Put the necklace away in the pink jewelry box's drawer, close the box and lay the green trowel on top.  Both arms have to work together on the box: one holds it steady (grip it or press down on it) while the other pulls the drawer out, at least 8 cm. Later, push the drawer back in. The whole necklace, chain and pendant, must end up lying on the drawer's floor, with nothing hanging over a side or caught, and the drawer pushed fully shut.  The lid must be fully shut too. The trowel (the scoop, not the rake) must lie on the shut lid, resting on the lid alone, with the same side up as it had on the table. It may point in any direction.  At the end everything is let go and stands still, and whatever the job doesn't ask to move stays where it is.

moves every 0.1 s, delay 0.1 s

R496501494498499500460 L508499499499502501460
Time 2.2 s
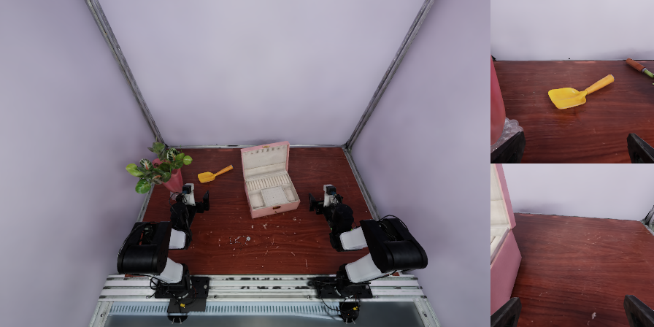C550 R586696373490524596599497512091 L442699374511521597599496489091

R491503487496499500460 L516499497498505502460
R485505475493498500460 L529497495496509503460
R479507467491497500472 L538493494495511504460
R481512465489498500481 L539493495495511505460
R482518464486499500495 L538494496494511506476
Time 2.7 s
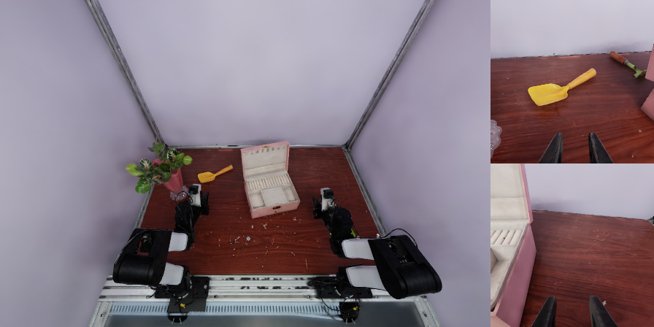C550 R579693365484527595598497518025 L454698371523526594597497477005

R483524462483499500500 L537497496493511506495
R483527460482500499500 L539498495492511507500
R492526470484502499500 L527497497494508505500
R490530473484503498500 L528496497495508505500
R487530475485504497500 L530496496494508506500
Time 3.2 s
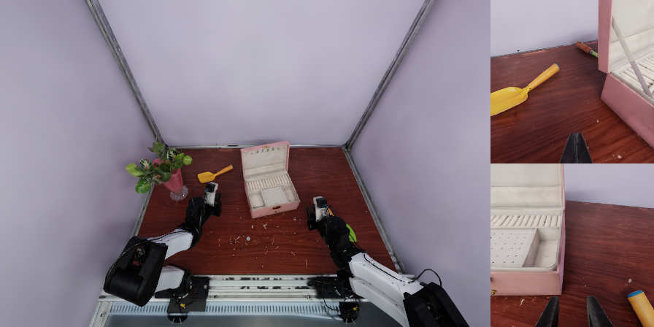C550 R570695354478536591597501524025 L468698368536536586592500462000

R478525473488502497500 L539492495495511506500
R488515482492504498500 L530490498497508504500
R488508490496507499500 L528491498497508504500
R481504494498508500500 L531493496495509505500
R468501494499506501500 L539492496495511506500
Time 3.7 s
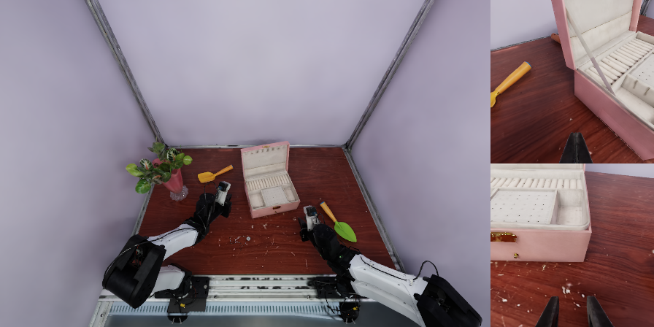C550 R559704345476549584596499528025 L482696366545544578586501449000

R477496499501507503500 L531494497496509505500
R481490503504509505500 L526499497495508505500
R481487503506508506500 L522501497495507505500
R477491501504506505500 L525498498496507505500
R479492501504506505500 L524496498497507504500
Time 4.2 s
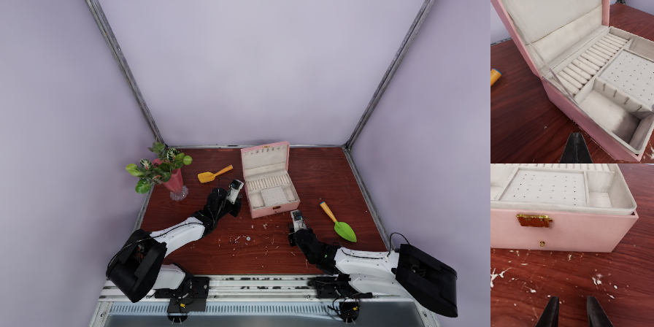C550 R548708341478552582596497528025 L494695364552550569579502439000

R484491503504506505500 L520496498497506503500
R488491503504506505500 L514497500498505502500
R490491503503505504500 L512497500499504502500
R491492503503504503500 L512496500499504502500
R490493502502503503500 L514494500499504501500
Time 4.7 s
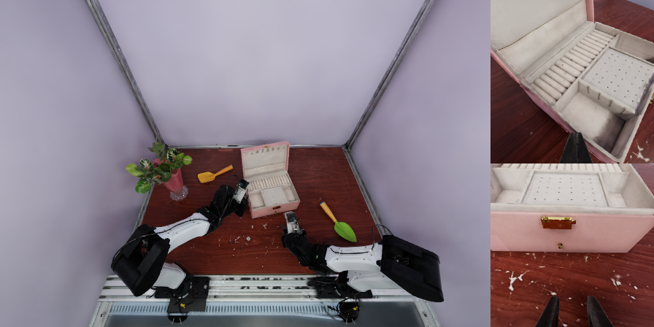C550 R543707341478551583597500525025 L499695363554555564576502435000

R491495501502503502500 L514493501500504501500
R491496501502503502500 L514494500500504501500
R493495501502503501500 L511495500500504501500
R496495502502503501500 L508495501
R499494503502503501500 L505494502
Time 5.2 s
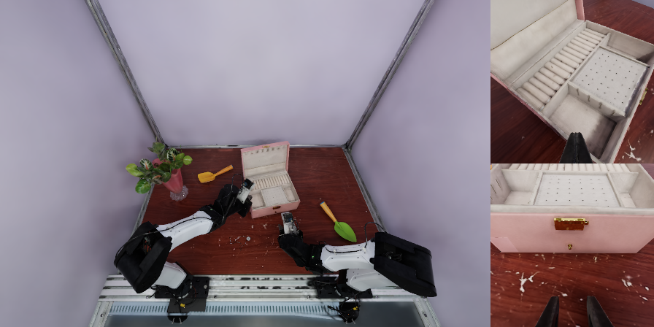C550 R540707341478550583597501525025 L502695362555556562574502432000

R500495502502503501500 L505494503
R500496502502503500500 L505494503
R500496502502503500500 L505494502
R500497502 L503497501
R501499501
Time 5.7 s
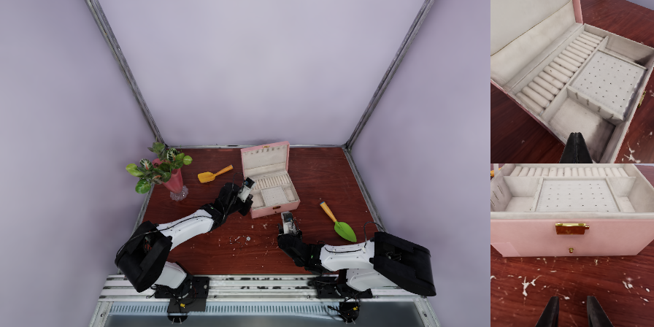C550 R539706341479549584597501524025 L503694363556556561573503431000

hold
hold
hold
hold
hold
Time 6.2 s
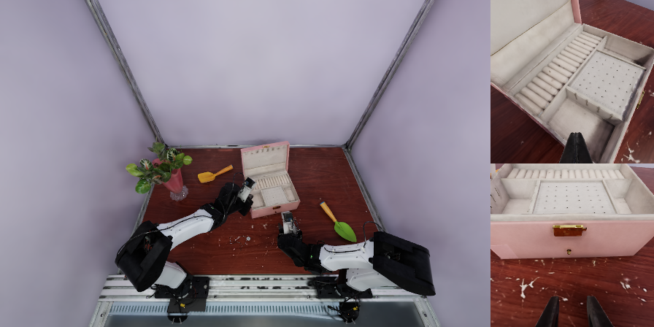C550 R540706341480549585597500522025 L503694363556556561572502431000

R499502503 L500502501
R498504506 L500506502
R496508513501499501500 L500513504500499499500
R493510519503498502500 L500519506
R491511524504498503500 L500521505
R488510525504497504500 L499524503
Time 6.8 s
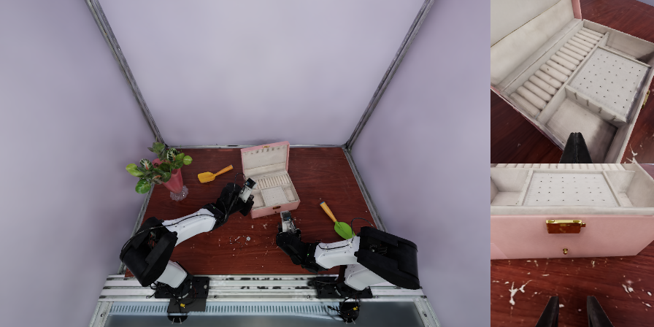C550 R540711344483550585598498521025 L504697364556557560572502431000

R488502518504496505500 L497516502
R486498518505495506500 L497511502
R486496518505495506500 L496509501
R489499517504496505500 L495511500
R490498515503496504500 L494512499
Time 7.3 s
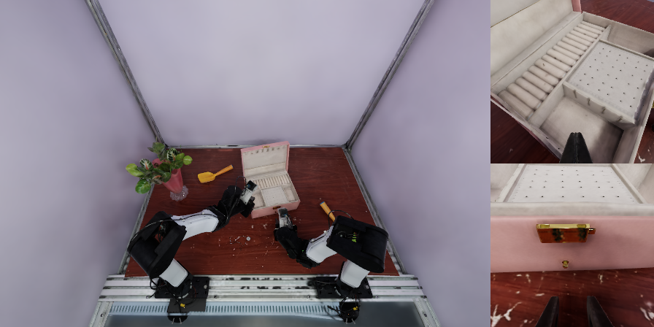C550 R539716352483547586598498521025 L506702365557555561572502430000

R490496513503496504500 L494512499
R490495513502497503500 L493513498
R493497511502497502500 L493513497
R494497510501497501500 L492512497498498502500
R496499509501497501500 L492513497498498502500
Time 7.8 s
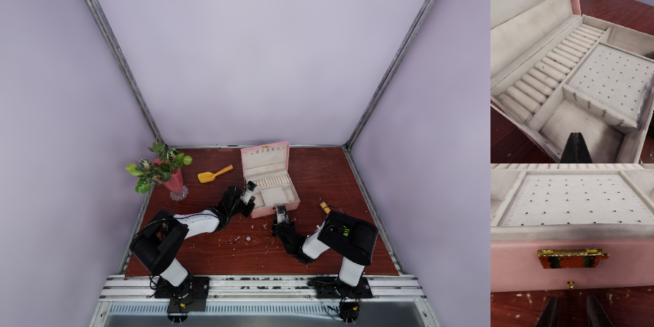C550 R536716356481545587598500521025 L506702365558553561572502430000

R496499508500497501500 L492513497498498502500
R496499507500497501500 L492513497498498502500
R496499505500497500500 L492512497497498502500
R497500503500497500500 L492512497497498503500
R498500502 L493512497496498503500
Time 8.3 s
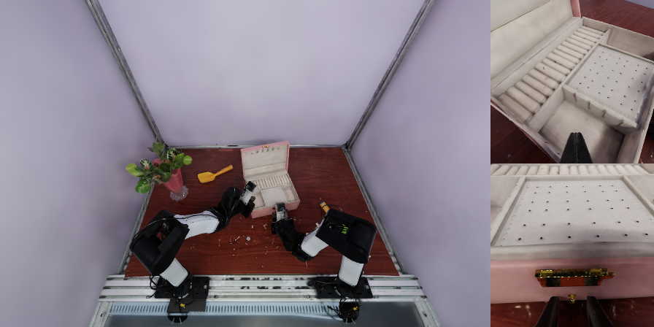C550 R536715358480545587598501522025 L506702365559552562572502430000

R498500502 L493512496496499503500
R498500502 L493512496496499503500
R499500502 L494512496496499503500
R499500502 L494512496496499503500
R499499502 L494511497496499503500
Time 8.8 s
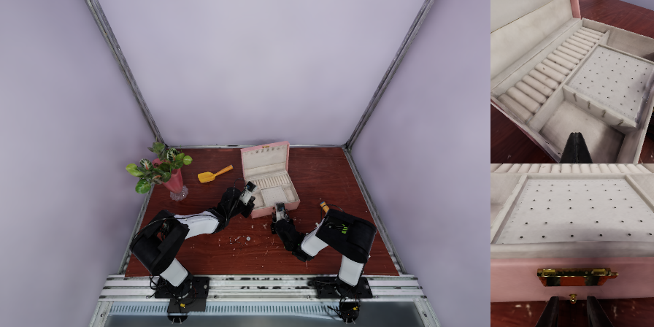C550 R535716358479545587597500523025 L506702365559551562572502430000

R499499501 L495510497496499503500
R499498501 L495510497496499503500
R499498501 L495510497496499503500
R500498501 L496510497496499503500
R499498501 L495510497496499503500
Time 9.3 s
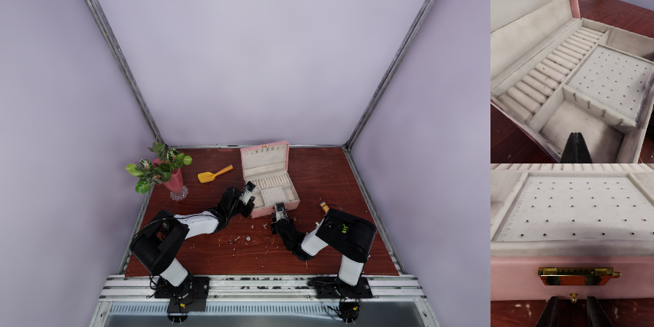C550 R535716358479546586597500524025 L506702365559551562572502430000

L495510497496499503500
R500498501 L496510497497499503500
L496510496496499503500
L496510496496499503500
R500498501501500501476 L496510496496499503500
R500499501501500500476 L496510497497499503500
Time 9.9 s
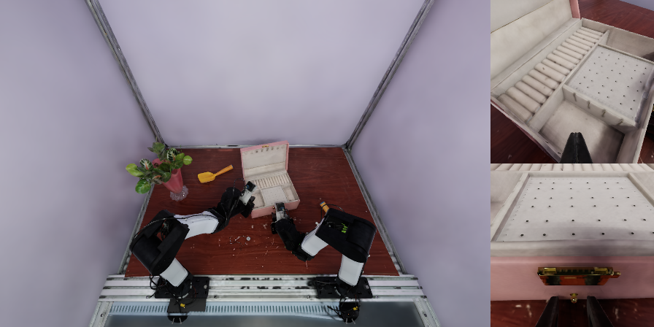C550 R536716358479545586597501524009 L506702365559551563572502431000

R498498500501500501491 L496510496497499503500
R498499499501500500495 L496510496497499503500
R499499500501500500495 L496510496496499503500
R499499500501500500495 L496510496496499503500
L496510496497499503500
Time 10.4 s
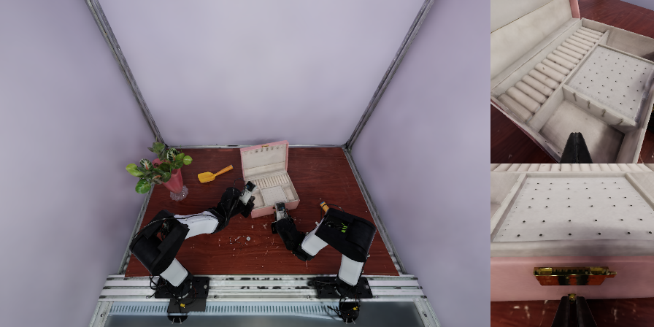C550 R536716359478545587597501524006 L506702365559551563572502431000

R499498500 L496510496496499503500
R499499500 L496510496496499503500
R499499499 L496510496497499503500
R499499500 L496510496496499503500
L496510496497499503500
L496510496496499503500
L496510496497499503500
L496510496496499503500
L496510496496499503500
L496510496497499503500
L496510496496499503500
L496510496496499503500
R500499498 L496510496497499503500
R501499495 L496510496497499503500
R504499487 L496510496496499503500
R506500479 L496510496496499503500
R509500468 L496510496496499503500
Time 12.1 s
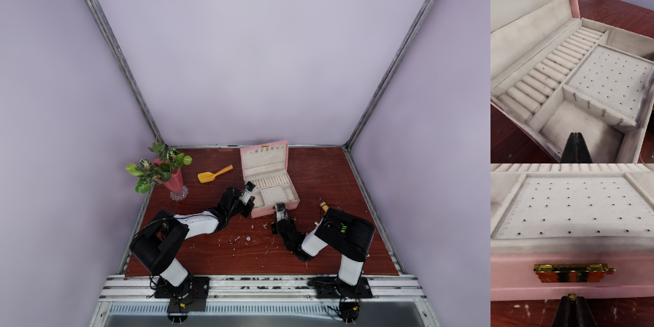C550 R536716357478544587597501524006 L506702365559551563572502431000

R510500462 L496510496497499503500
R511500460 L496510496497499503500
R510500463 L496510496496499503500
R509499471 L496510496496499503500
R508499476 L496510496497499503500
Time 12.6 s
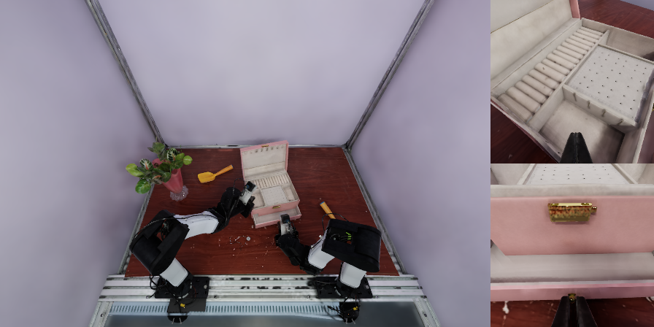C550 R539716343478543587597501524006 L506702365559551563572502431000

R507499479 L496510496497499503500
R507499481 L496510496496499503500
R506499484 L496510496496499503500
R506499486 L496510496497499503500
R505499489 L496510496497499503500
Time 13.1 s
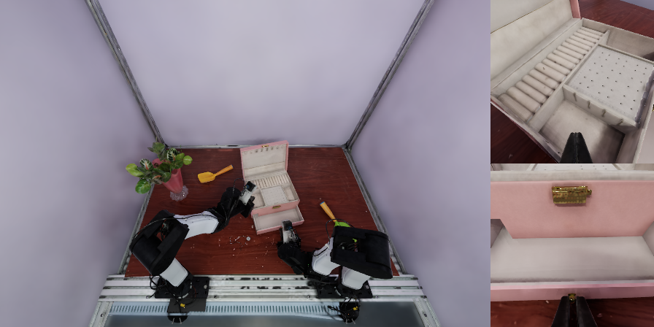C550 R540716338478544587597501523006 L506702365559551563572502431000

R506499489 L497510496497499503500
R506498488 L497510496497499503500
R506499487 L497510496497499503500
R505499490 L497510496497499503500
R505499494 L497510496496499503500
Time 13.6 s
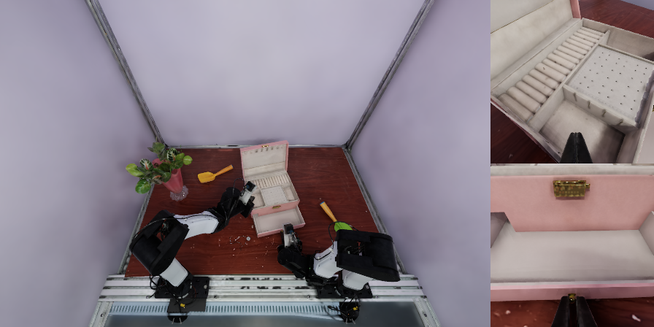C550 R541716334478544587597501523006 L506702365559551563572502431000

R504498496 L497510496496499503500
R504498496 L497510496497499503500
R504498496 L497510496497499503500
R504499497 L497510496497499503500
R504499497 L497510496496499503500
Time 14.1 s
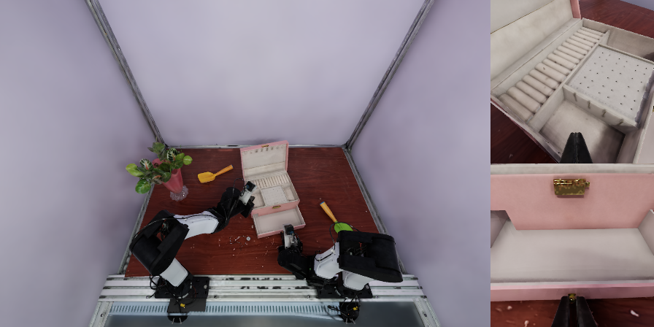C550 R541716334478544587597501524006 L506702366559551563572502431000

R503499498 L497511496496499503500
R503500499 L497511496496499503500
R502500500 L497511496496500503500
R502500501 L497511496496500503500
R502500501 L497511496496500503500
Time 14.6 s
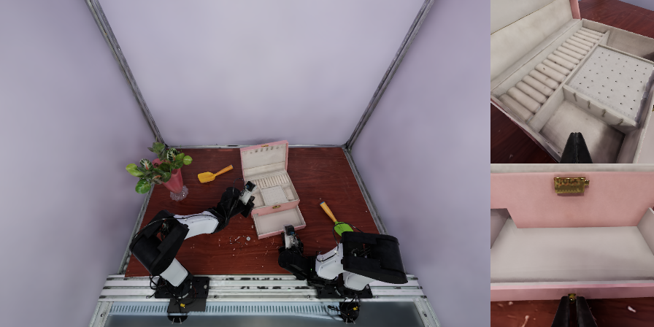C550 R541716333478544587597501524006 L506702366559551563572502431000

R502500501 L497511496496500503500
L497511496496500503500
L497511496496500503500
L497511496496500503500
L497511496496500503500
L497511496496500503500
R501500501500501499515 L494503494496499503522
R501500501500501499515 L492496491496500503522
R501499499500501500512 L487484485496500505516
R500501497 L483473483496500506500
R501500488497499500500 L487475478494502508500
R503500480496499499500 L491478477494505510500
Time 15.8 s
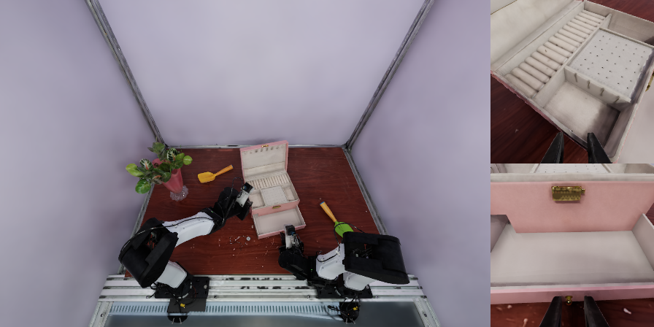C550 R542714333479542588597500523020 L497704357551566555573501432022

R506499471494500499500 L500476482496508510500
R510501468493502497500 L508470486499510508500
R513504473493503496500 L512469488500511508500
R518507480494504494500 L513472487500512507500
R520509490495505493500 L513474488499511507500
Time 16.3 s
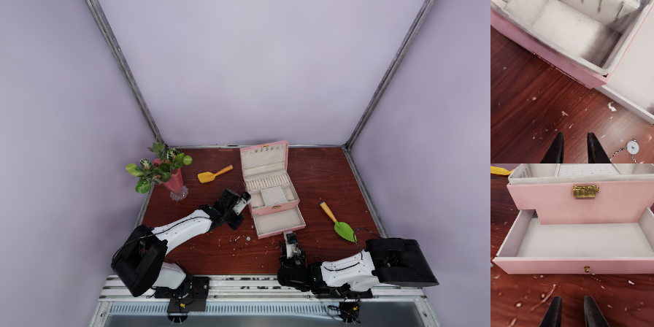C550 R539710323473544586596505527020 L489709345535586536569502428022

R516508495497504495500 L513478489498511508500
R510506498497503497500 L514482490497511508500
R506504499498502498500 L514486490497511508500
R504504499498502498500 L513488490497511507500
R503503499 L516488493498510505500
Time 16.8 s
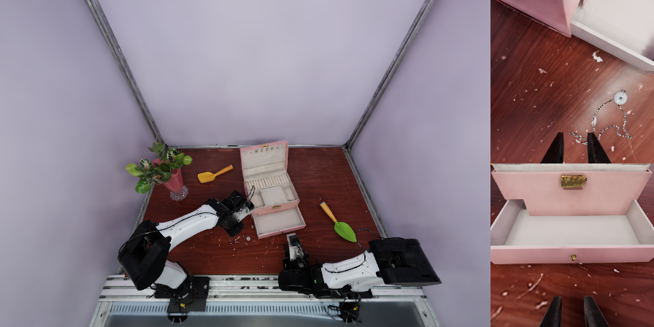C550 R543711321478547586597501524020 L483711332513598513560503420022

R502503499 L519485500501508501500
R501503499 L522485504503507499500
R501503499 L524484508505507496500
R500503499 L526485510505506495500
R500502499 L528485512506506494500
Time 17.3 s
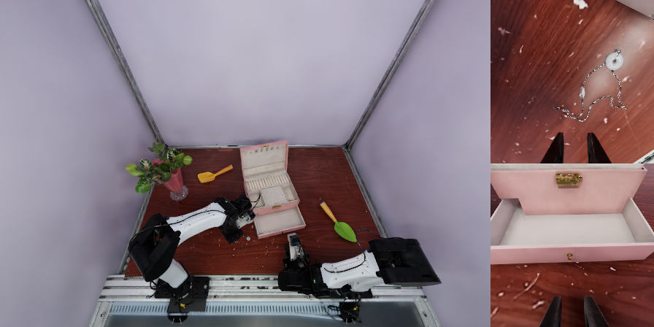C550 R544712321480548586597500523020 L479713325497600500555501416022

R499502499 L529486513506506493500
R499501499 L531485515508505491500
R499501499 L531486515508505490500
L531486515507505490500
L532487515507504490500
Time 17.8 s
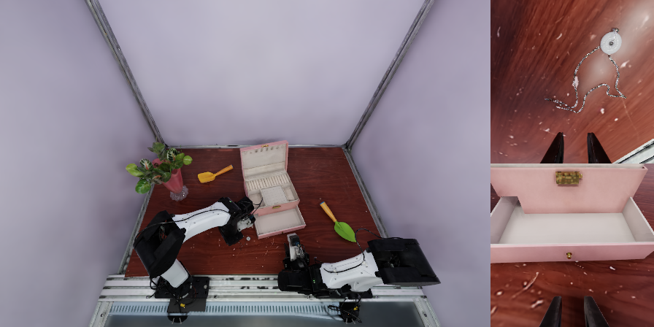C550 R544712321480548585597500523020 L477713322491599495552501415022

L533486517508504489500
L533486519509504488500
L533485520510503487500
L534485521511503487500
L534486521511503486500
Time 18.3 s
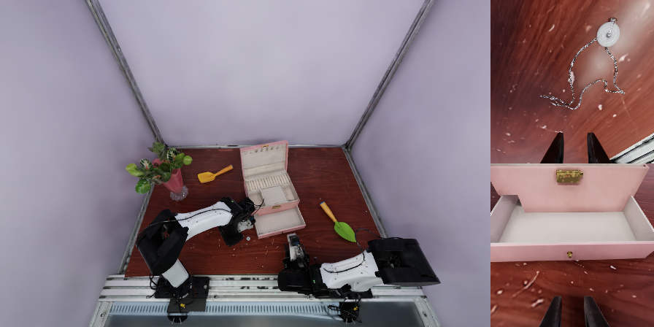C550 R544712321480548585597500523020 L477713321489599493551500414022

L531487520510503487500
L524491516508502489500
L517493511506501492500
L512495507504501494500
L507496505503500496500
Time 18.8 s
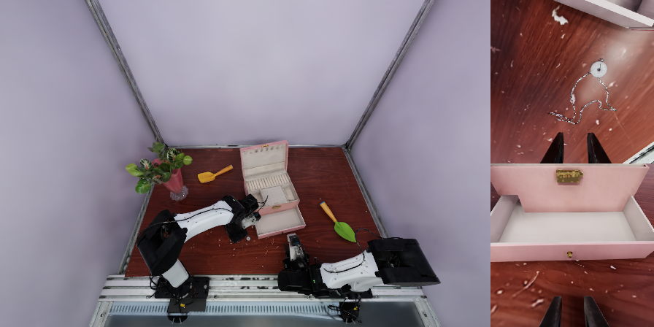C550 R544712321480548585597500523020 L484711326497600501549503413022

L504497503
L502499501
hold
hold
hold
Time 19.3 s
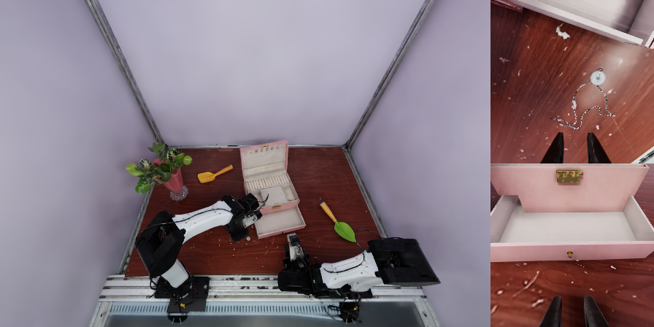C550 R544712321480548585597500523020 L486710327500600504549503413022

L500505500499502501500
L500510501499505501500
L501517502499508502500
L500523502498509503500
L499528500497509504500
L496525499497507504500
L495523497497505504500
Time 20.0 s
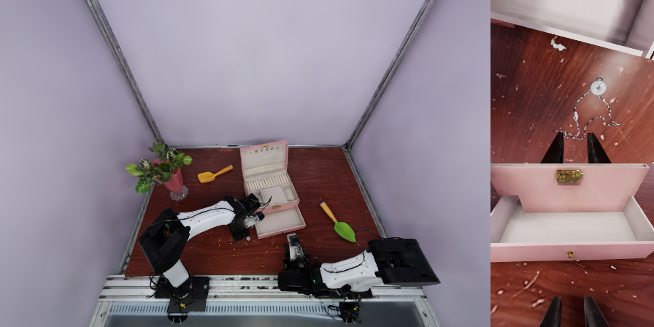C550 R544712321480548585597500523020 L487714329500600504542504409022

L494521496497504504500
L493523495496503504500
L492521494496502504500
L492521494496502504500
L492521494497501504500
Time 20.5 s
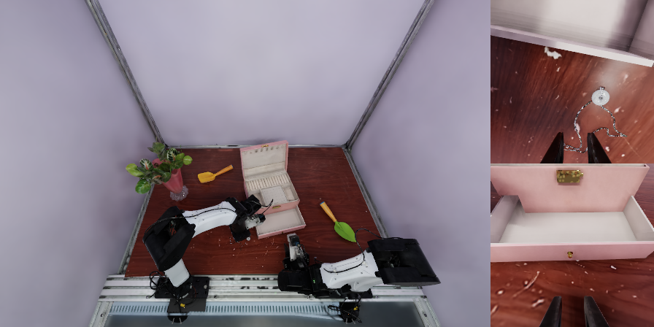C550 R544712321480548585597500523020 L488717330501600505538504408022

L492520493496501504500
L491519493496501504500
L492518493496500504500
L492517493496500504500
L491516493496500504500
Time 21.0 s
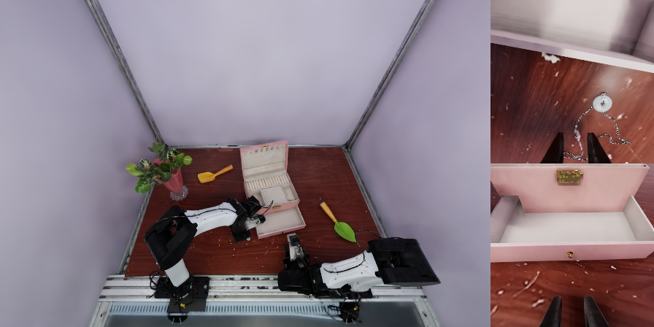C550 R544712321480548585597500523020 L488719330501600505537504407022

L491515492496500504500
L490514492496500505500
L490514492496500505500
L491513492496500505500
L492512493497500504500
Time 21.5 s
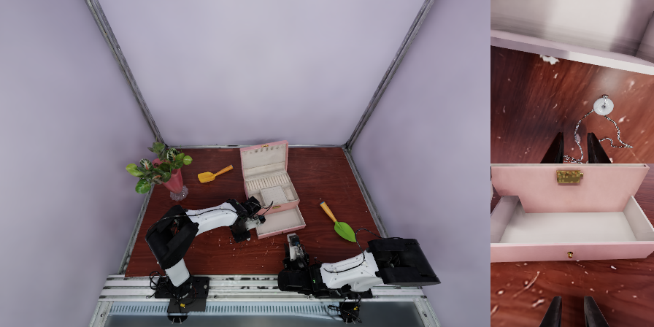C550 R544712321480548585597500523020 L488721329500600504537504407022

L494507496498500502500
L497503499
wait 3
L500502501
L500502500
L500503500
L499503500
L499503500
L499503500
L499503500
L499503499
L499503500
L499503500
L499503500
L499503499
L499503499
L499503500
L499503500
L499503499
L499503500500500501495
L499503499500500501495
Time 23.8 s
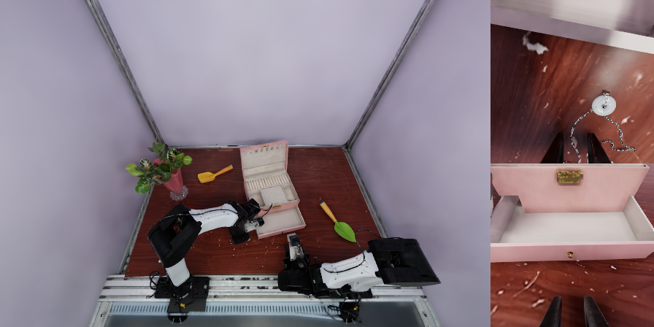C550 R544712321480548585597500523020 L486722328498600502537503407020

L499503500500500501492
L498503499499500501492
L498503499499500501493
L498503499499500501495
L498503499499500501495
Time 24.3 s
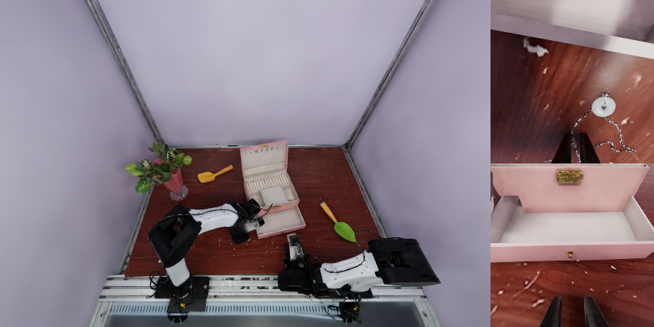C550 R544712321480548585597500523020 L487722328498600502537503407006

L498502499499500501495
L498500499
L498500499
L498500499
L498500499
L498500499500499501506
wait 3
L499494499
L499488499500499499500
L499473499501497498500
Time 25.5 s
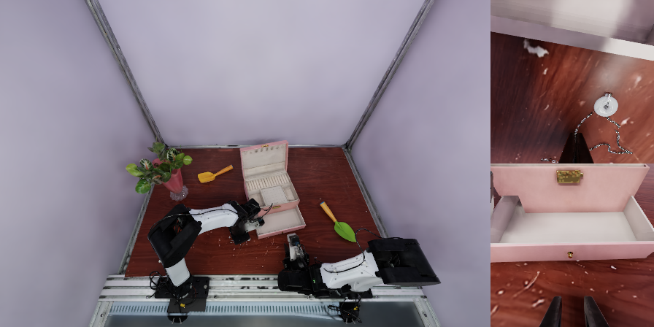C550 R544712321480548585597500523020 L487722328498600502537503407001

L499457499502496497500
L503438503505493493500
L509423507509491488500
L511415507511488485500
L510414505511486484500
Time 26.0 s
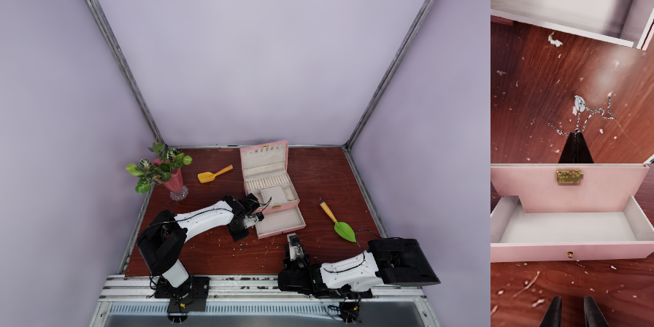C550 R544712321480548585597500523020 L487709329502600506542504409001

L510413503511484483500
L510413502511484482500
L511415502511483482500
L513417502511484482500
L522433506510486485500
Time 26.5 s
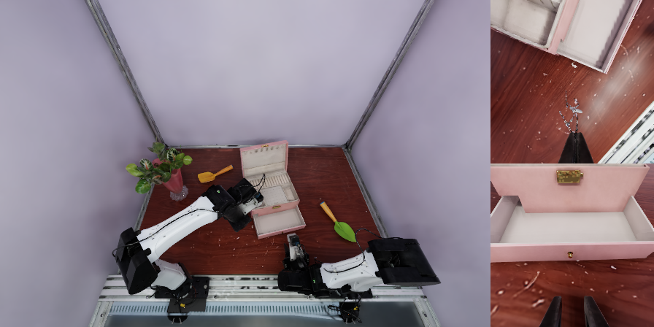C550 R544712321480548585597500523020 L492681330519596520558505419001

L528449510509488488500
L524466509506491491500
L528479513505492494500
L533483515505494494500
L537481517506495493500
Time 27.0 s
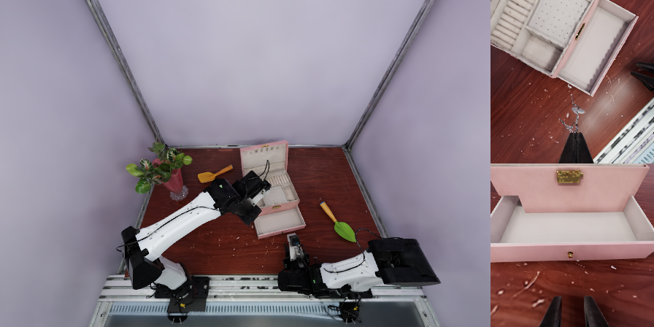C550 R544712321480548585597500523020 L503670333524593528567504426001

L542480518507496492500
L544478520507495491500
L543477520508495491500
L545477520508495490500
L545478520508495491500
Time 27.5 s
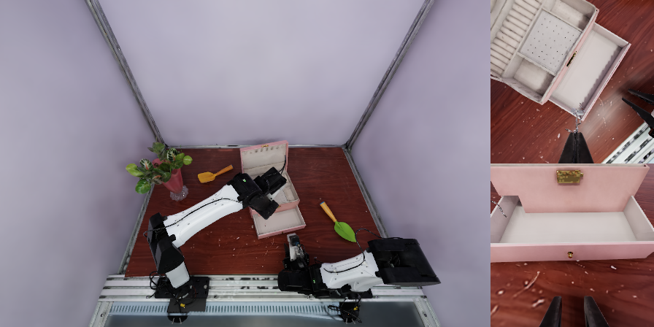C550 R544712321480548585597500523020 L518671339525592530569504428001

L543477519507496491500
L539478518507496491500
L532479515506496492500
L527478512506497492500
L524478510506497493500
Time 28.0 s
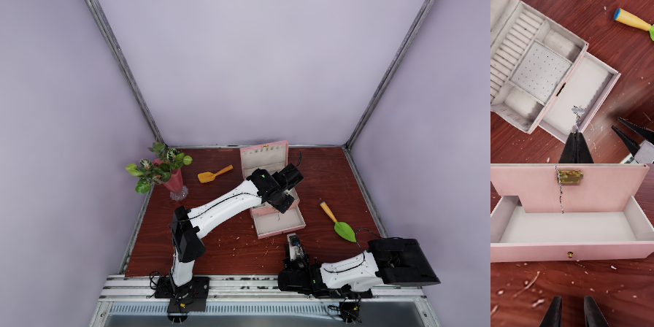C550 R544712321480548585597500523020 L532671345528590533571504430001

L519480508505498494500
L515480506505498495500
L512481505505498495500
L511481504504498495500
L512481504504498495500
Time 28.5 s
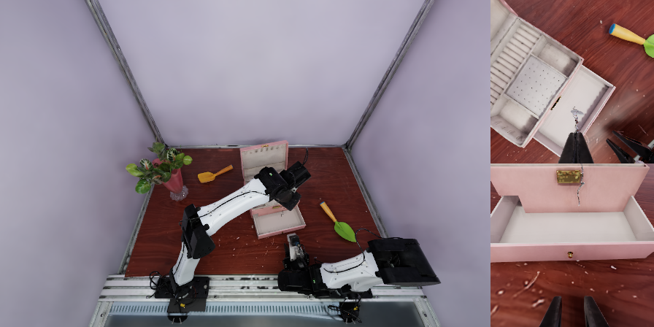C550 R544712321480548585597500523020 L537671347529589535572503431001

L513481505504498495500
L511482504504498495500
L508482503504498496500
L505482502504499496500
L504481502504499496500
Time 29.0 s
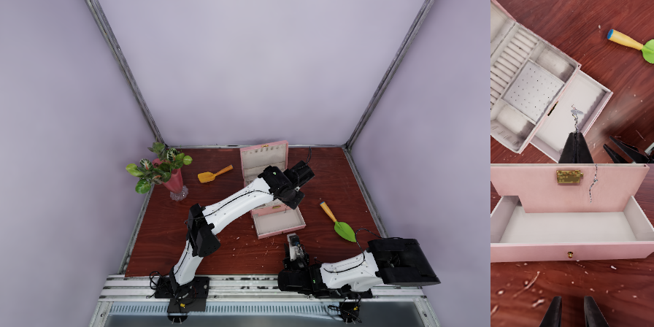C550 R544712321480548585597500523020 L540671348529589535573503431001

L504481501504499496500
L504481501504499495500
L504481502505499495500
L504484501504499496500
L503485502504499496500
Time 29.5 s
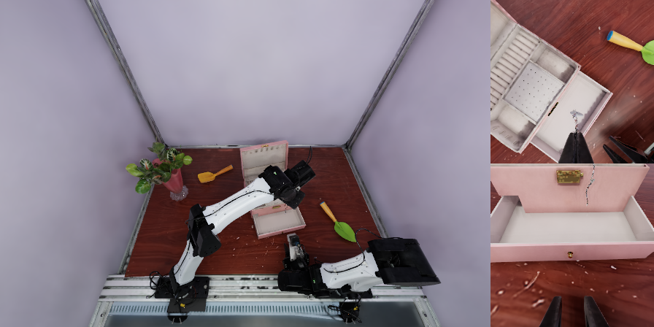C550 R544712321480548585597500523020 L540670348529589536573504432001

L502486502503499496500
L501492501502500497500
L500493500
L499494500
L498495499
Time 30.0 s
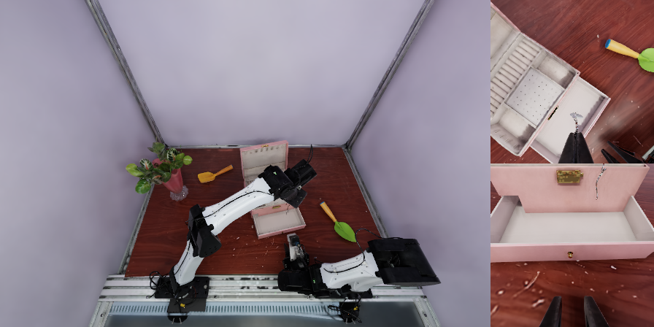C550 R544712321480548585597500523020 L542667348531587538573503432001

L497497499
L498500499
L499503499
L500504499
L500504500
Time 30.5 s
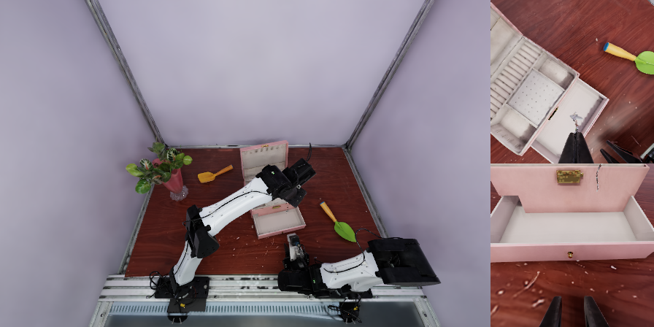C550 R544712321480548585597500523020 L541665348533586539573503432001

L500504500
L500503500
L500503499
L500503499
L500502500
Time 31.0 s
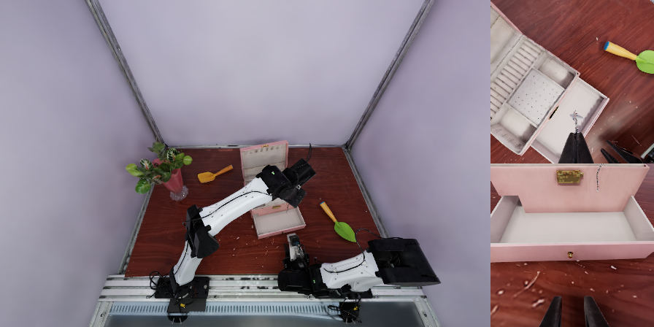C550 R544712321480548585597500523020 L541666348533586539573503432001

hold
hold
hold
hold
hold
hold
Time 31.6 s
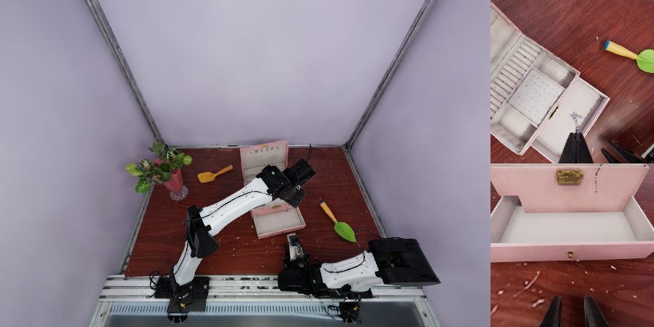C550 R544712321480548585597500523020 L541666348533586539573503432001

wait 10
L501506500499499501500
L501512499
L500526499498499502500
L500540499497499502500
L499545498498499502500
L500537499499499498500
L503514501501499495500
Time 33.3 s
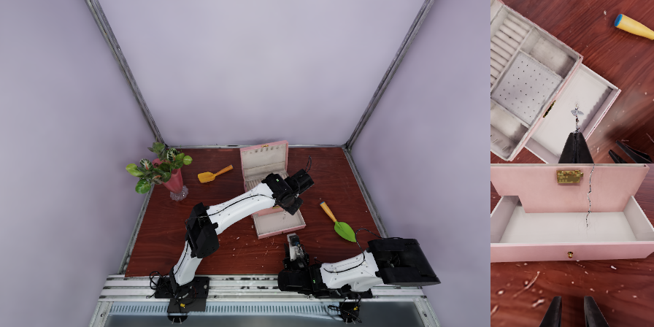C550 R544712321480548585597500523020 L539685346524591533572506431001

L500507501502499493500
L497507500503499493500
L489517498501499495500
L487522498501499496500
L487522500501499496500
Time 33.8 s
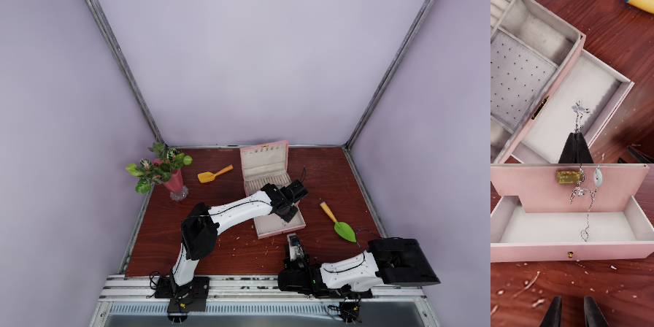C550 R544712321480548585597500523020 L536696344524592532572505431001

L486520502501499496500
L487518504502499495500
L486518503502499495500
L486519502502499496500
L488517502501499496500
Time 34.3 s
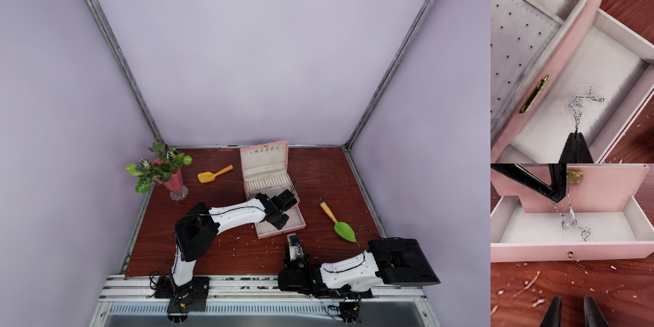C550 R544712321480548585597500523020 L529708342523593530572504431001

L491512503502499496500
L493507504502499496500
L494504504502499496500
L492507501
L490509499
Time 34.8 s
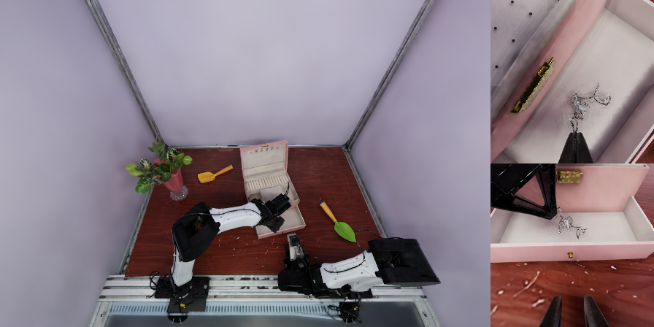C550 R544712321480548585597500523020 L527714343526591532573503432001

L488511497
L487511496
L486511495498500503500
L486511496498500503500
L488509498
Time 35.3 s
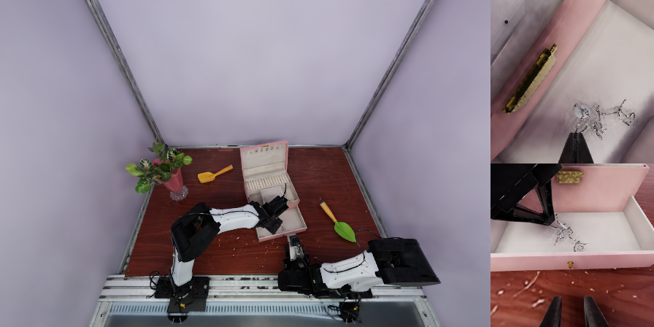C550 R544712321480548585597500523020 L525717342526591531573503431001

L490507499
L492504500
L495501501
L495500502
L495501502
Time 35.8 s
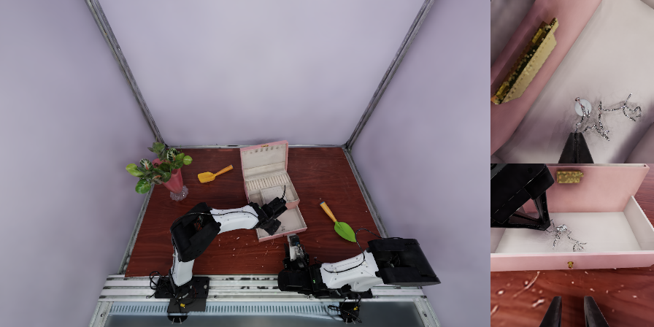C550 R544712321480548585597500523020 L524718342525592531573503431001

L495501501
L496500501
L497498501
L499496501
L500496501
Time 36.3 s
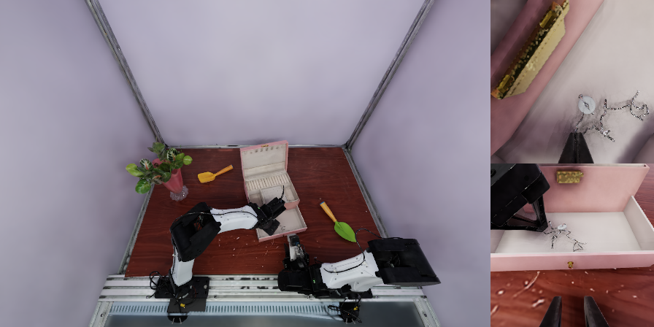C550 R544712321480548585597500523020 L522719342524592530573503432001

L501496500
L501498500
hold
hold
hold
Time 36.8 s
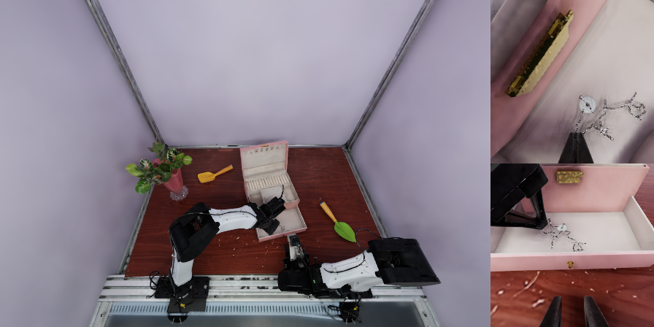C550 R544712321480548585597500523020 L523719342525592531573503432001

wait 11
L500500500499500500517
L500500500499500500517
L500500500499500500512
hold
hold
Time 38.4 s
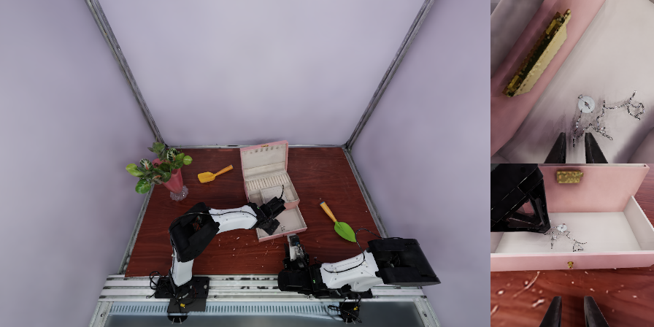C550 R544712321480548585597500523020 L523719342525592530573503432018

hold
L499497501
L499495500
L500483500
L501471500
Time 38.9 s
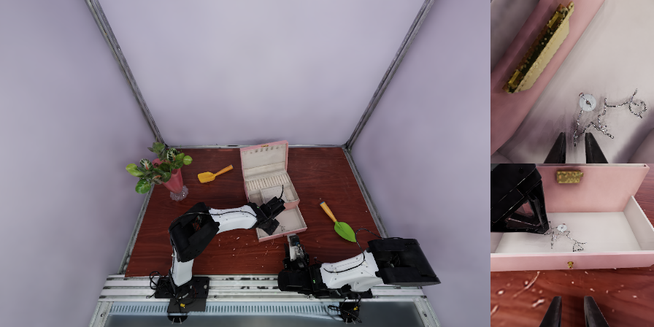C550 R544712321480548585597500523020 L522719341524593529573503432018

L502457501
L501449500
L493449500501501498500
L486454500501501498500
L470459506503503495500
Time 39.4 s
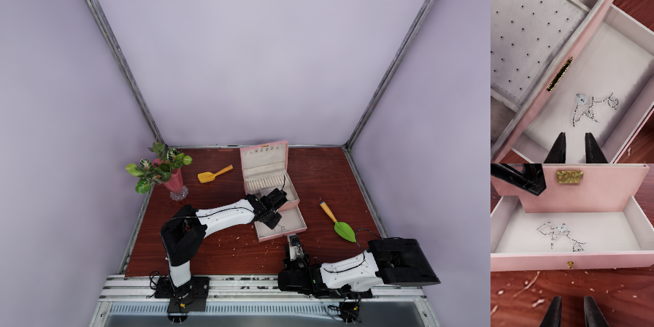C550 R544712321480548585597500523020 L522701343528591532573501432018

L460461514505504491500
L457467517507505489500
L462474515507507489500
L472479513507509488500
L488488508505509492500
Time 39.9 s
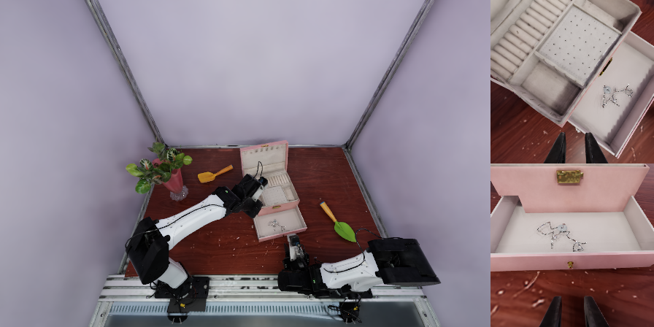C550 R544712321480548585597500523020 L504687350539584538573497432018

L487487509506509491500
L486483512507509489500
L477480516507508487500
L478476524509508486500
L486477527509510486500
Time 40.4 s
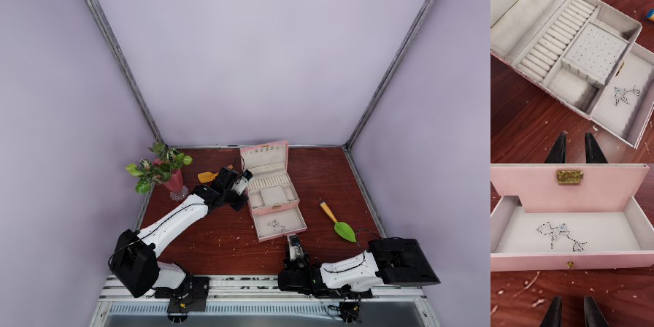C550 R544712321480548585597500523020 L493681357550576542570494429018

L492482527508511487500
L497484532508511487500
L501485538509511487500
L503483544509510486500
L506485532508509489500
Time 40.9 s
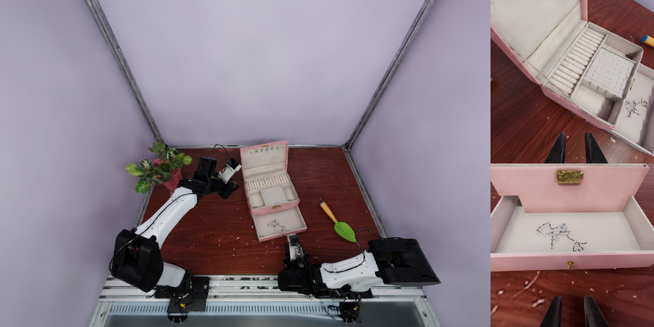C550 R544712321480548585597500523020 L486677370561566544565489425018

L506483533509509489500
L504482535509509488500
L500482544510508487500
L501487534508507490500
L503488529507507491500
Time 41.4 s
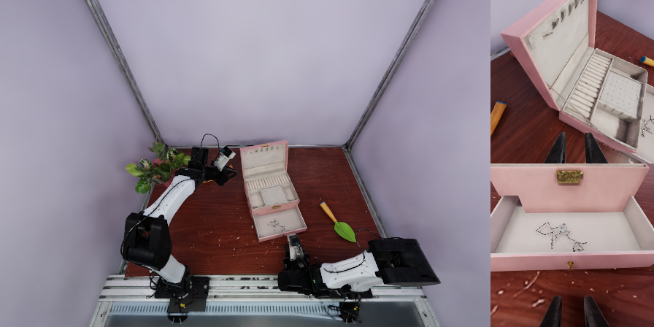C550 R544712321480548585597500523020 L484674384570555545561487422018

L505487525507507491500
L502487528507506491500
L501491526506506492500
L502493522505506493500
L503494517505505494500
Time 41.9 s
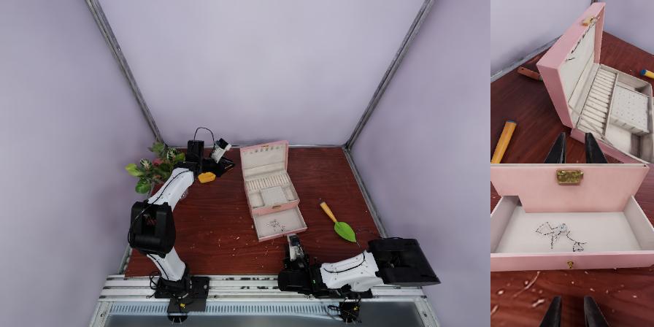C550 R544712321480548585597500523020 L483670393576547545557486419018

L504495514505505495500
L503495513504504495500
L503495514504504496500
L502497515504503496500
L502498514503503496500
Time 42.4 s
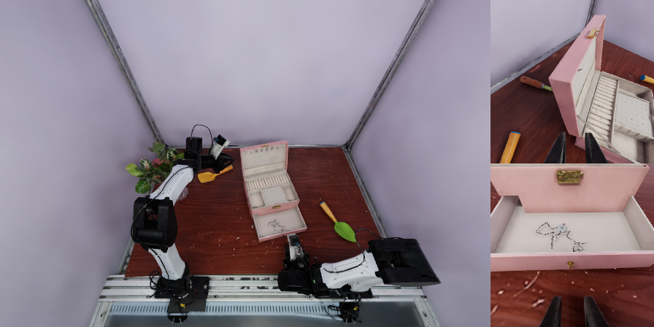C550 R544712321480548585597500523020 L483669397578543545555487417018

L502499512503503496500
L503499509502503497500
L503500507502503497500
L504500506501503498500
L504501506501502498500
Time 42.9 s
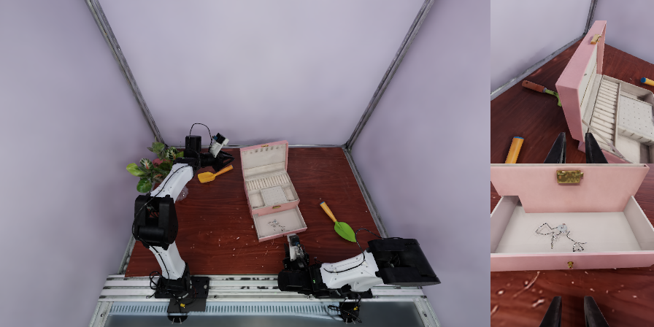C550 R544712321480548585597500523020 L483668398580541545553487417018

L503502506
L503503504
L502502502
L501503501
L501504500
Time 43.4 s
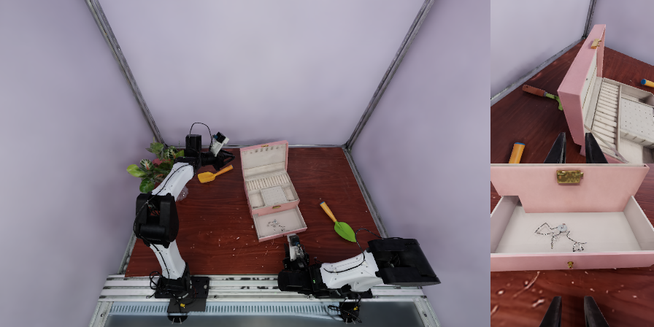C550 R544712321480548585597500523020 L483668400581539544552488416018

L500504500
L500503500
hold
L499498499
L499498499
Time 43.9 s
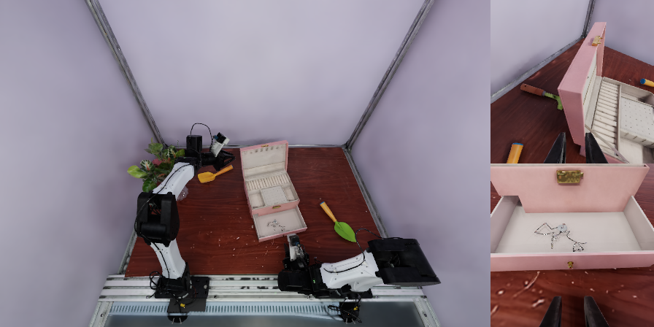C550 R544712321480548585597500523020 L484669400581539543552487415018

L500498499
L499498499
L499498499
L499498499
L500498499
L500498499
L500498499
hold
L500498499
L500498499
L500498499
L500498499
L500498499
hold
hold
hold
hold
L500502500
L500502500
L500502500
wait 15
R499502503 L500501500500500500540
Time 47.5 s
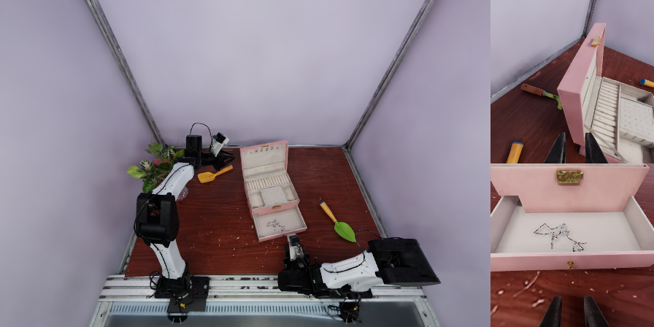C550 R544712321480548585597500523020 L483668400581539544552487416018

R498503507501500501500 L500501500500500500540
R496506516503500501500 L500500501500500500524
R495510523504499501500 L501500501
R491508527504499501500 L506502504501499500500
R484502526503497503500 L511504506501497501500
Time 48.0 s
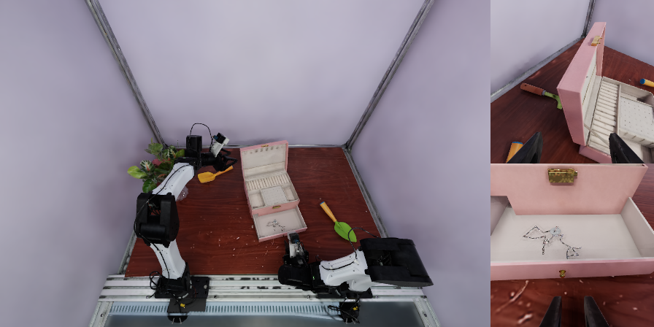C550 R546716327484546587598496520020 L483669400581539544552487416060

R477495528502496506500 L517507511502495501500
R477494530501495506500 L523510513502494502500
R478494533501495505500 L525512517503492502500
R477494535501495504500 L524515520503491502500
R475493536501494504500 L520517515505492503500
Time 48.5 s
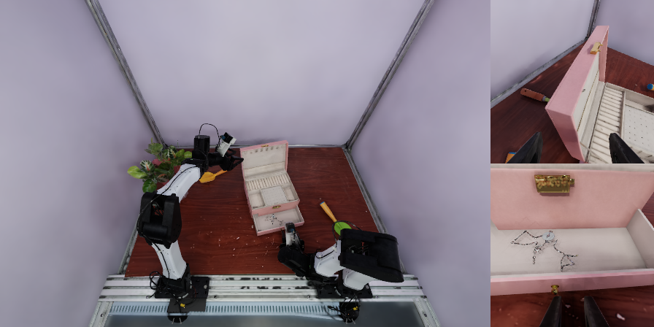C550 R544717337484546587598497519020 L491669402578539549556491418060

R474492537502494505500 L517517510507494503500
R475491537502494506500 L512512498513499503500
R475491537502494506500 L510504489518503503500
R476490533502495506500 L511496479523507504500
R477490529503495505500 L512482476529509504500
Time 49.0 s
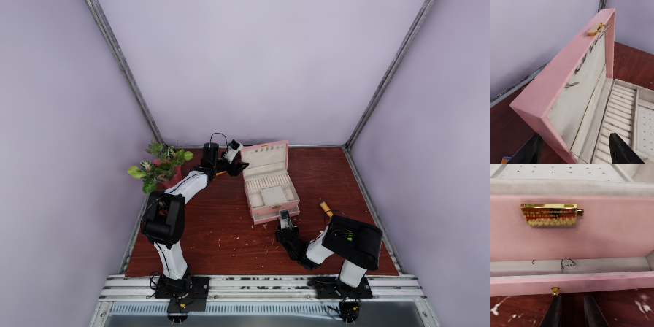C550 R540717352484548587598497520020 L496679399574539554559500419060

R480491523503495505500 L512475476532511504500
R483492519503496505500 L512476479531511504500
R485492515503496505500 L511481483526509504500
R486492512503497505500 L508485486522508503500
R488492510503497505500 L507488488518507503500
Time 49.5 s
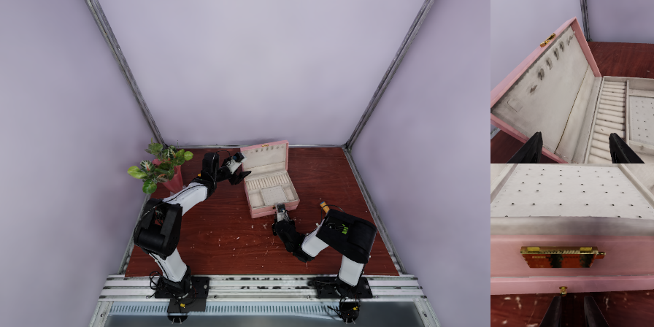C550 R538717357483547586598497521020 L498676392578530556550524417060

R488492509502497505500 L506489489516506502500
R490494508502497505500 L506489489515506502500
R492496507501498504500 L506490489513506502500
R492496506501498504500 L506490489513506502500
R492496506501498504500 L506491489512506502500
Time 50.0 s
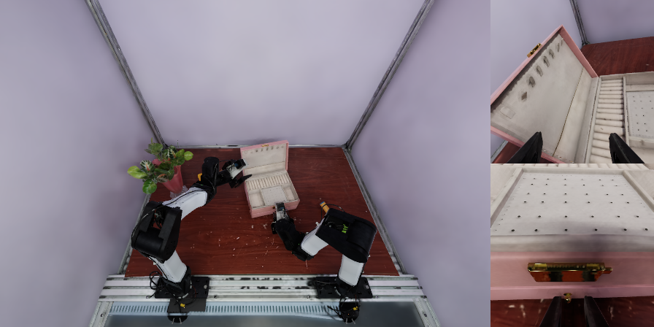C550 R536716358481546587597498522020 L499675389579526556545537419060

R492496506502498504500 L506492490510505501500
R492496506502498503500 L505492494508504500500
R493496505502498503500 L504491496507503499500
R494495504501499503500 L504491497506503499500
R495494504501499503500 L503492497505503499500
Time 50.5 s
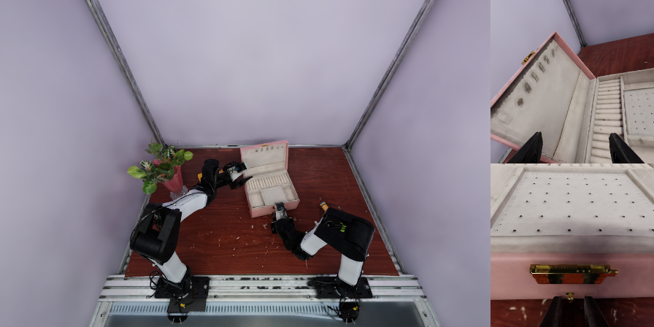C550 R536717359480546586597499523020 L500675387580524555542543420060

R495495503 L503492497504503499500
R496495502 L503494497503502500500
R498496502 L502496498
R499496501 L501498499
R499497501
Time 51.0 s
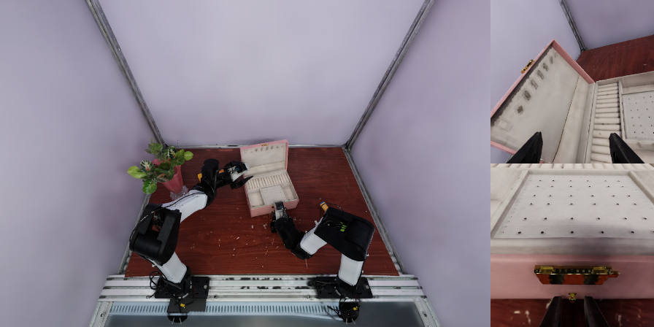C550 R535716360478546586597500524020 L501673387581521554541546421060

R499497501
R499497501
R499497501
R499497501
R499497501
R499497501
R500498501
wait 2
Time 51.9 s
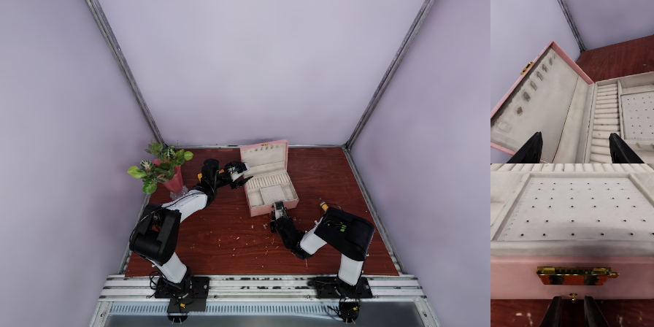C550 R534716360478545586597501524020 L501673387581521554541546421060

hold
hold
L500496503497500499512
L500492506495500499512
L500481514490500497507
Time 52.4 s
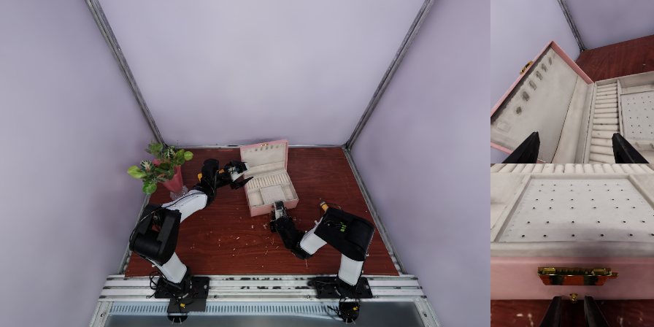C550 R534716360478545586597501524020 L501673387581522554540545420071

L501471520485500496500
L499469525480499495500
L496477527474499495500
L494496529469498496500
L493507530466498496500
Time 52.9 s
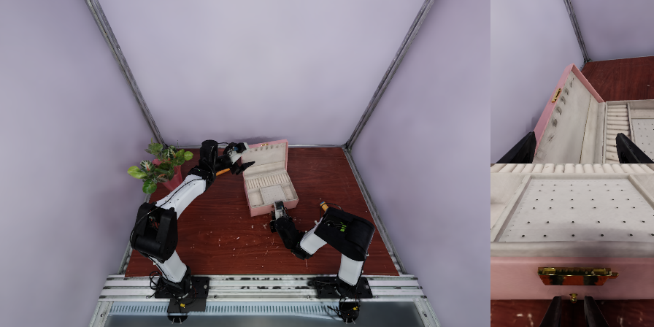C550 R534716360478545586597501524020 L502655395583521552543535417072

L492518533466497496500
L490522534466496496500
L490525534467495495500
L489525533468494495500
L492529524473495496500
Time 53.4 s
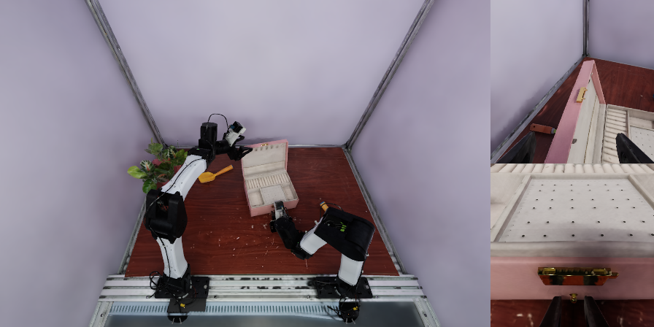C550 R534716360478545586597501524020 L499655409582533547549503413072

L494533515478496497500
L497538504484498498500
L498537500489499498500
L498535499493500499500
L499531499495500499500
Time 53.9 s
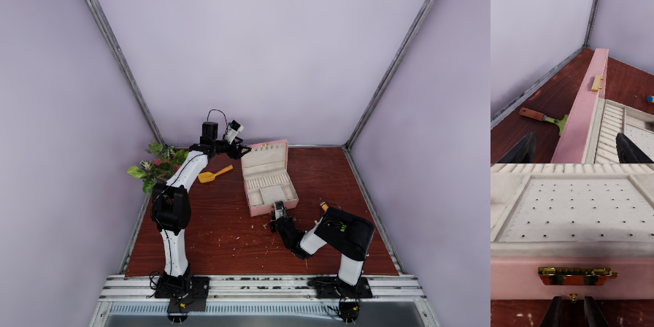C550 R534716360478545586597501524020 L498665410581540543552487416072

L499520501
L500515501
L500513501
L500512501
L500511500
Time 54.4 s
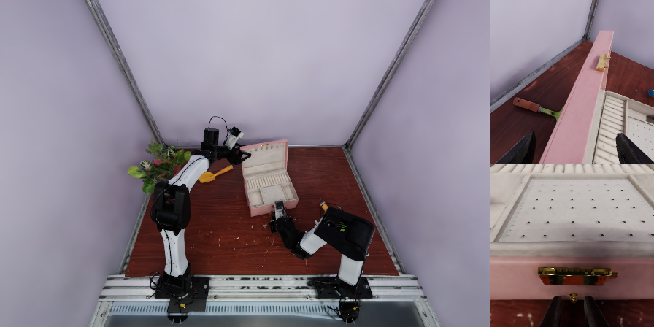C550 R534716360478545586597501524020 L498671410581541543552486416072

L500511500
L500509500
L501505500
L501502501
hold
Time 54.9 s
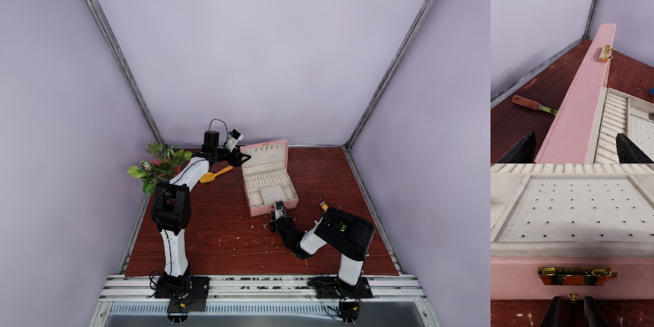C550 R534716360478545586597501524020 L498673409581541543552486416072

L500502500
L500503500
L500503500
L500502500
hold
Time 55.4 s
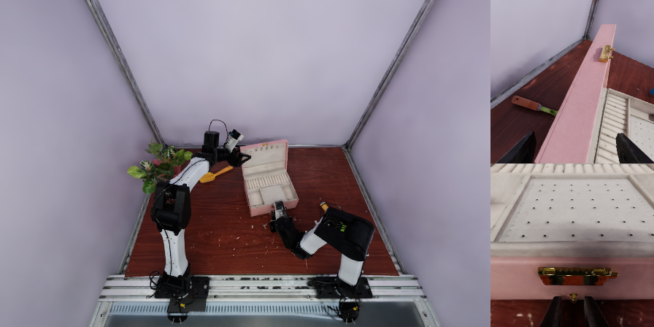C550 R534716360478545586597501524020 L498673410581540543552486416072

hold
L500502500
L499502500
L499503500
L499502500
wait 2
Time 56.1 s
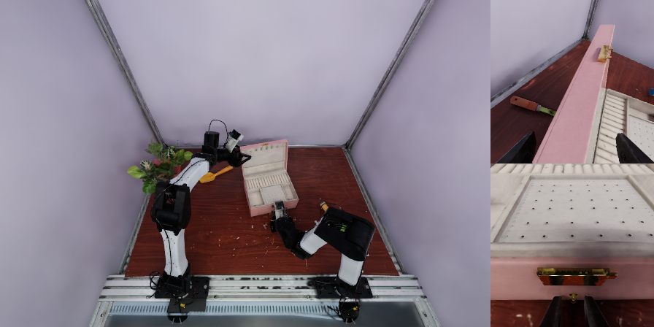C550 R534715360478545587597501524020 L498673409581540543552485416072

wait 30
R501498493500500500540 L501499497503500500495
R503497487500500500540 L502498494505501501495
R506493475500500500522 L504496486511503502492
R507492464 L506487480518504503493
R507495468 L507478482520504502495
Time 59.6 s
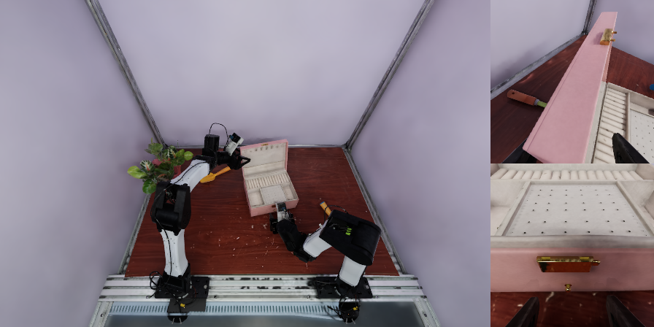C550 R536712354477543587597501525060 L497680406581542541551486415062

R514497472496501497500 L508468481526505502500
R521499476494502495500 L510466478531506503500
R533502485489500491500 L512469472533508504500
R541506496485498487500 L513471470534509505500
R535514500484497487500 L512473478528507503500
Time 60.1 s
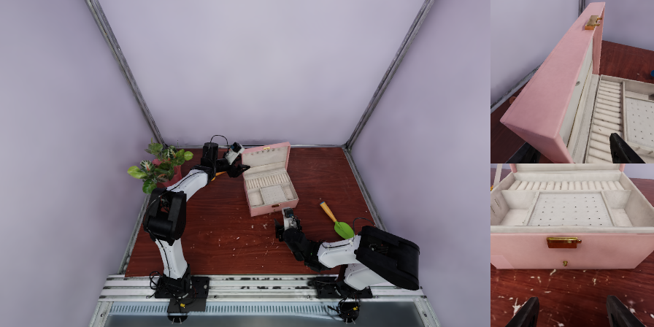C550 R544704349478544587597502523060 L498678398582536545546508411061

R535521496481493485500 L511475480527507503500
R533523491478489485500 L511477480527507503500
R534518492478488487500 L511479478526507504500
R535513487479487491500 L511480477526507504500
R531512480478485493500 L510482477526506504500
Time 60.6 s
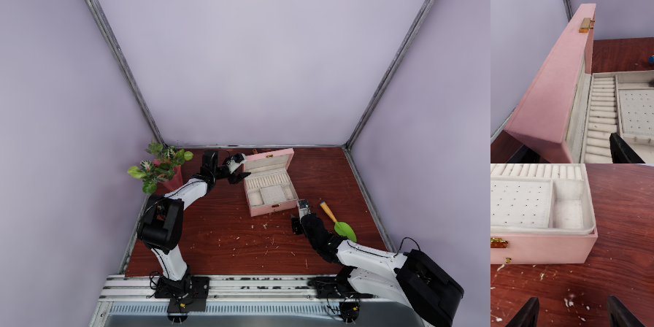C550 R560704352484558580597496522060 L499677392583531546539527412061

R529508477479484496500 L509485477526506504500
R527506478478483496500 L509487478526506505500
R527506479477482497500 L509488480526505505500
R524505479477481498500 L508489480525505505500
R524504481478481498500 L508491480524505505500
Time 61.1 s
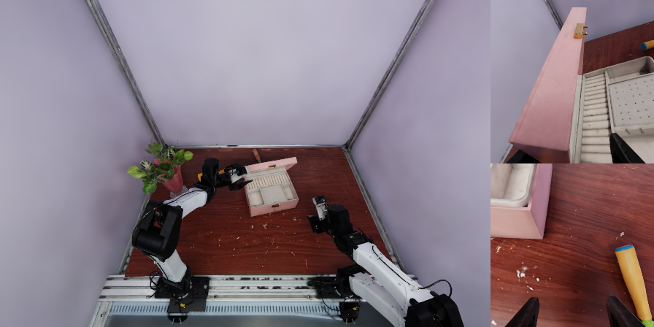C550 R581703350485574566596494528060 L501679384585527546529550418061

R522503483478480498500 L508492481524504506500
R522503487479481499500 L507493482524504506500
R524502488479482499500 L507495483525504506500
R525501488479482500500 L506497483525503506500
R521498489482484500500 L505497486524502506500
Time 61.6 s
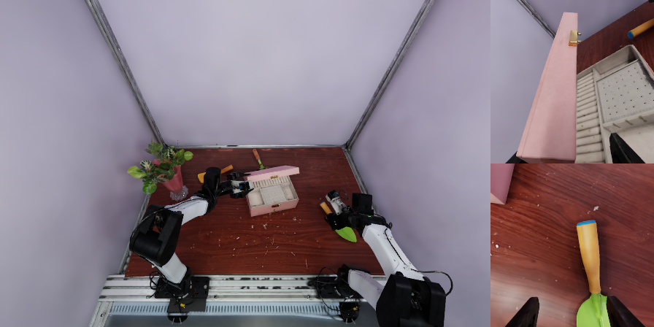C550 R597703349485588545592496539060 L503683377586525545518568429061

R515498490485485502500 L506500485526502507500
R509500489486487503500 L506502485529503508500
R500502489489490504500 L505505484530502509500
R493502491492493505500 L504506486531502509500
R489502491494495506500 L501505490530501507500
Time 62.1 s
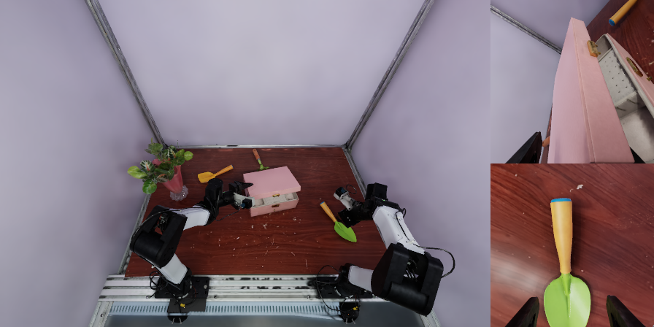C550 R605702349485593533588497548060 L505689370586524546505585447061

R489502493495496506500 L499504493528500506500
R490501494496497506500 L493503493522499504500
R490501496496498506500 L487499493518499502500
R491500497497498506500 L480495492513499501500
R493500498498499504500 L474495490509499500500
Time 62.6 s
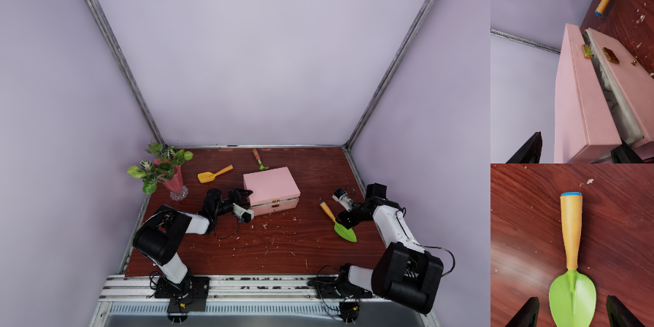C550 R604703348483594530586500550060 L502693366585519549499594466061

R496500499 L472491488506500499500
R498500499 L477484487507501498500
L483483487506503498500
L487487487505503499500
L489492488503503499500
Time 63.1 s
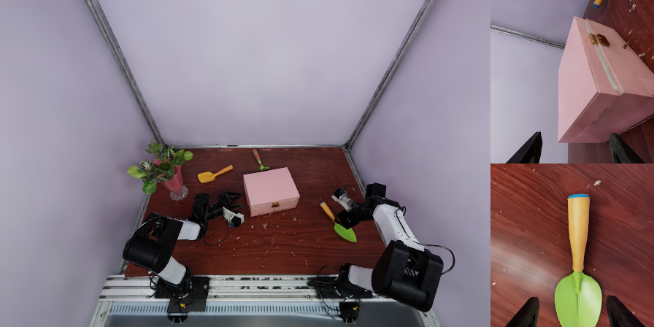C550 R603703347480594529586503551060 L491691363584516552499596471061

L491496489
L492498490
L493497491
L493496491
L493496491
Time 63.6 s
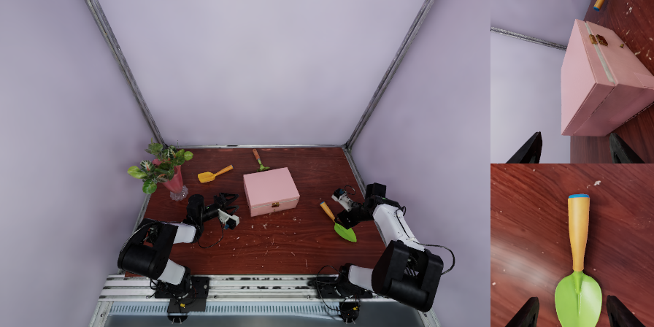C550 R603703347480594529586503551060 L488690361585516551500596471061

L494497492
L497498493
L499499495
L500499495
L500499496
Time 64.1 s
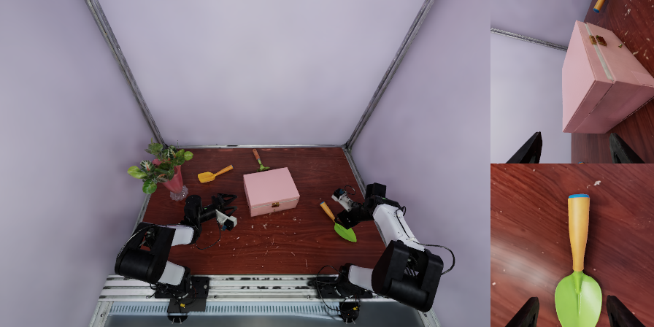C550 R603703347480594529586503551060 L486690360585515550500596471061

L500499496
L500498497
L500498498
hold
hold
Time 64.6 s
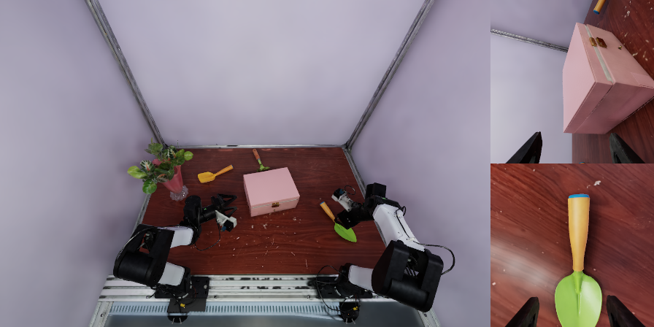C550 R603703347480594529586503551060 L486689359585515550500596472061

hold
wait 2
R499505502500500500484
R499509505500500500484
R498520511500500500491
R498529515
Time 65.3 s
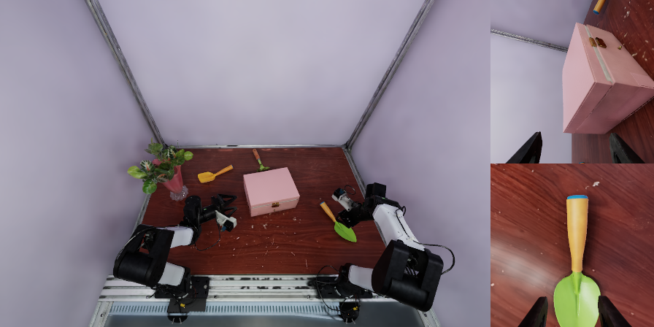C550 R603704349480594529586503551044 L486689359585515550499596472061

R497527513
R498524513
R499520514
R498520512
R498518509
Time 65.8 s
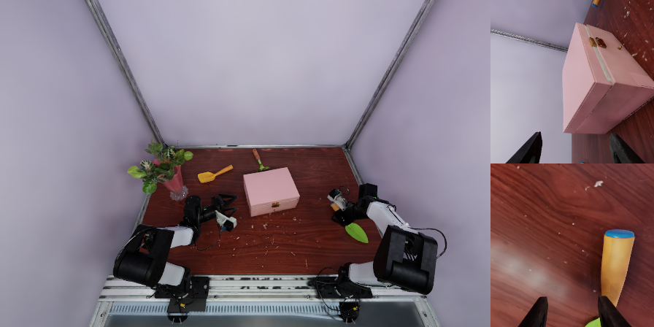C550 R602713353479594528586504551044 L486689359585515550499596472061

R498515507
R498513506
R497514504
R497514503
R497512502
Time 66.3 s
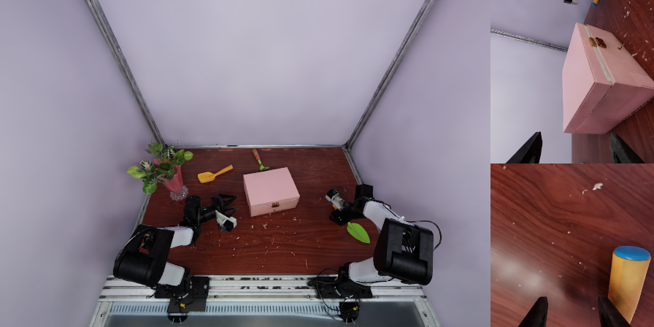C550 R602716355480594529586503551044 L486689359585515550499596472061

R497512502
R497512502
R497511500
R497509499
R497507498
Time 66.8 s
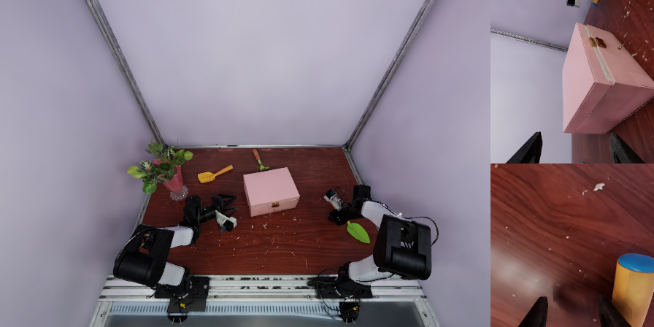C550 R601718356480594529586502551044 L486689359585515550499596472061

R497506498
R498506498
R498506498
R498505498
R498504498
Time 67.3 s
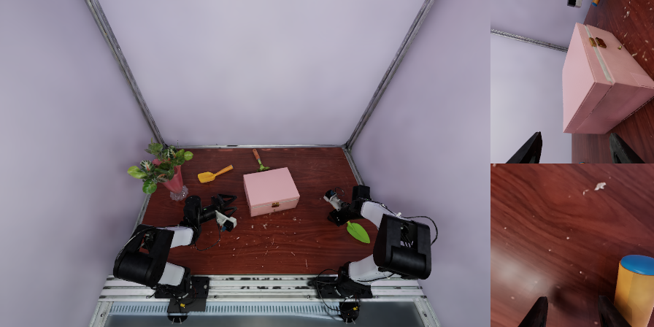C550 R601720356480594529586503551044 L486689359585515550499596472061

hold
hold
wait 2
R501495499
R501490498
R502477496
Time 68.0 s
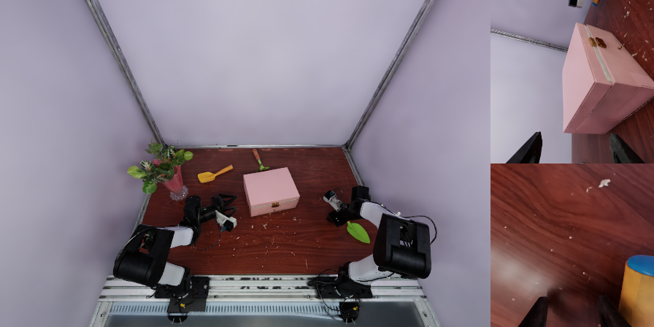C550 R601720355480594528586503551044 L486689359585515550499596472061

R504464495
R510454496
R514454495
R524468489
R529480484
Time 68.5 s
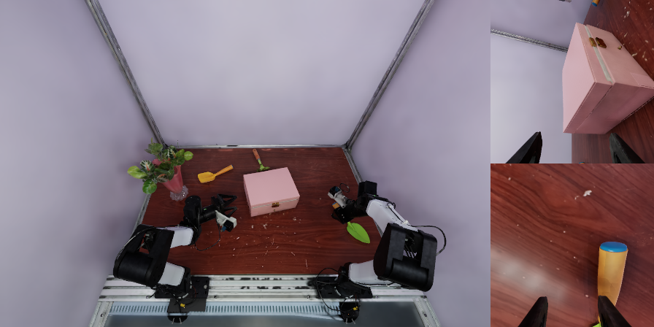C550 R605708354482594530587502549044 L486689359585515550499596472061

R531490485499498502500
R530495489500497502500
R518507497501495502500
R509515503501495501500
R500518508502495501500
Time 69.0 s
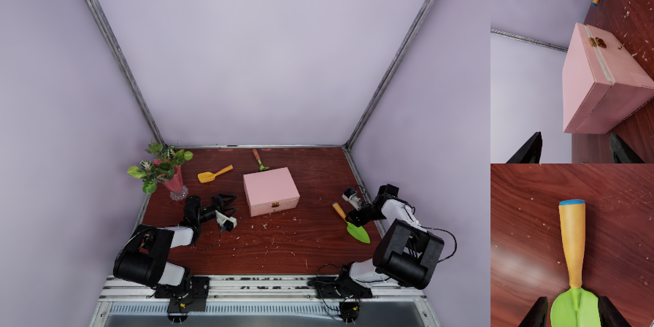C550 R617709350482594527589504546044 L486689359585515550499596472061

R497518510503496501500
R495515510503497501500
R496509509504497500500
R497506508504498500500
R497505507503499501500
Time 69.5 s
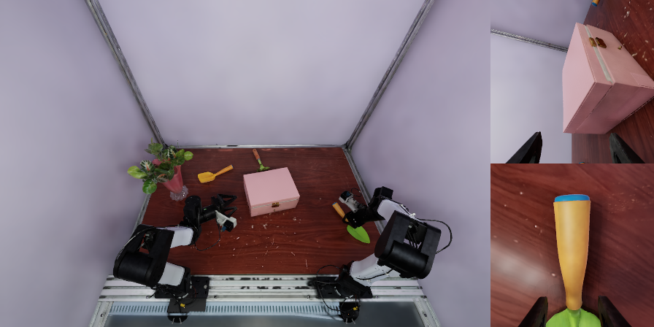C550 R616716352481594527587504549044 L486689359585515550499596472061

R496507506
R496508505
R496506504
R496504504
R496504504
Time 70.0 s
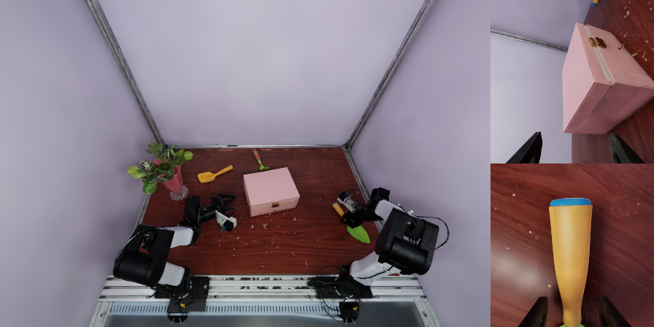C550 R616719353481594528587503549044 L486689359585515550499596472061

R496503503
R497502501
R497500501
R497500501
R497500500
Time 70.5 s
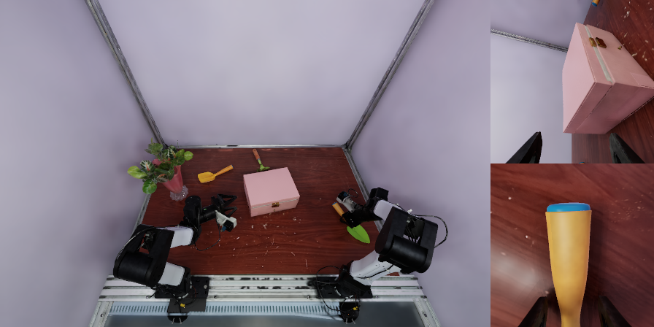C550 R616720354481594529587502549044 L486689359585515550499596472061

R497500500
R497500499
R497500500
R498500499
hold
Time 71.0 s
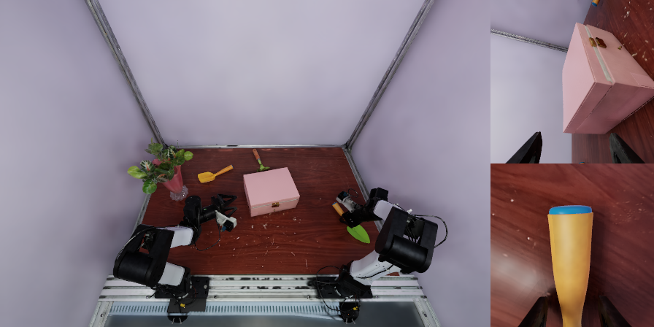C550 R615720354480594529587503549044 L486689359585515550499596472061

hold
hold
hold
R501500500500500500493
R501500500500500500493
R501500500500500499486
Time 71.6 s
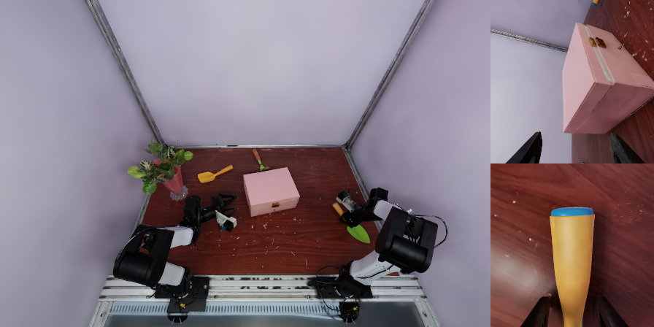C550 R615720354480593529587503549038 L486689359585515550499596472061

R501500500500500499486
R501499500500500499486
R501499500500500500486
R501500500500500500487
R501499500500500499488
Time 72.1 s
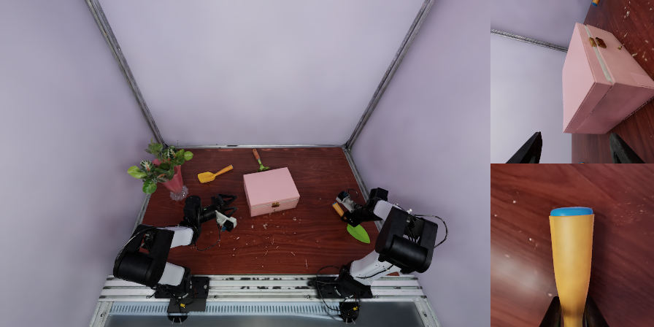C550 R615720354480593529587503549020 L486689359585515550499596472061

R500499501500500500493
R501499500500500500493
R501499500500500500493
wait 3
R496493502500498500490
R492486503
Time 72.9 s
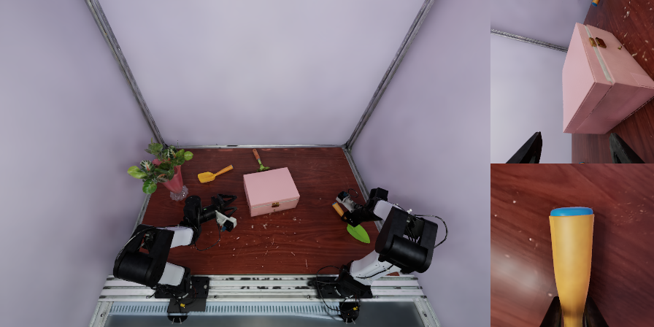C550 R615720354480593529587504549019 L486689359585515550499596472061

R484469506500495499490
R476453511502492499490
R469442515503491498490
R464441514502491499490
R455450511499490500490
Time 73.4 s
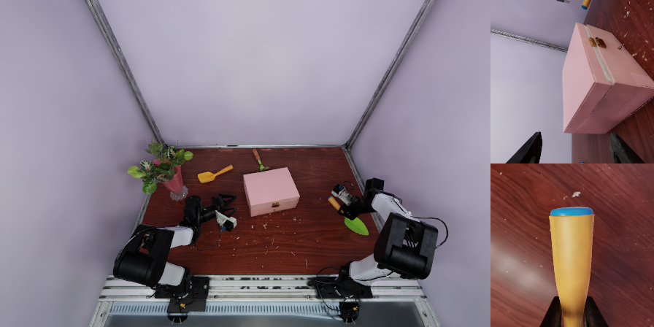C550 R605705360477593529580502560019 L486689359585515550499596472061

R450457509497490500490
R453465507498492500490
R459469507498494499490
R466473508499495499490
R467474510499495499490
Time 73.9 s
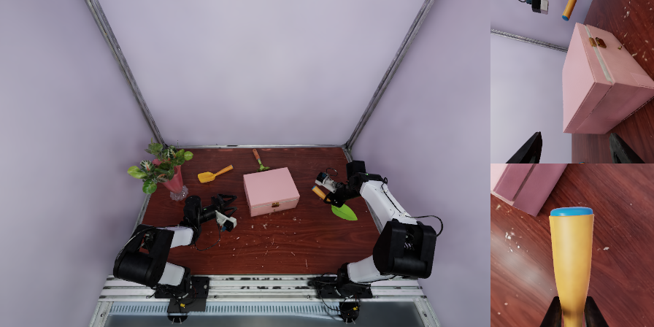C550 R584691364472593523569503572019 L486689359585515550499596472061

R466478512499495499490
R466481512499494499490
R464485512499494499490
R463488514500493499490
R462491514500493499490
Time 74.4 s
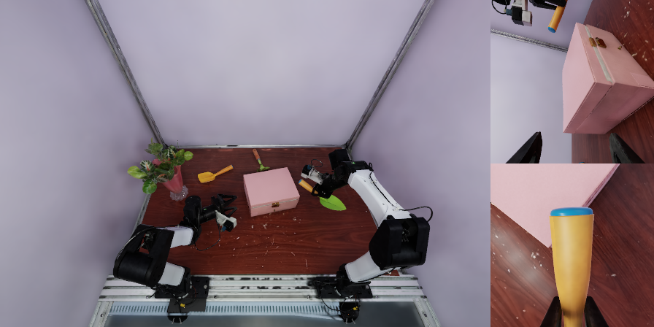C550 R569684369469593518560504580019 L486689359585515550499596472061

R461495515500492499490
R461497516501492499490
R461499517501492499490
R460499517502492499490
R459499518502492499490
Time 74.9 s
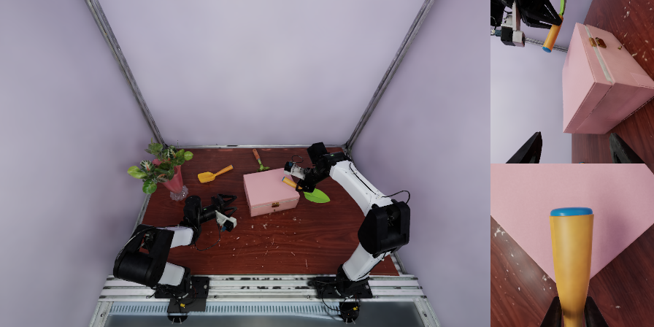C550 R551684374467594512548505588019 L486689359585515550499596472061

R458498518502491499490
R458498518502491500490
R459499518502491500490
R460500516501491499490
R472499511501494499490
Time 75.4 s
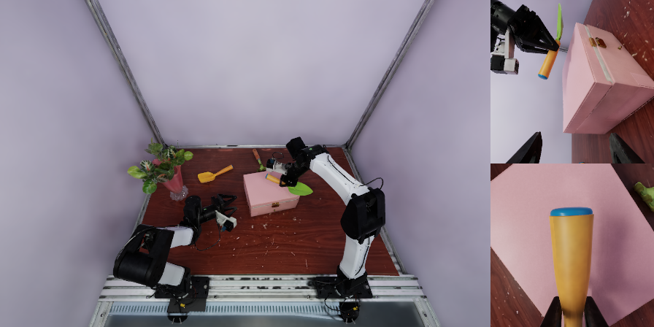C550 R534684381466594509536504593019 L486689359585515550499596472061

R475500509501494499490
R479500507501494499490
R477499510501493499490
R477501509502493500490
R481501506501494499490
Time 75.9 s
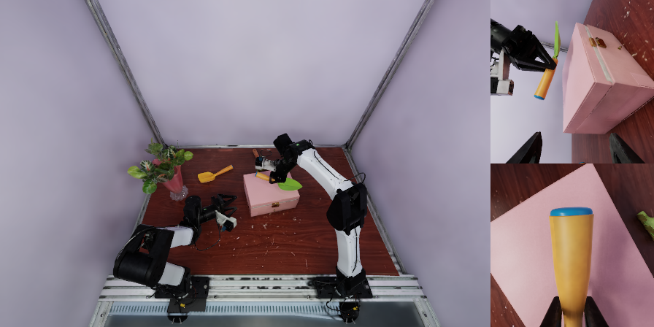C550 R524685385465594506529504596019 L486689359585515550499596472061

R486501503501495499490
R488499504501496500490
R489500504501496500490
R489500504501496500490
R487501504501496500490
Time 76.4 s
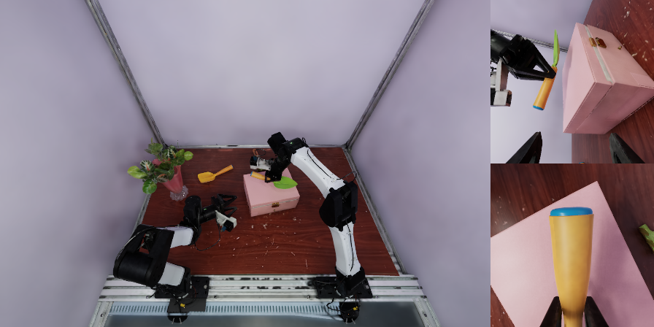C550 R520685386466594505525505597019 L486689359585515550499596472061

R487501503501496500490
R490501502501496500490
R493500501501497500490
R496500501
R496500502
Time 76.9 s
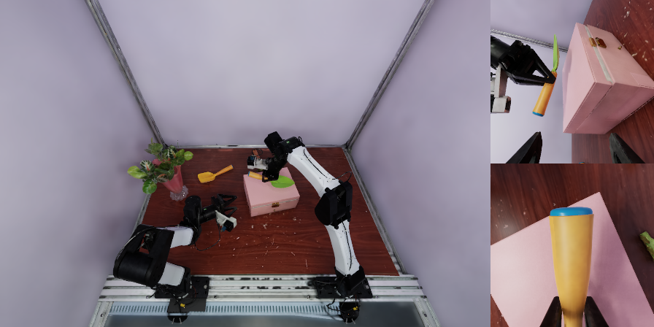C550 R518685386466594503523505597019 L486689359585515550499596472061

R495500502
R495501502
R496501502
R497500502
R498499502
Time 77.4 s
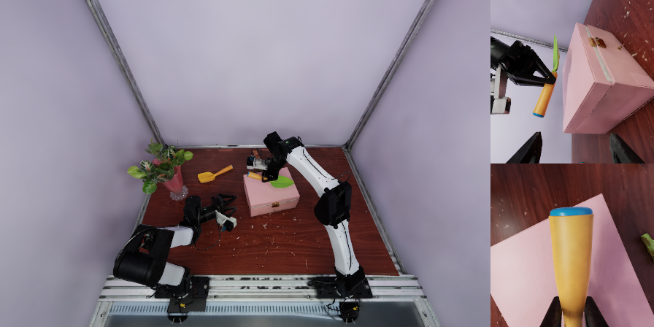C550 R517685386466594503522505598019 L486689359585515550499596472061

R499499502
R499499502
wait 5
R500504500
R500508500
R500513500
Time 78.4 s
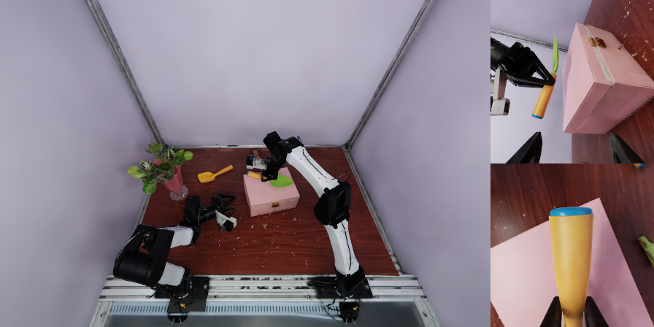C550 R516685387465594505521503598019 L486689359585515550499596472061

R501517498
R501514498
R500509499
R500504500
R500502500
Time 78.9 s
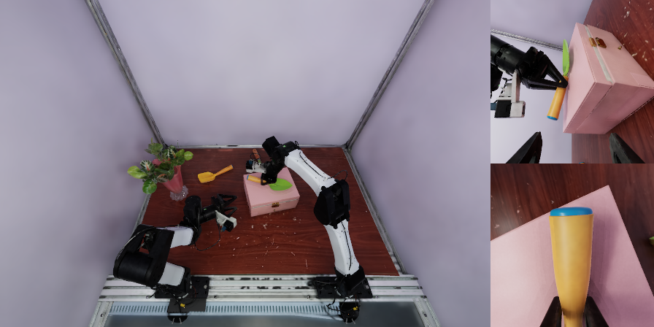C550 R516693387466594502521505598019 L486689359585515550499596472061

R501502498
R502503497
R502504496
R502504496
R503504496
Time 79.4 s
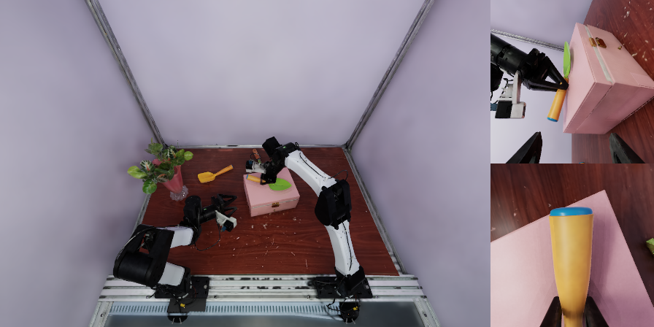C550 R516693388465594504521503598019 L486689359585515550499596472061

R503504496
R503504496
R503504496
R503504496
R503504496
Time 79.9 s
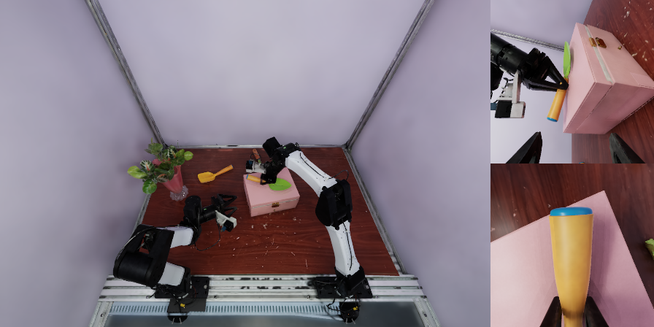C550 R516693388464593505521503598019 L486689359585515550499596472061

R503505496
R503504496
R503504496
R502504497
R502504497
R502504497
R502504497
R502504497
R502503497
R502503497
R502503497
R502503497
R502503497
R502503498
R502503497499500499532
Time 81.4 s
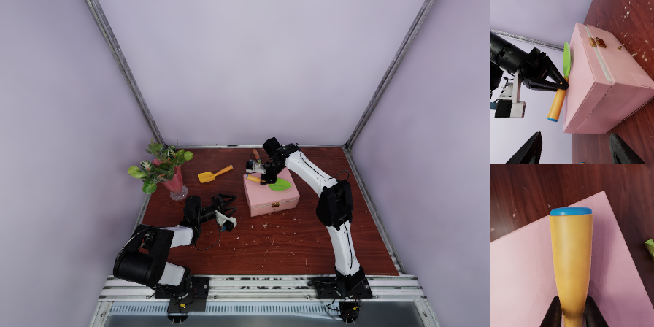C550 R516693388464593506521502598019 L486689359585515550499596472061

R502503498499500499532
R501501500500501499522
R501501508
R501501509503501500500
R501501509503501500500
R501499508503501500500
R500498507
R504489505
R507480504
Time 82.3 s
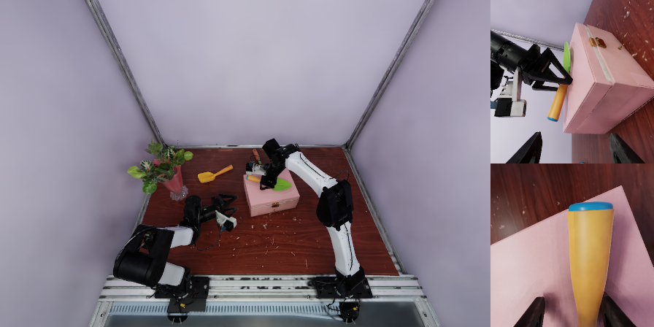C550 R516693385465594502520506598050 L486689359585515550499596472061

R513466499
R517452492502500502500
R521441481503499504500
R523431470505499505500
R516435475507498506500
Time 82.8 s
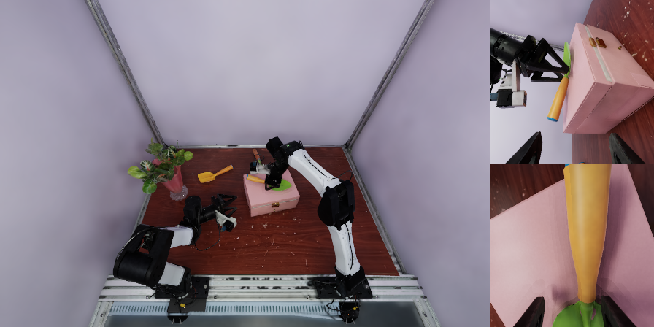C550 R524689381471596498523509597050 L486689359585515550499596472061

R511441478508498507500
R507454483507498507500
R505468488504498506500
R502472493504498506500
R498471498506498507500
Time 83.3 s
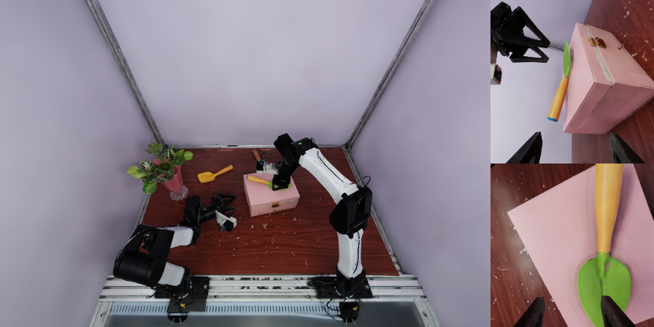C550 R528679375471596499523507597050 L486689359585515550499596472061

R496471499507498507500
R495471499507498507500
R496471499507498507500
R496473499506499507500
R496478500505499506500
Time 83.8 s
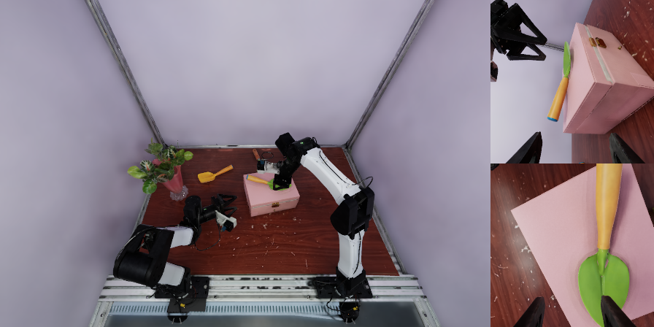C550 R528675374469595502521505598050 L486689359585515550499596472061

R496487501503499504500
R497497502
R499502501
R499503501
R500504501
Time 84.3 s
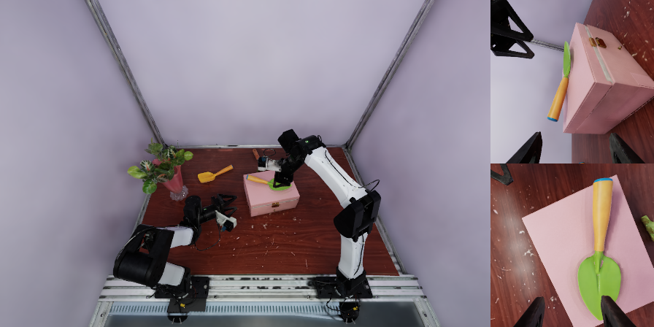C550 R528671374465594504520503598050 L486689359585515550499596472061

R500504501
R500504501
R500503501
R500503501
R500503501
R500503501
R500503501
R500503501
R500503501
R500503501
R500502501
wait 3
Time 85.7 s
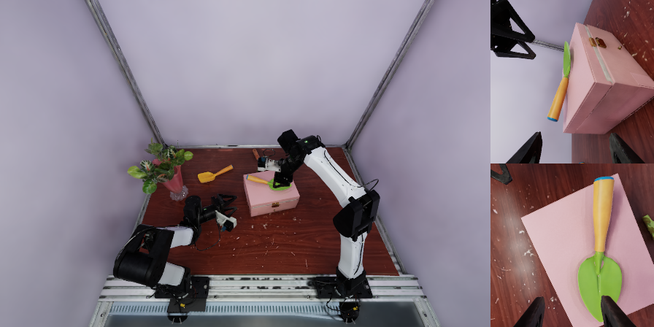C550 R527672374465594504520504598050 L486689359585515550499596472061

hold
hold
hold
hold
hold
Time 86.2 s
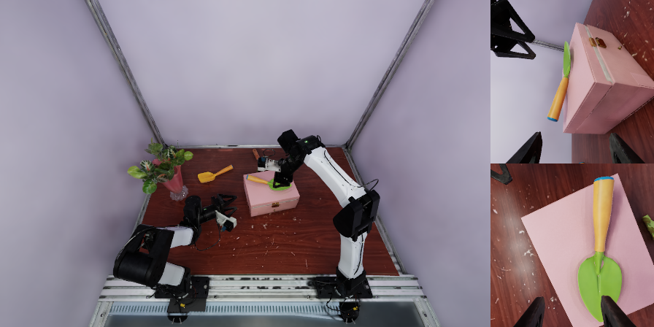C550 R527672374465594504520504598050 L486689359585515550499596472061

done
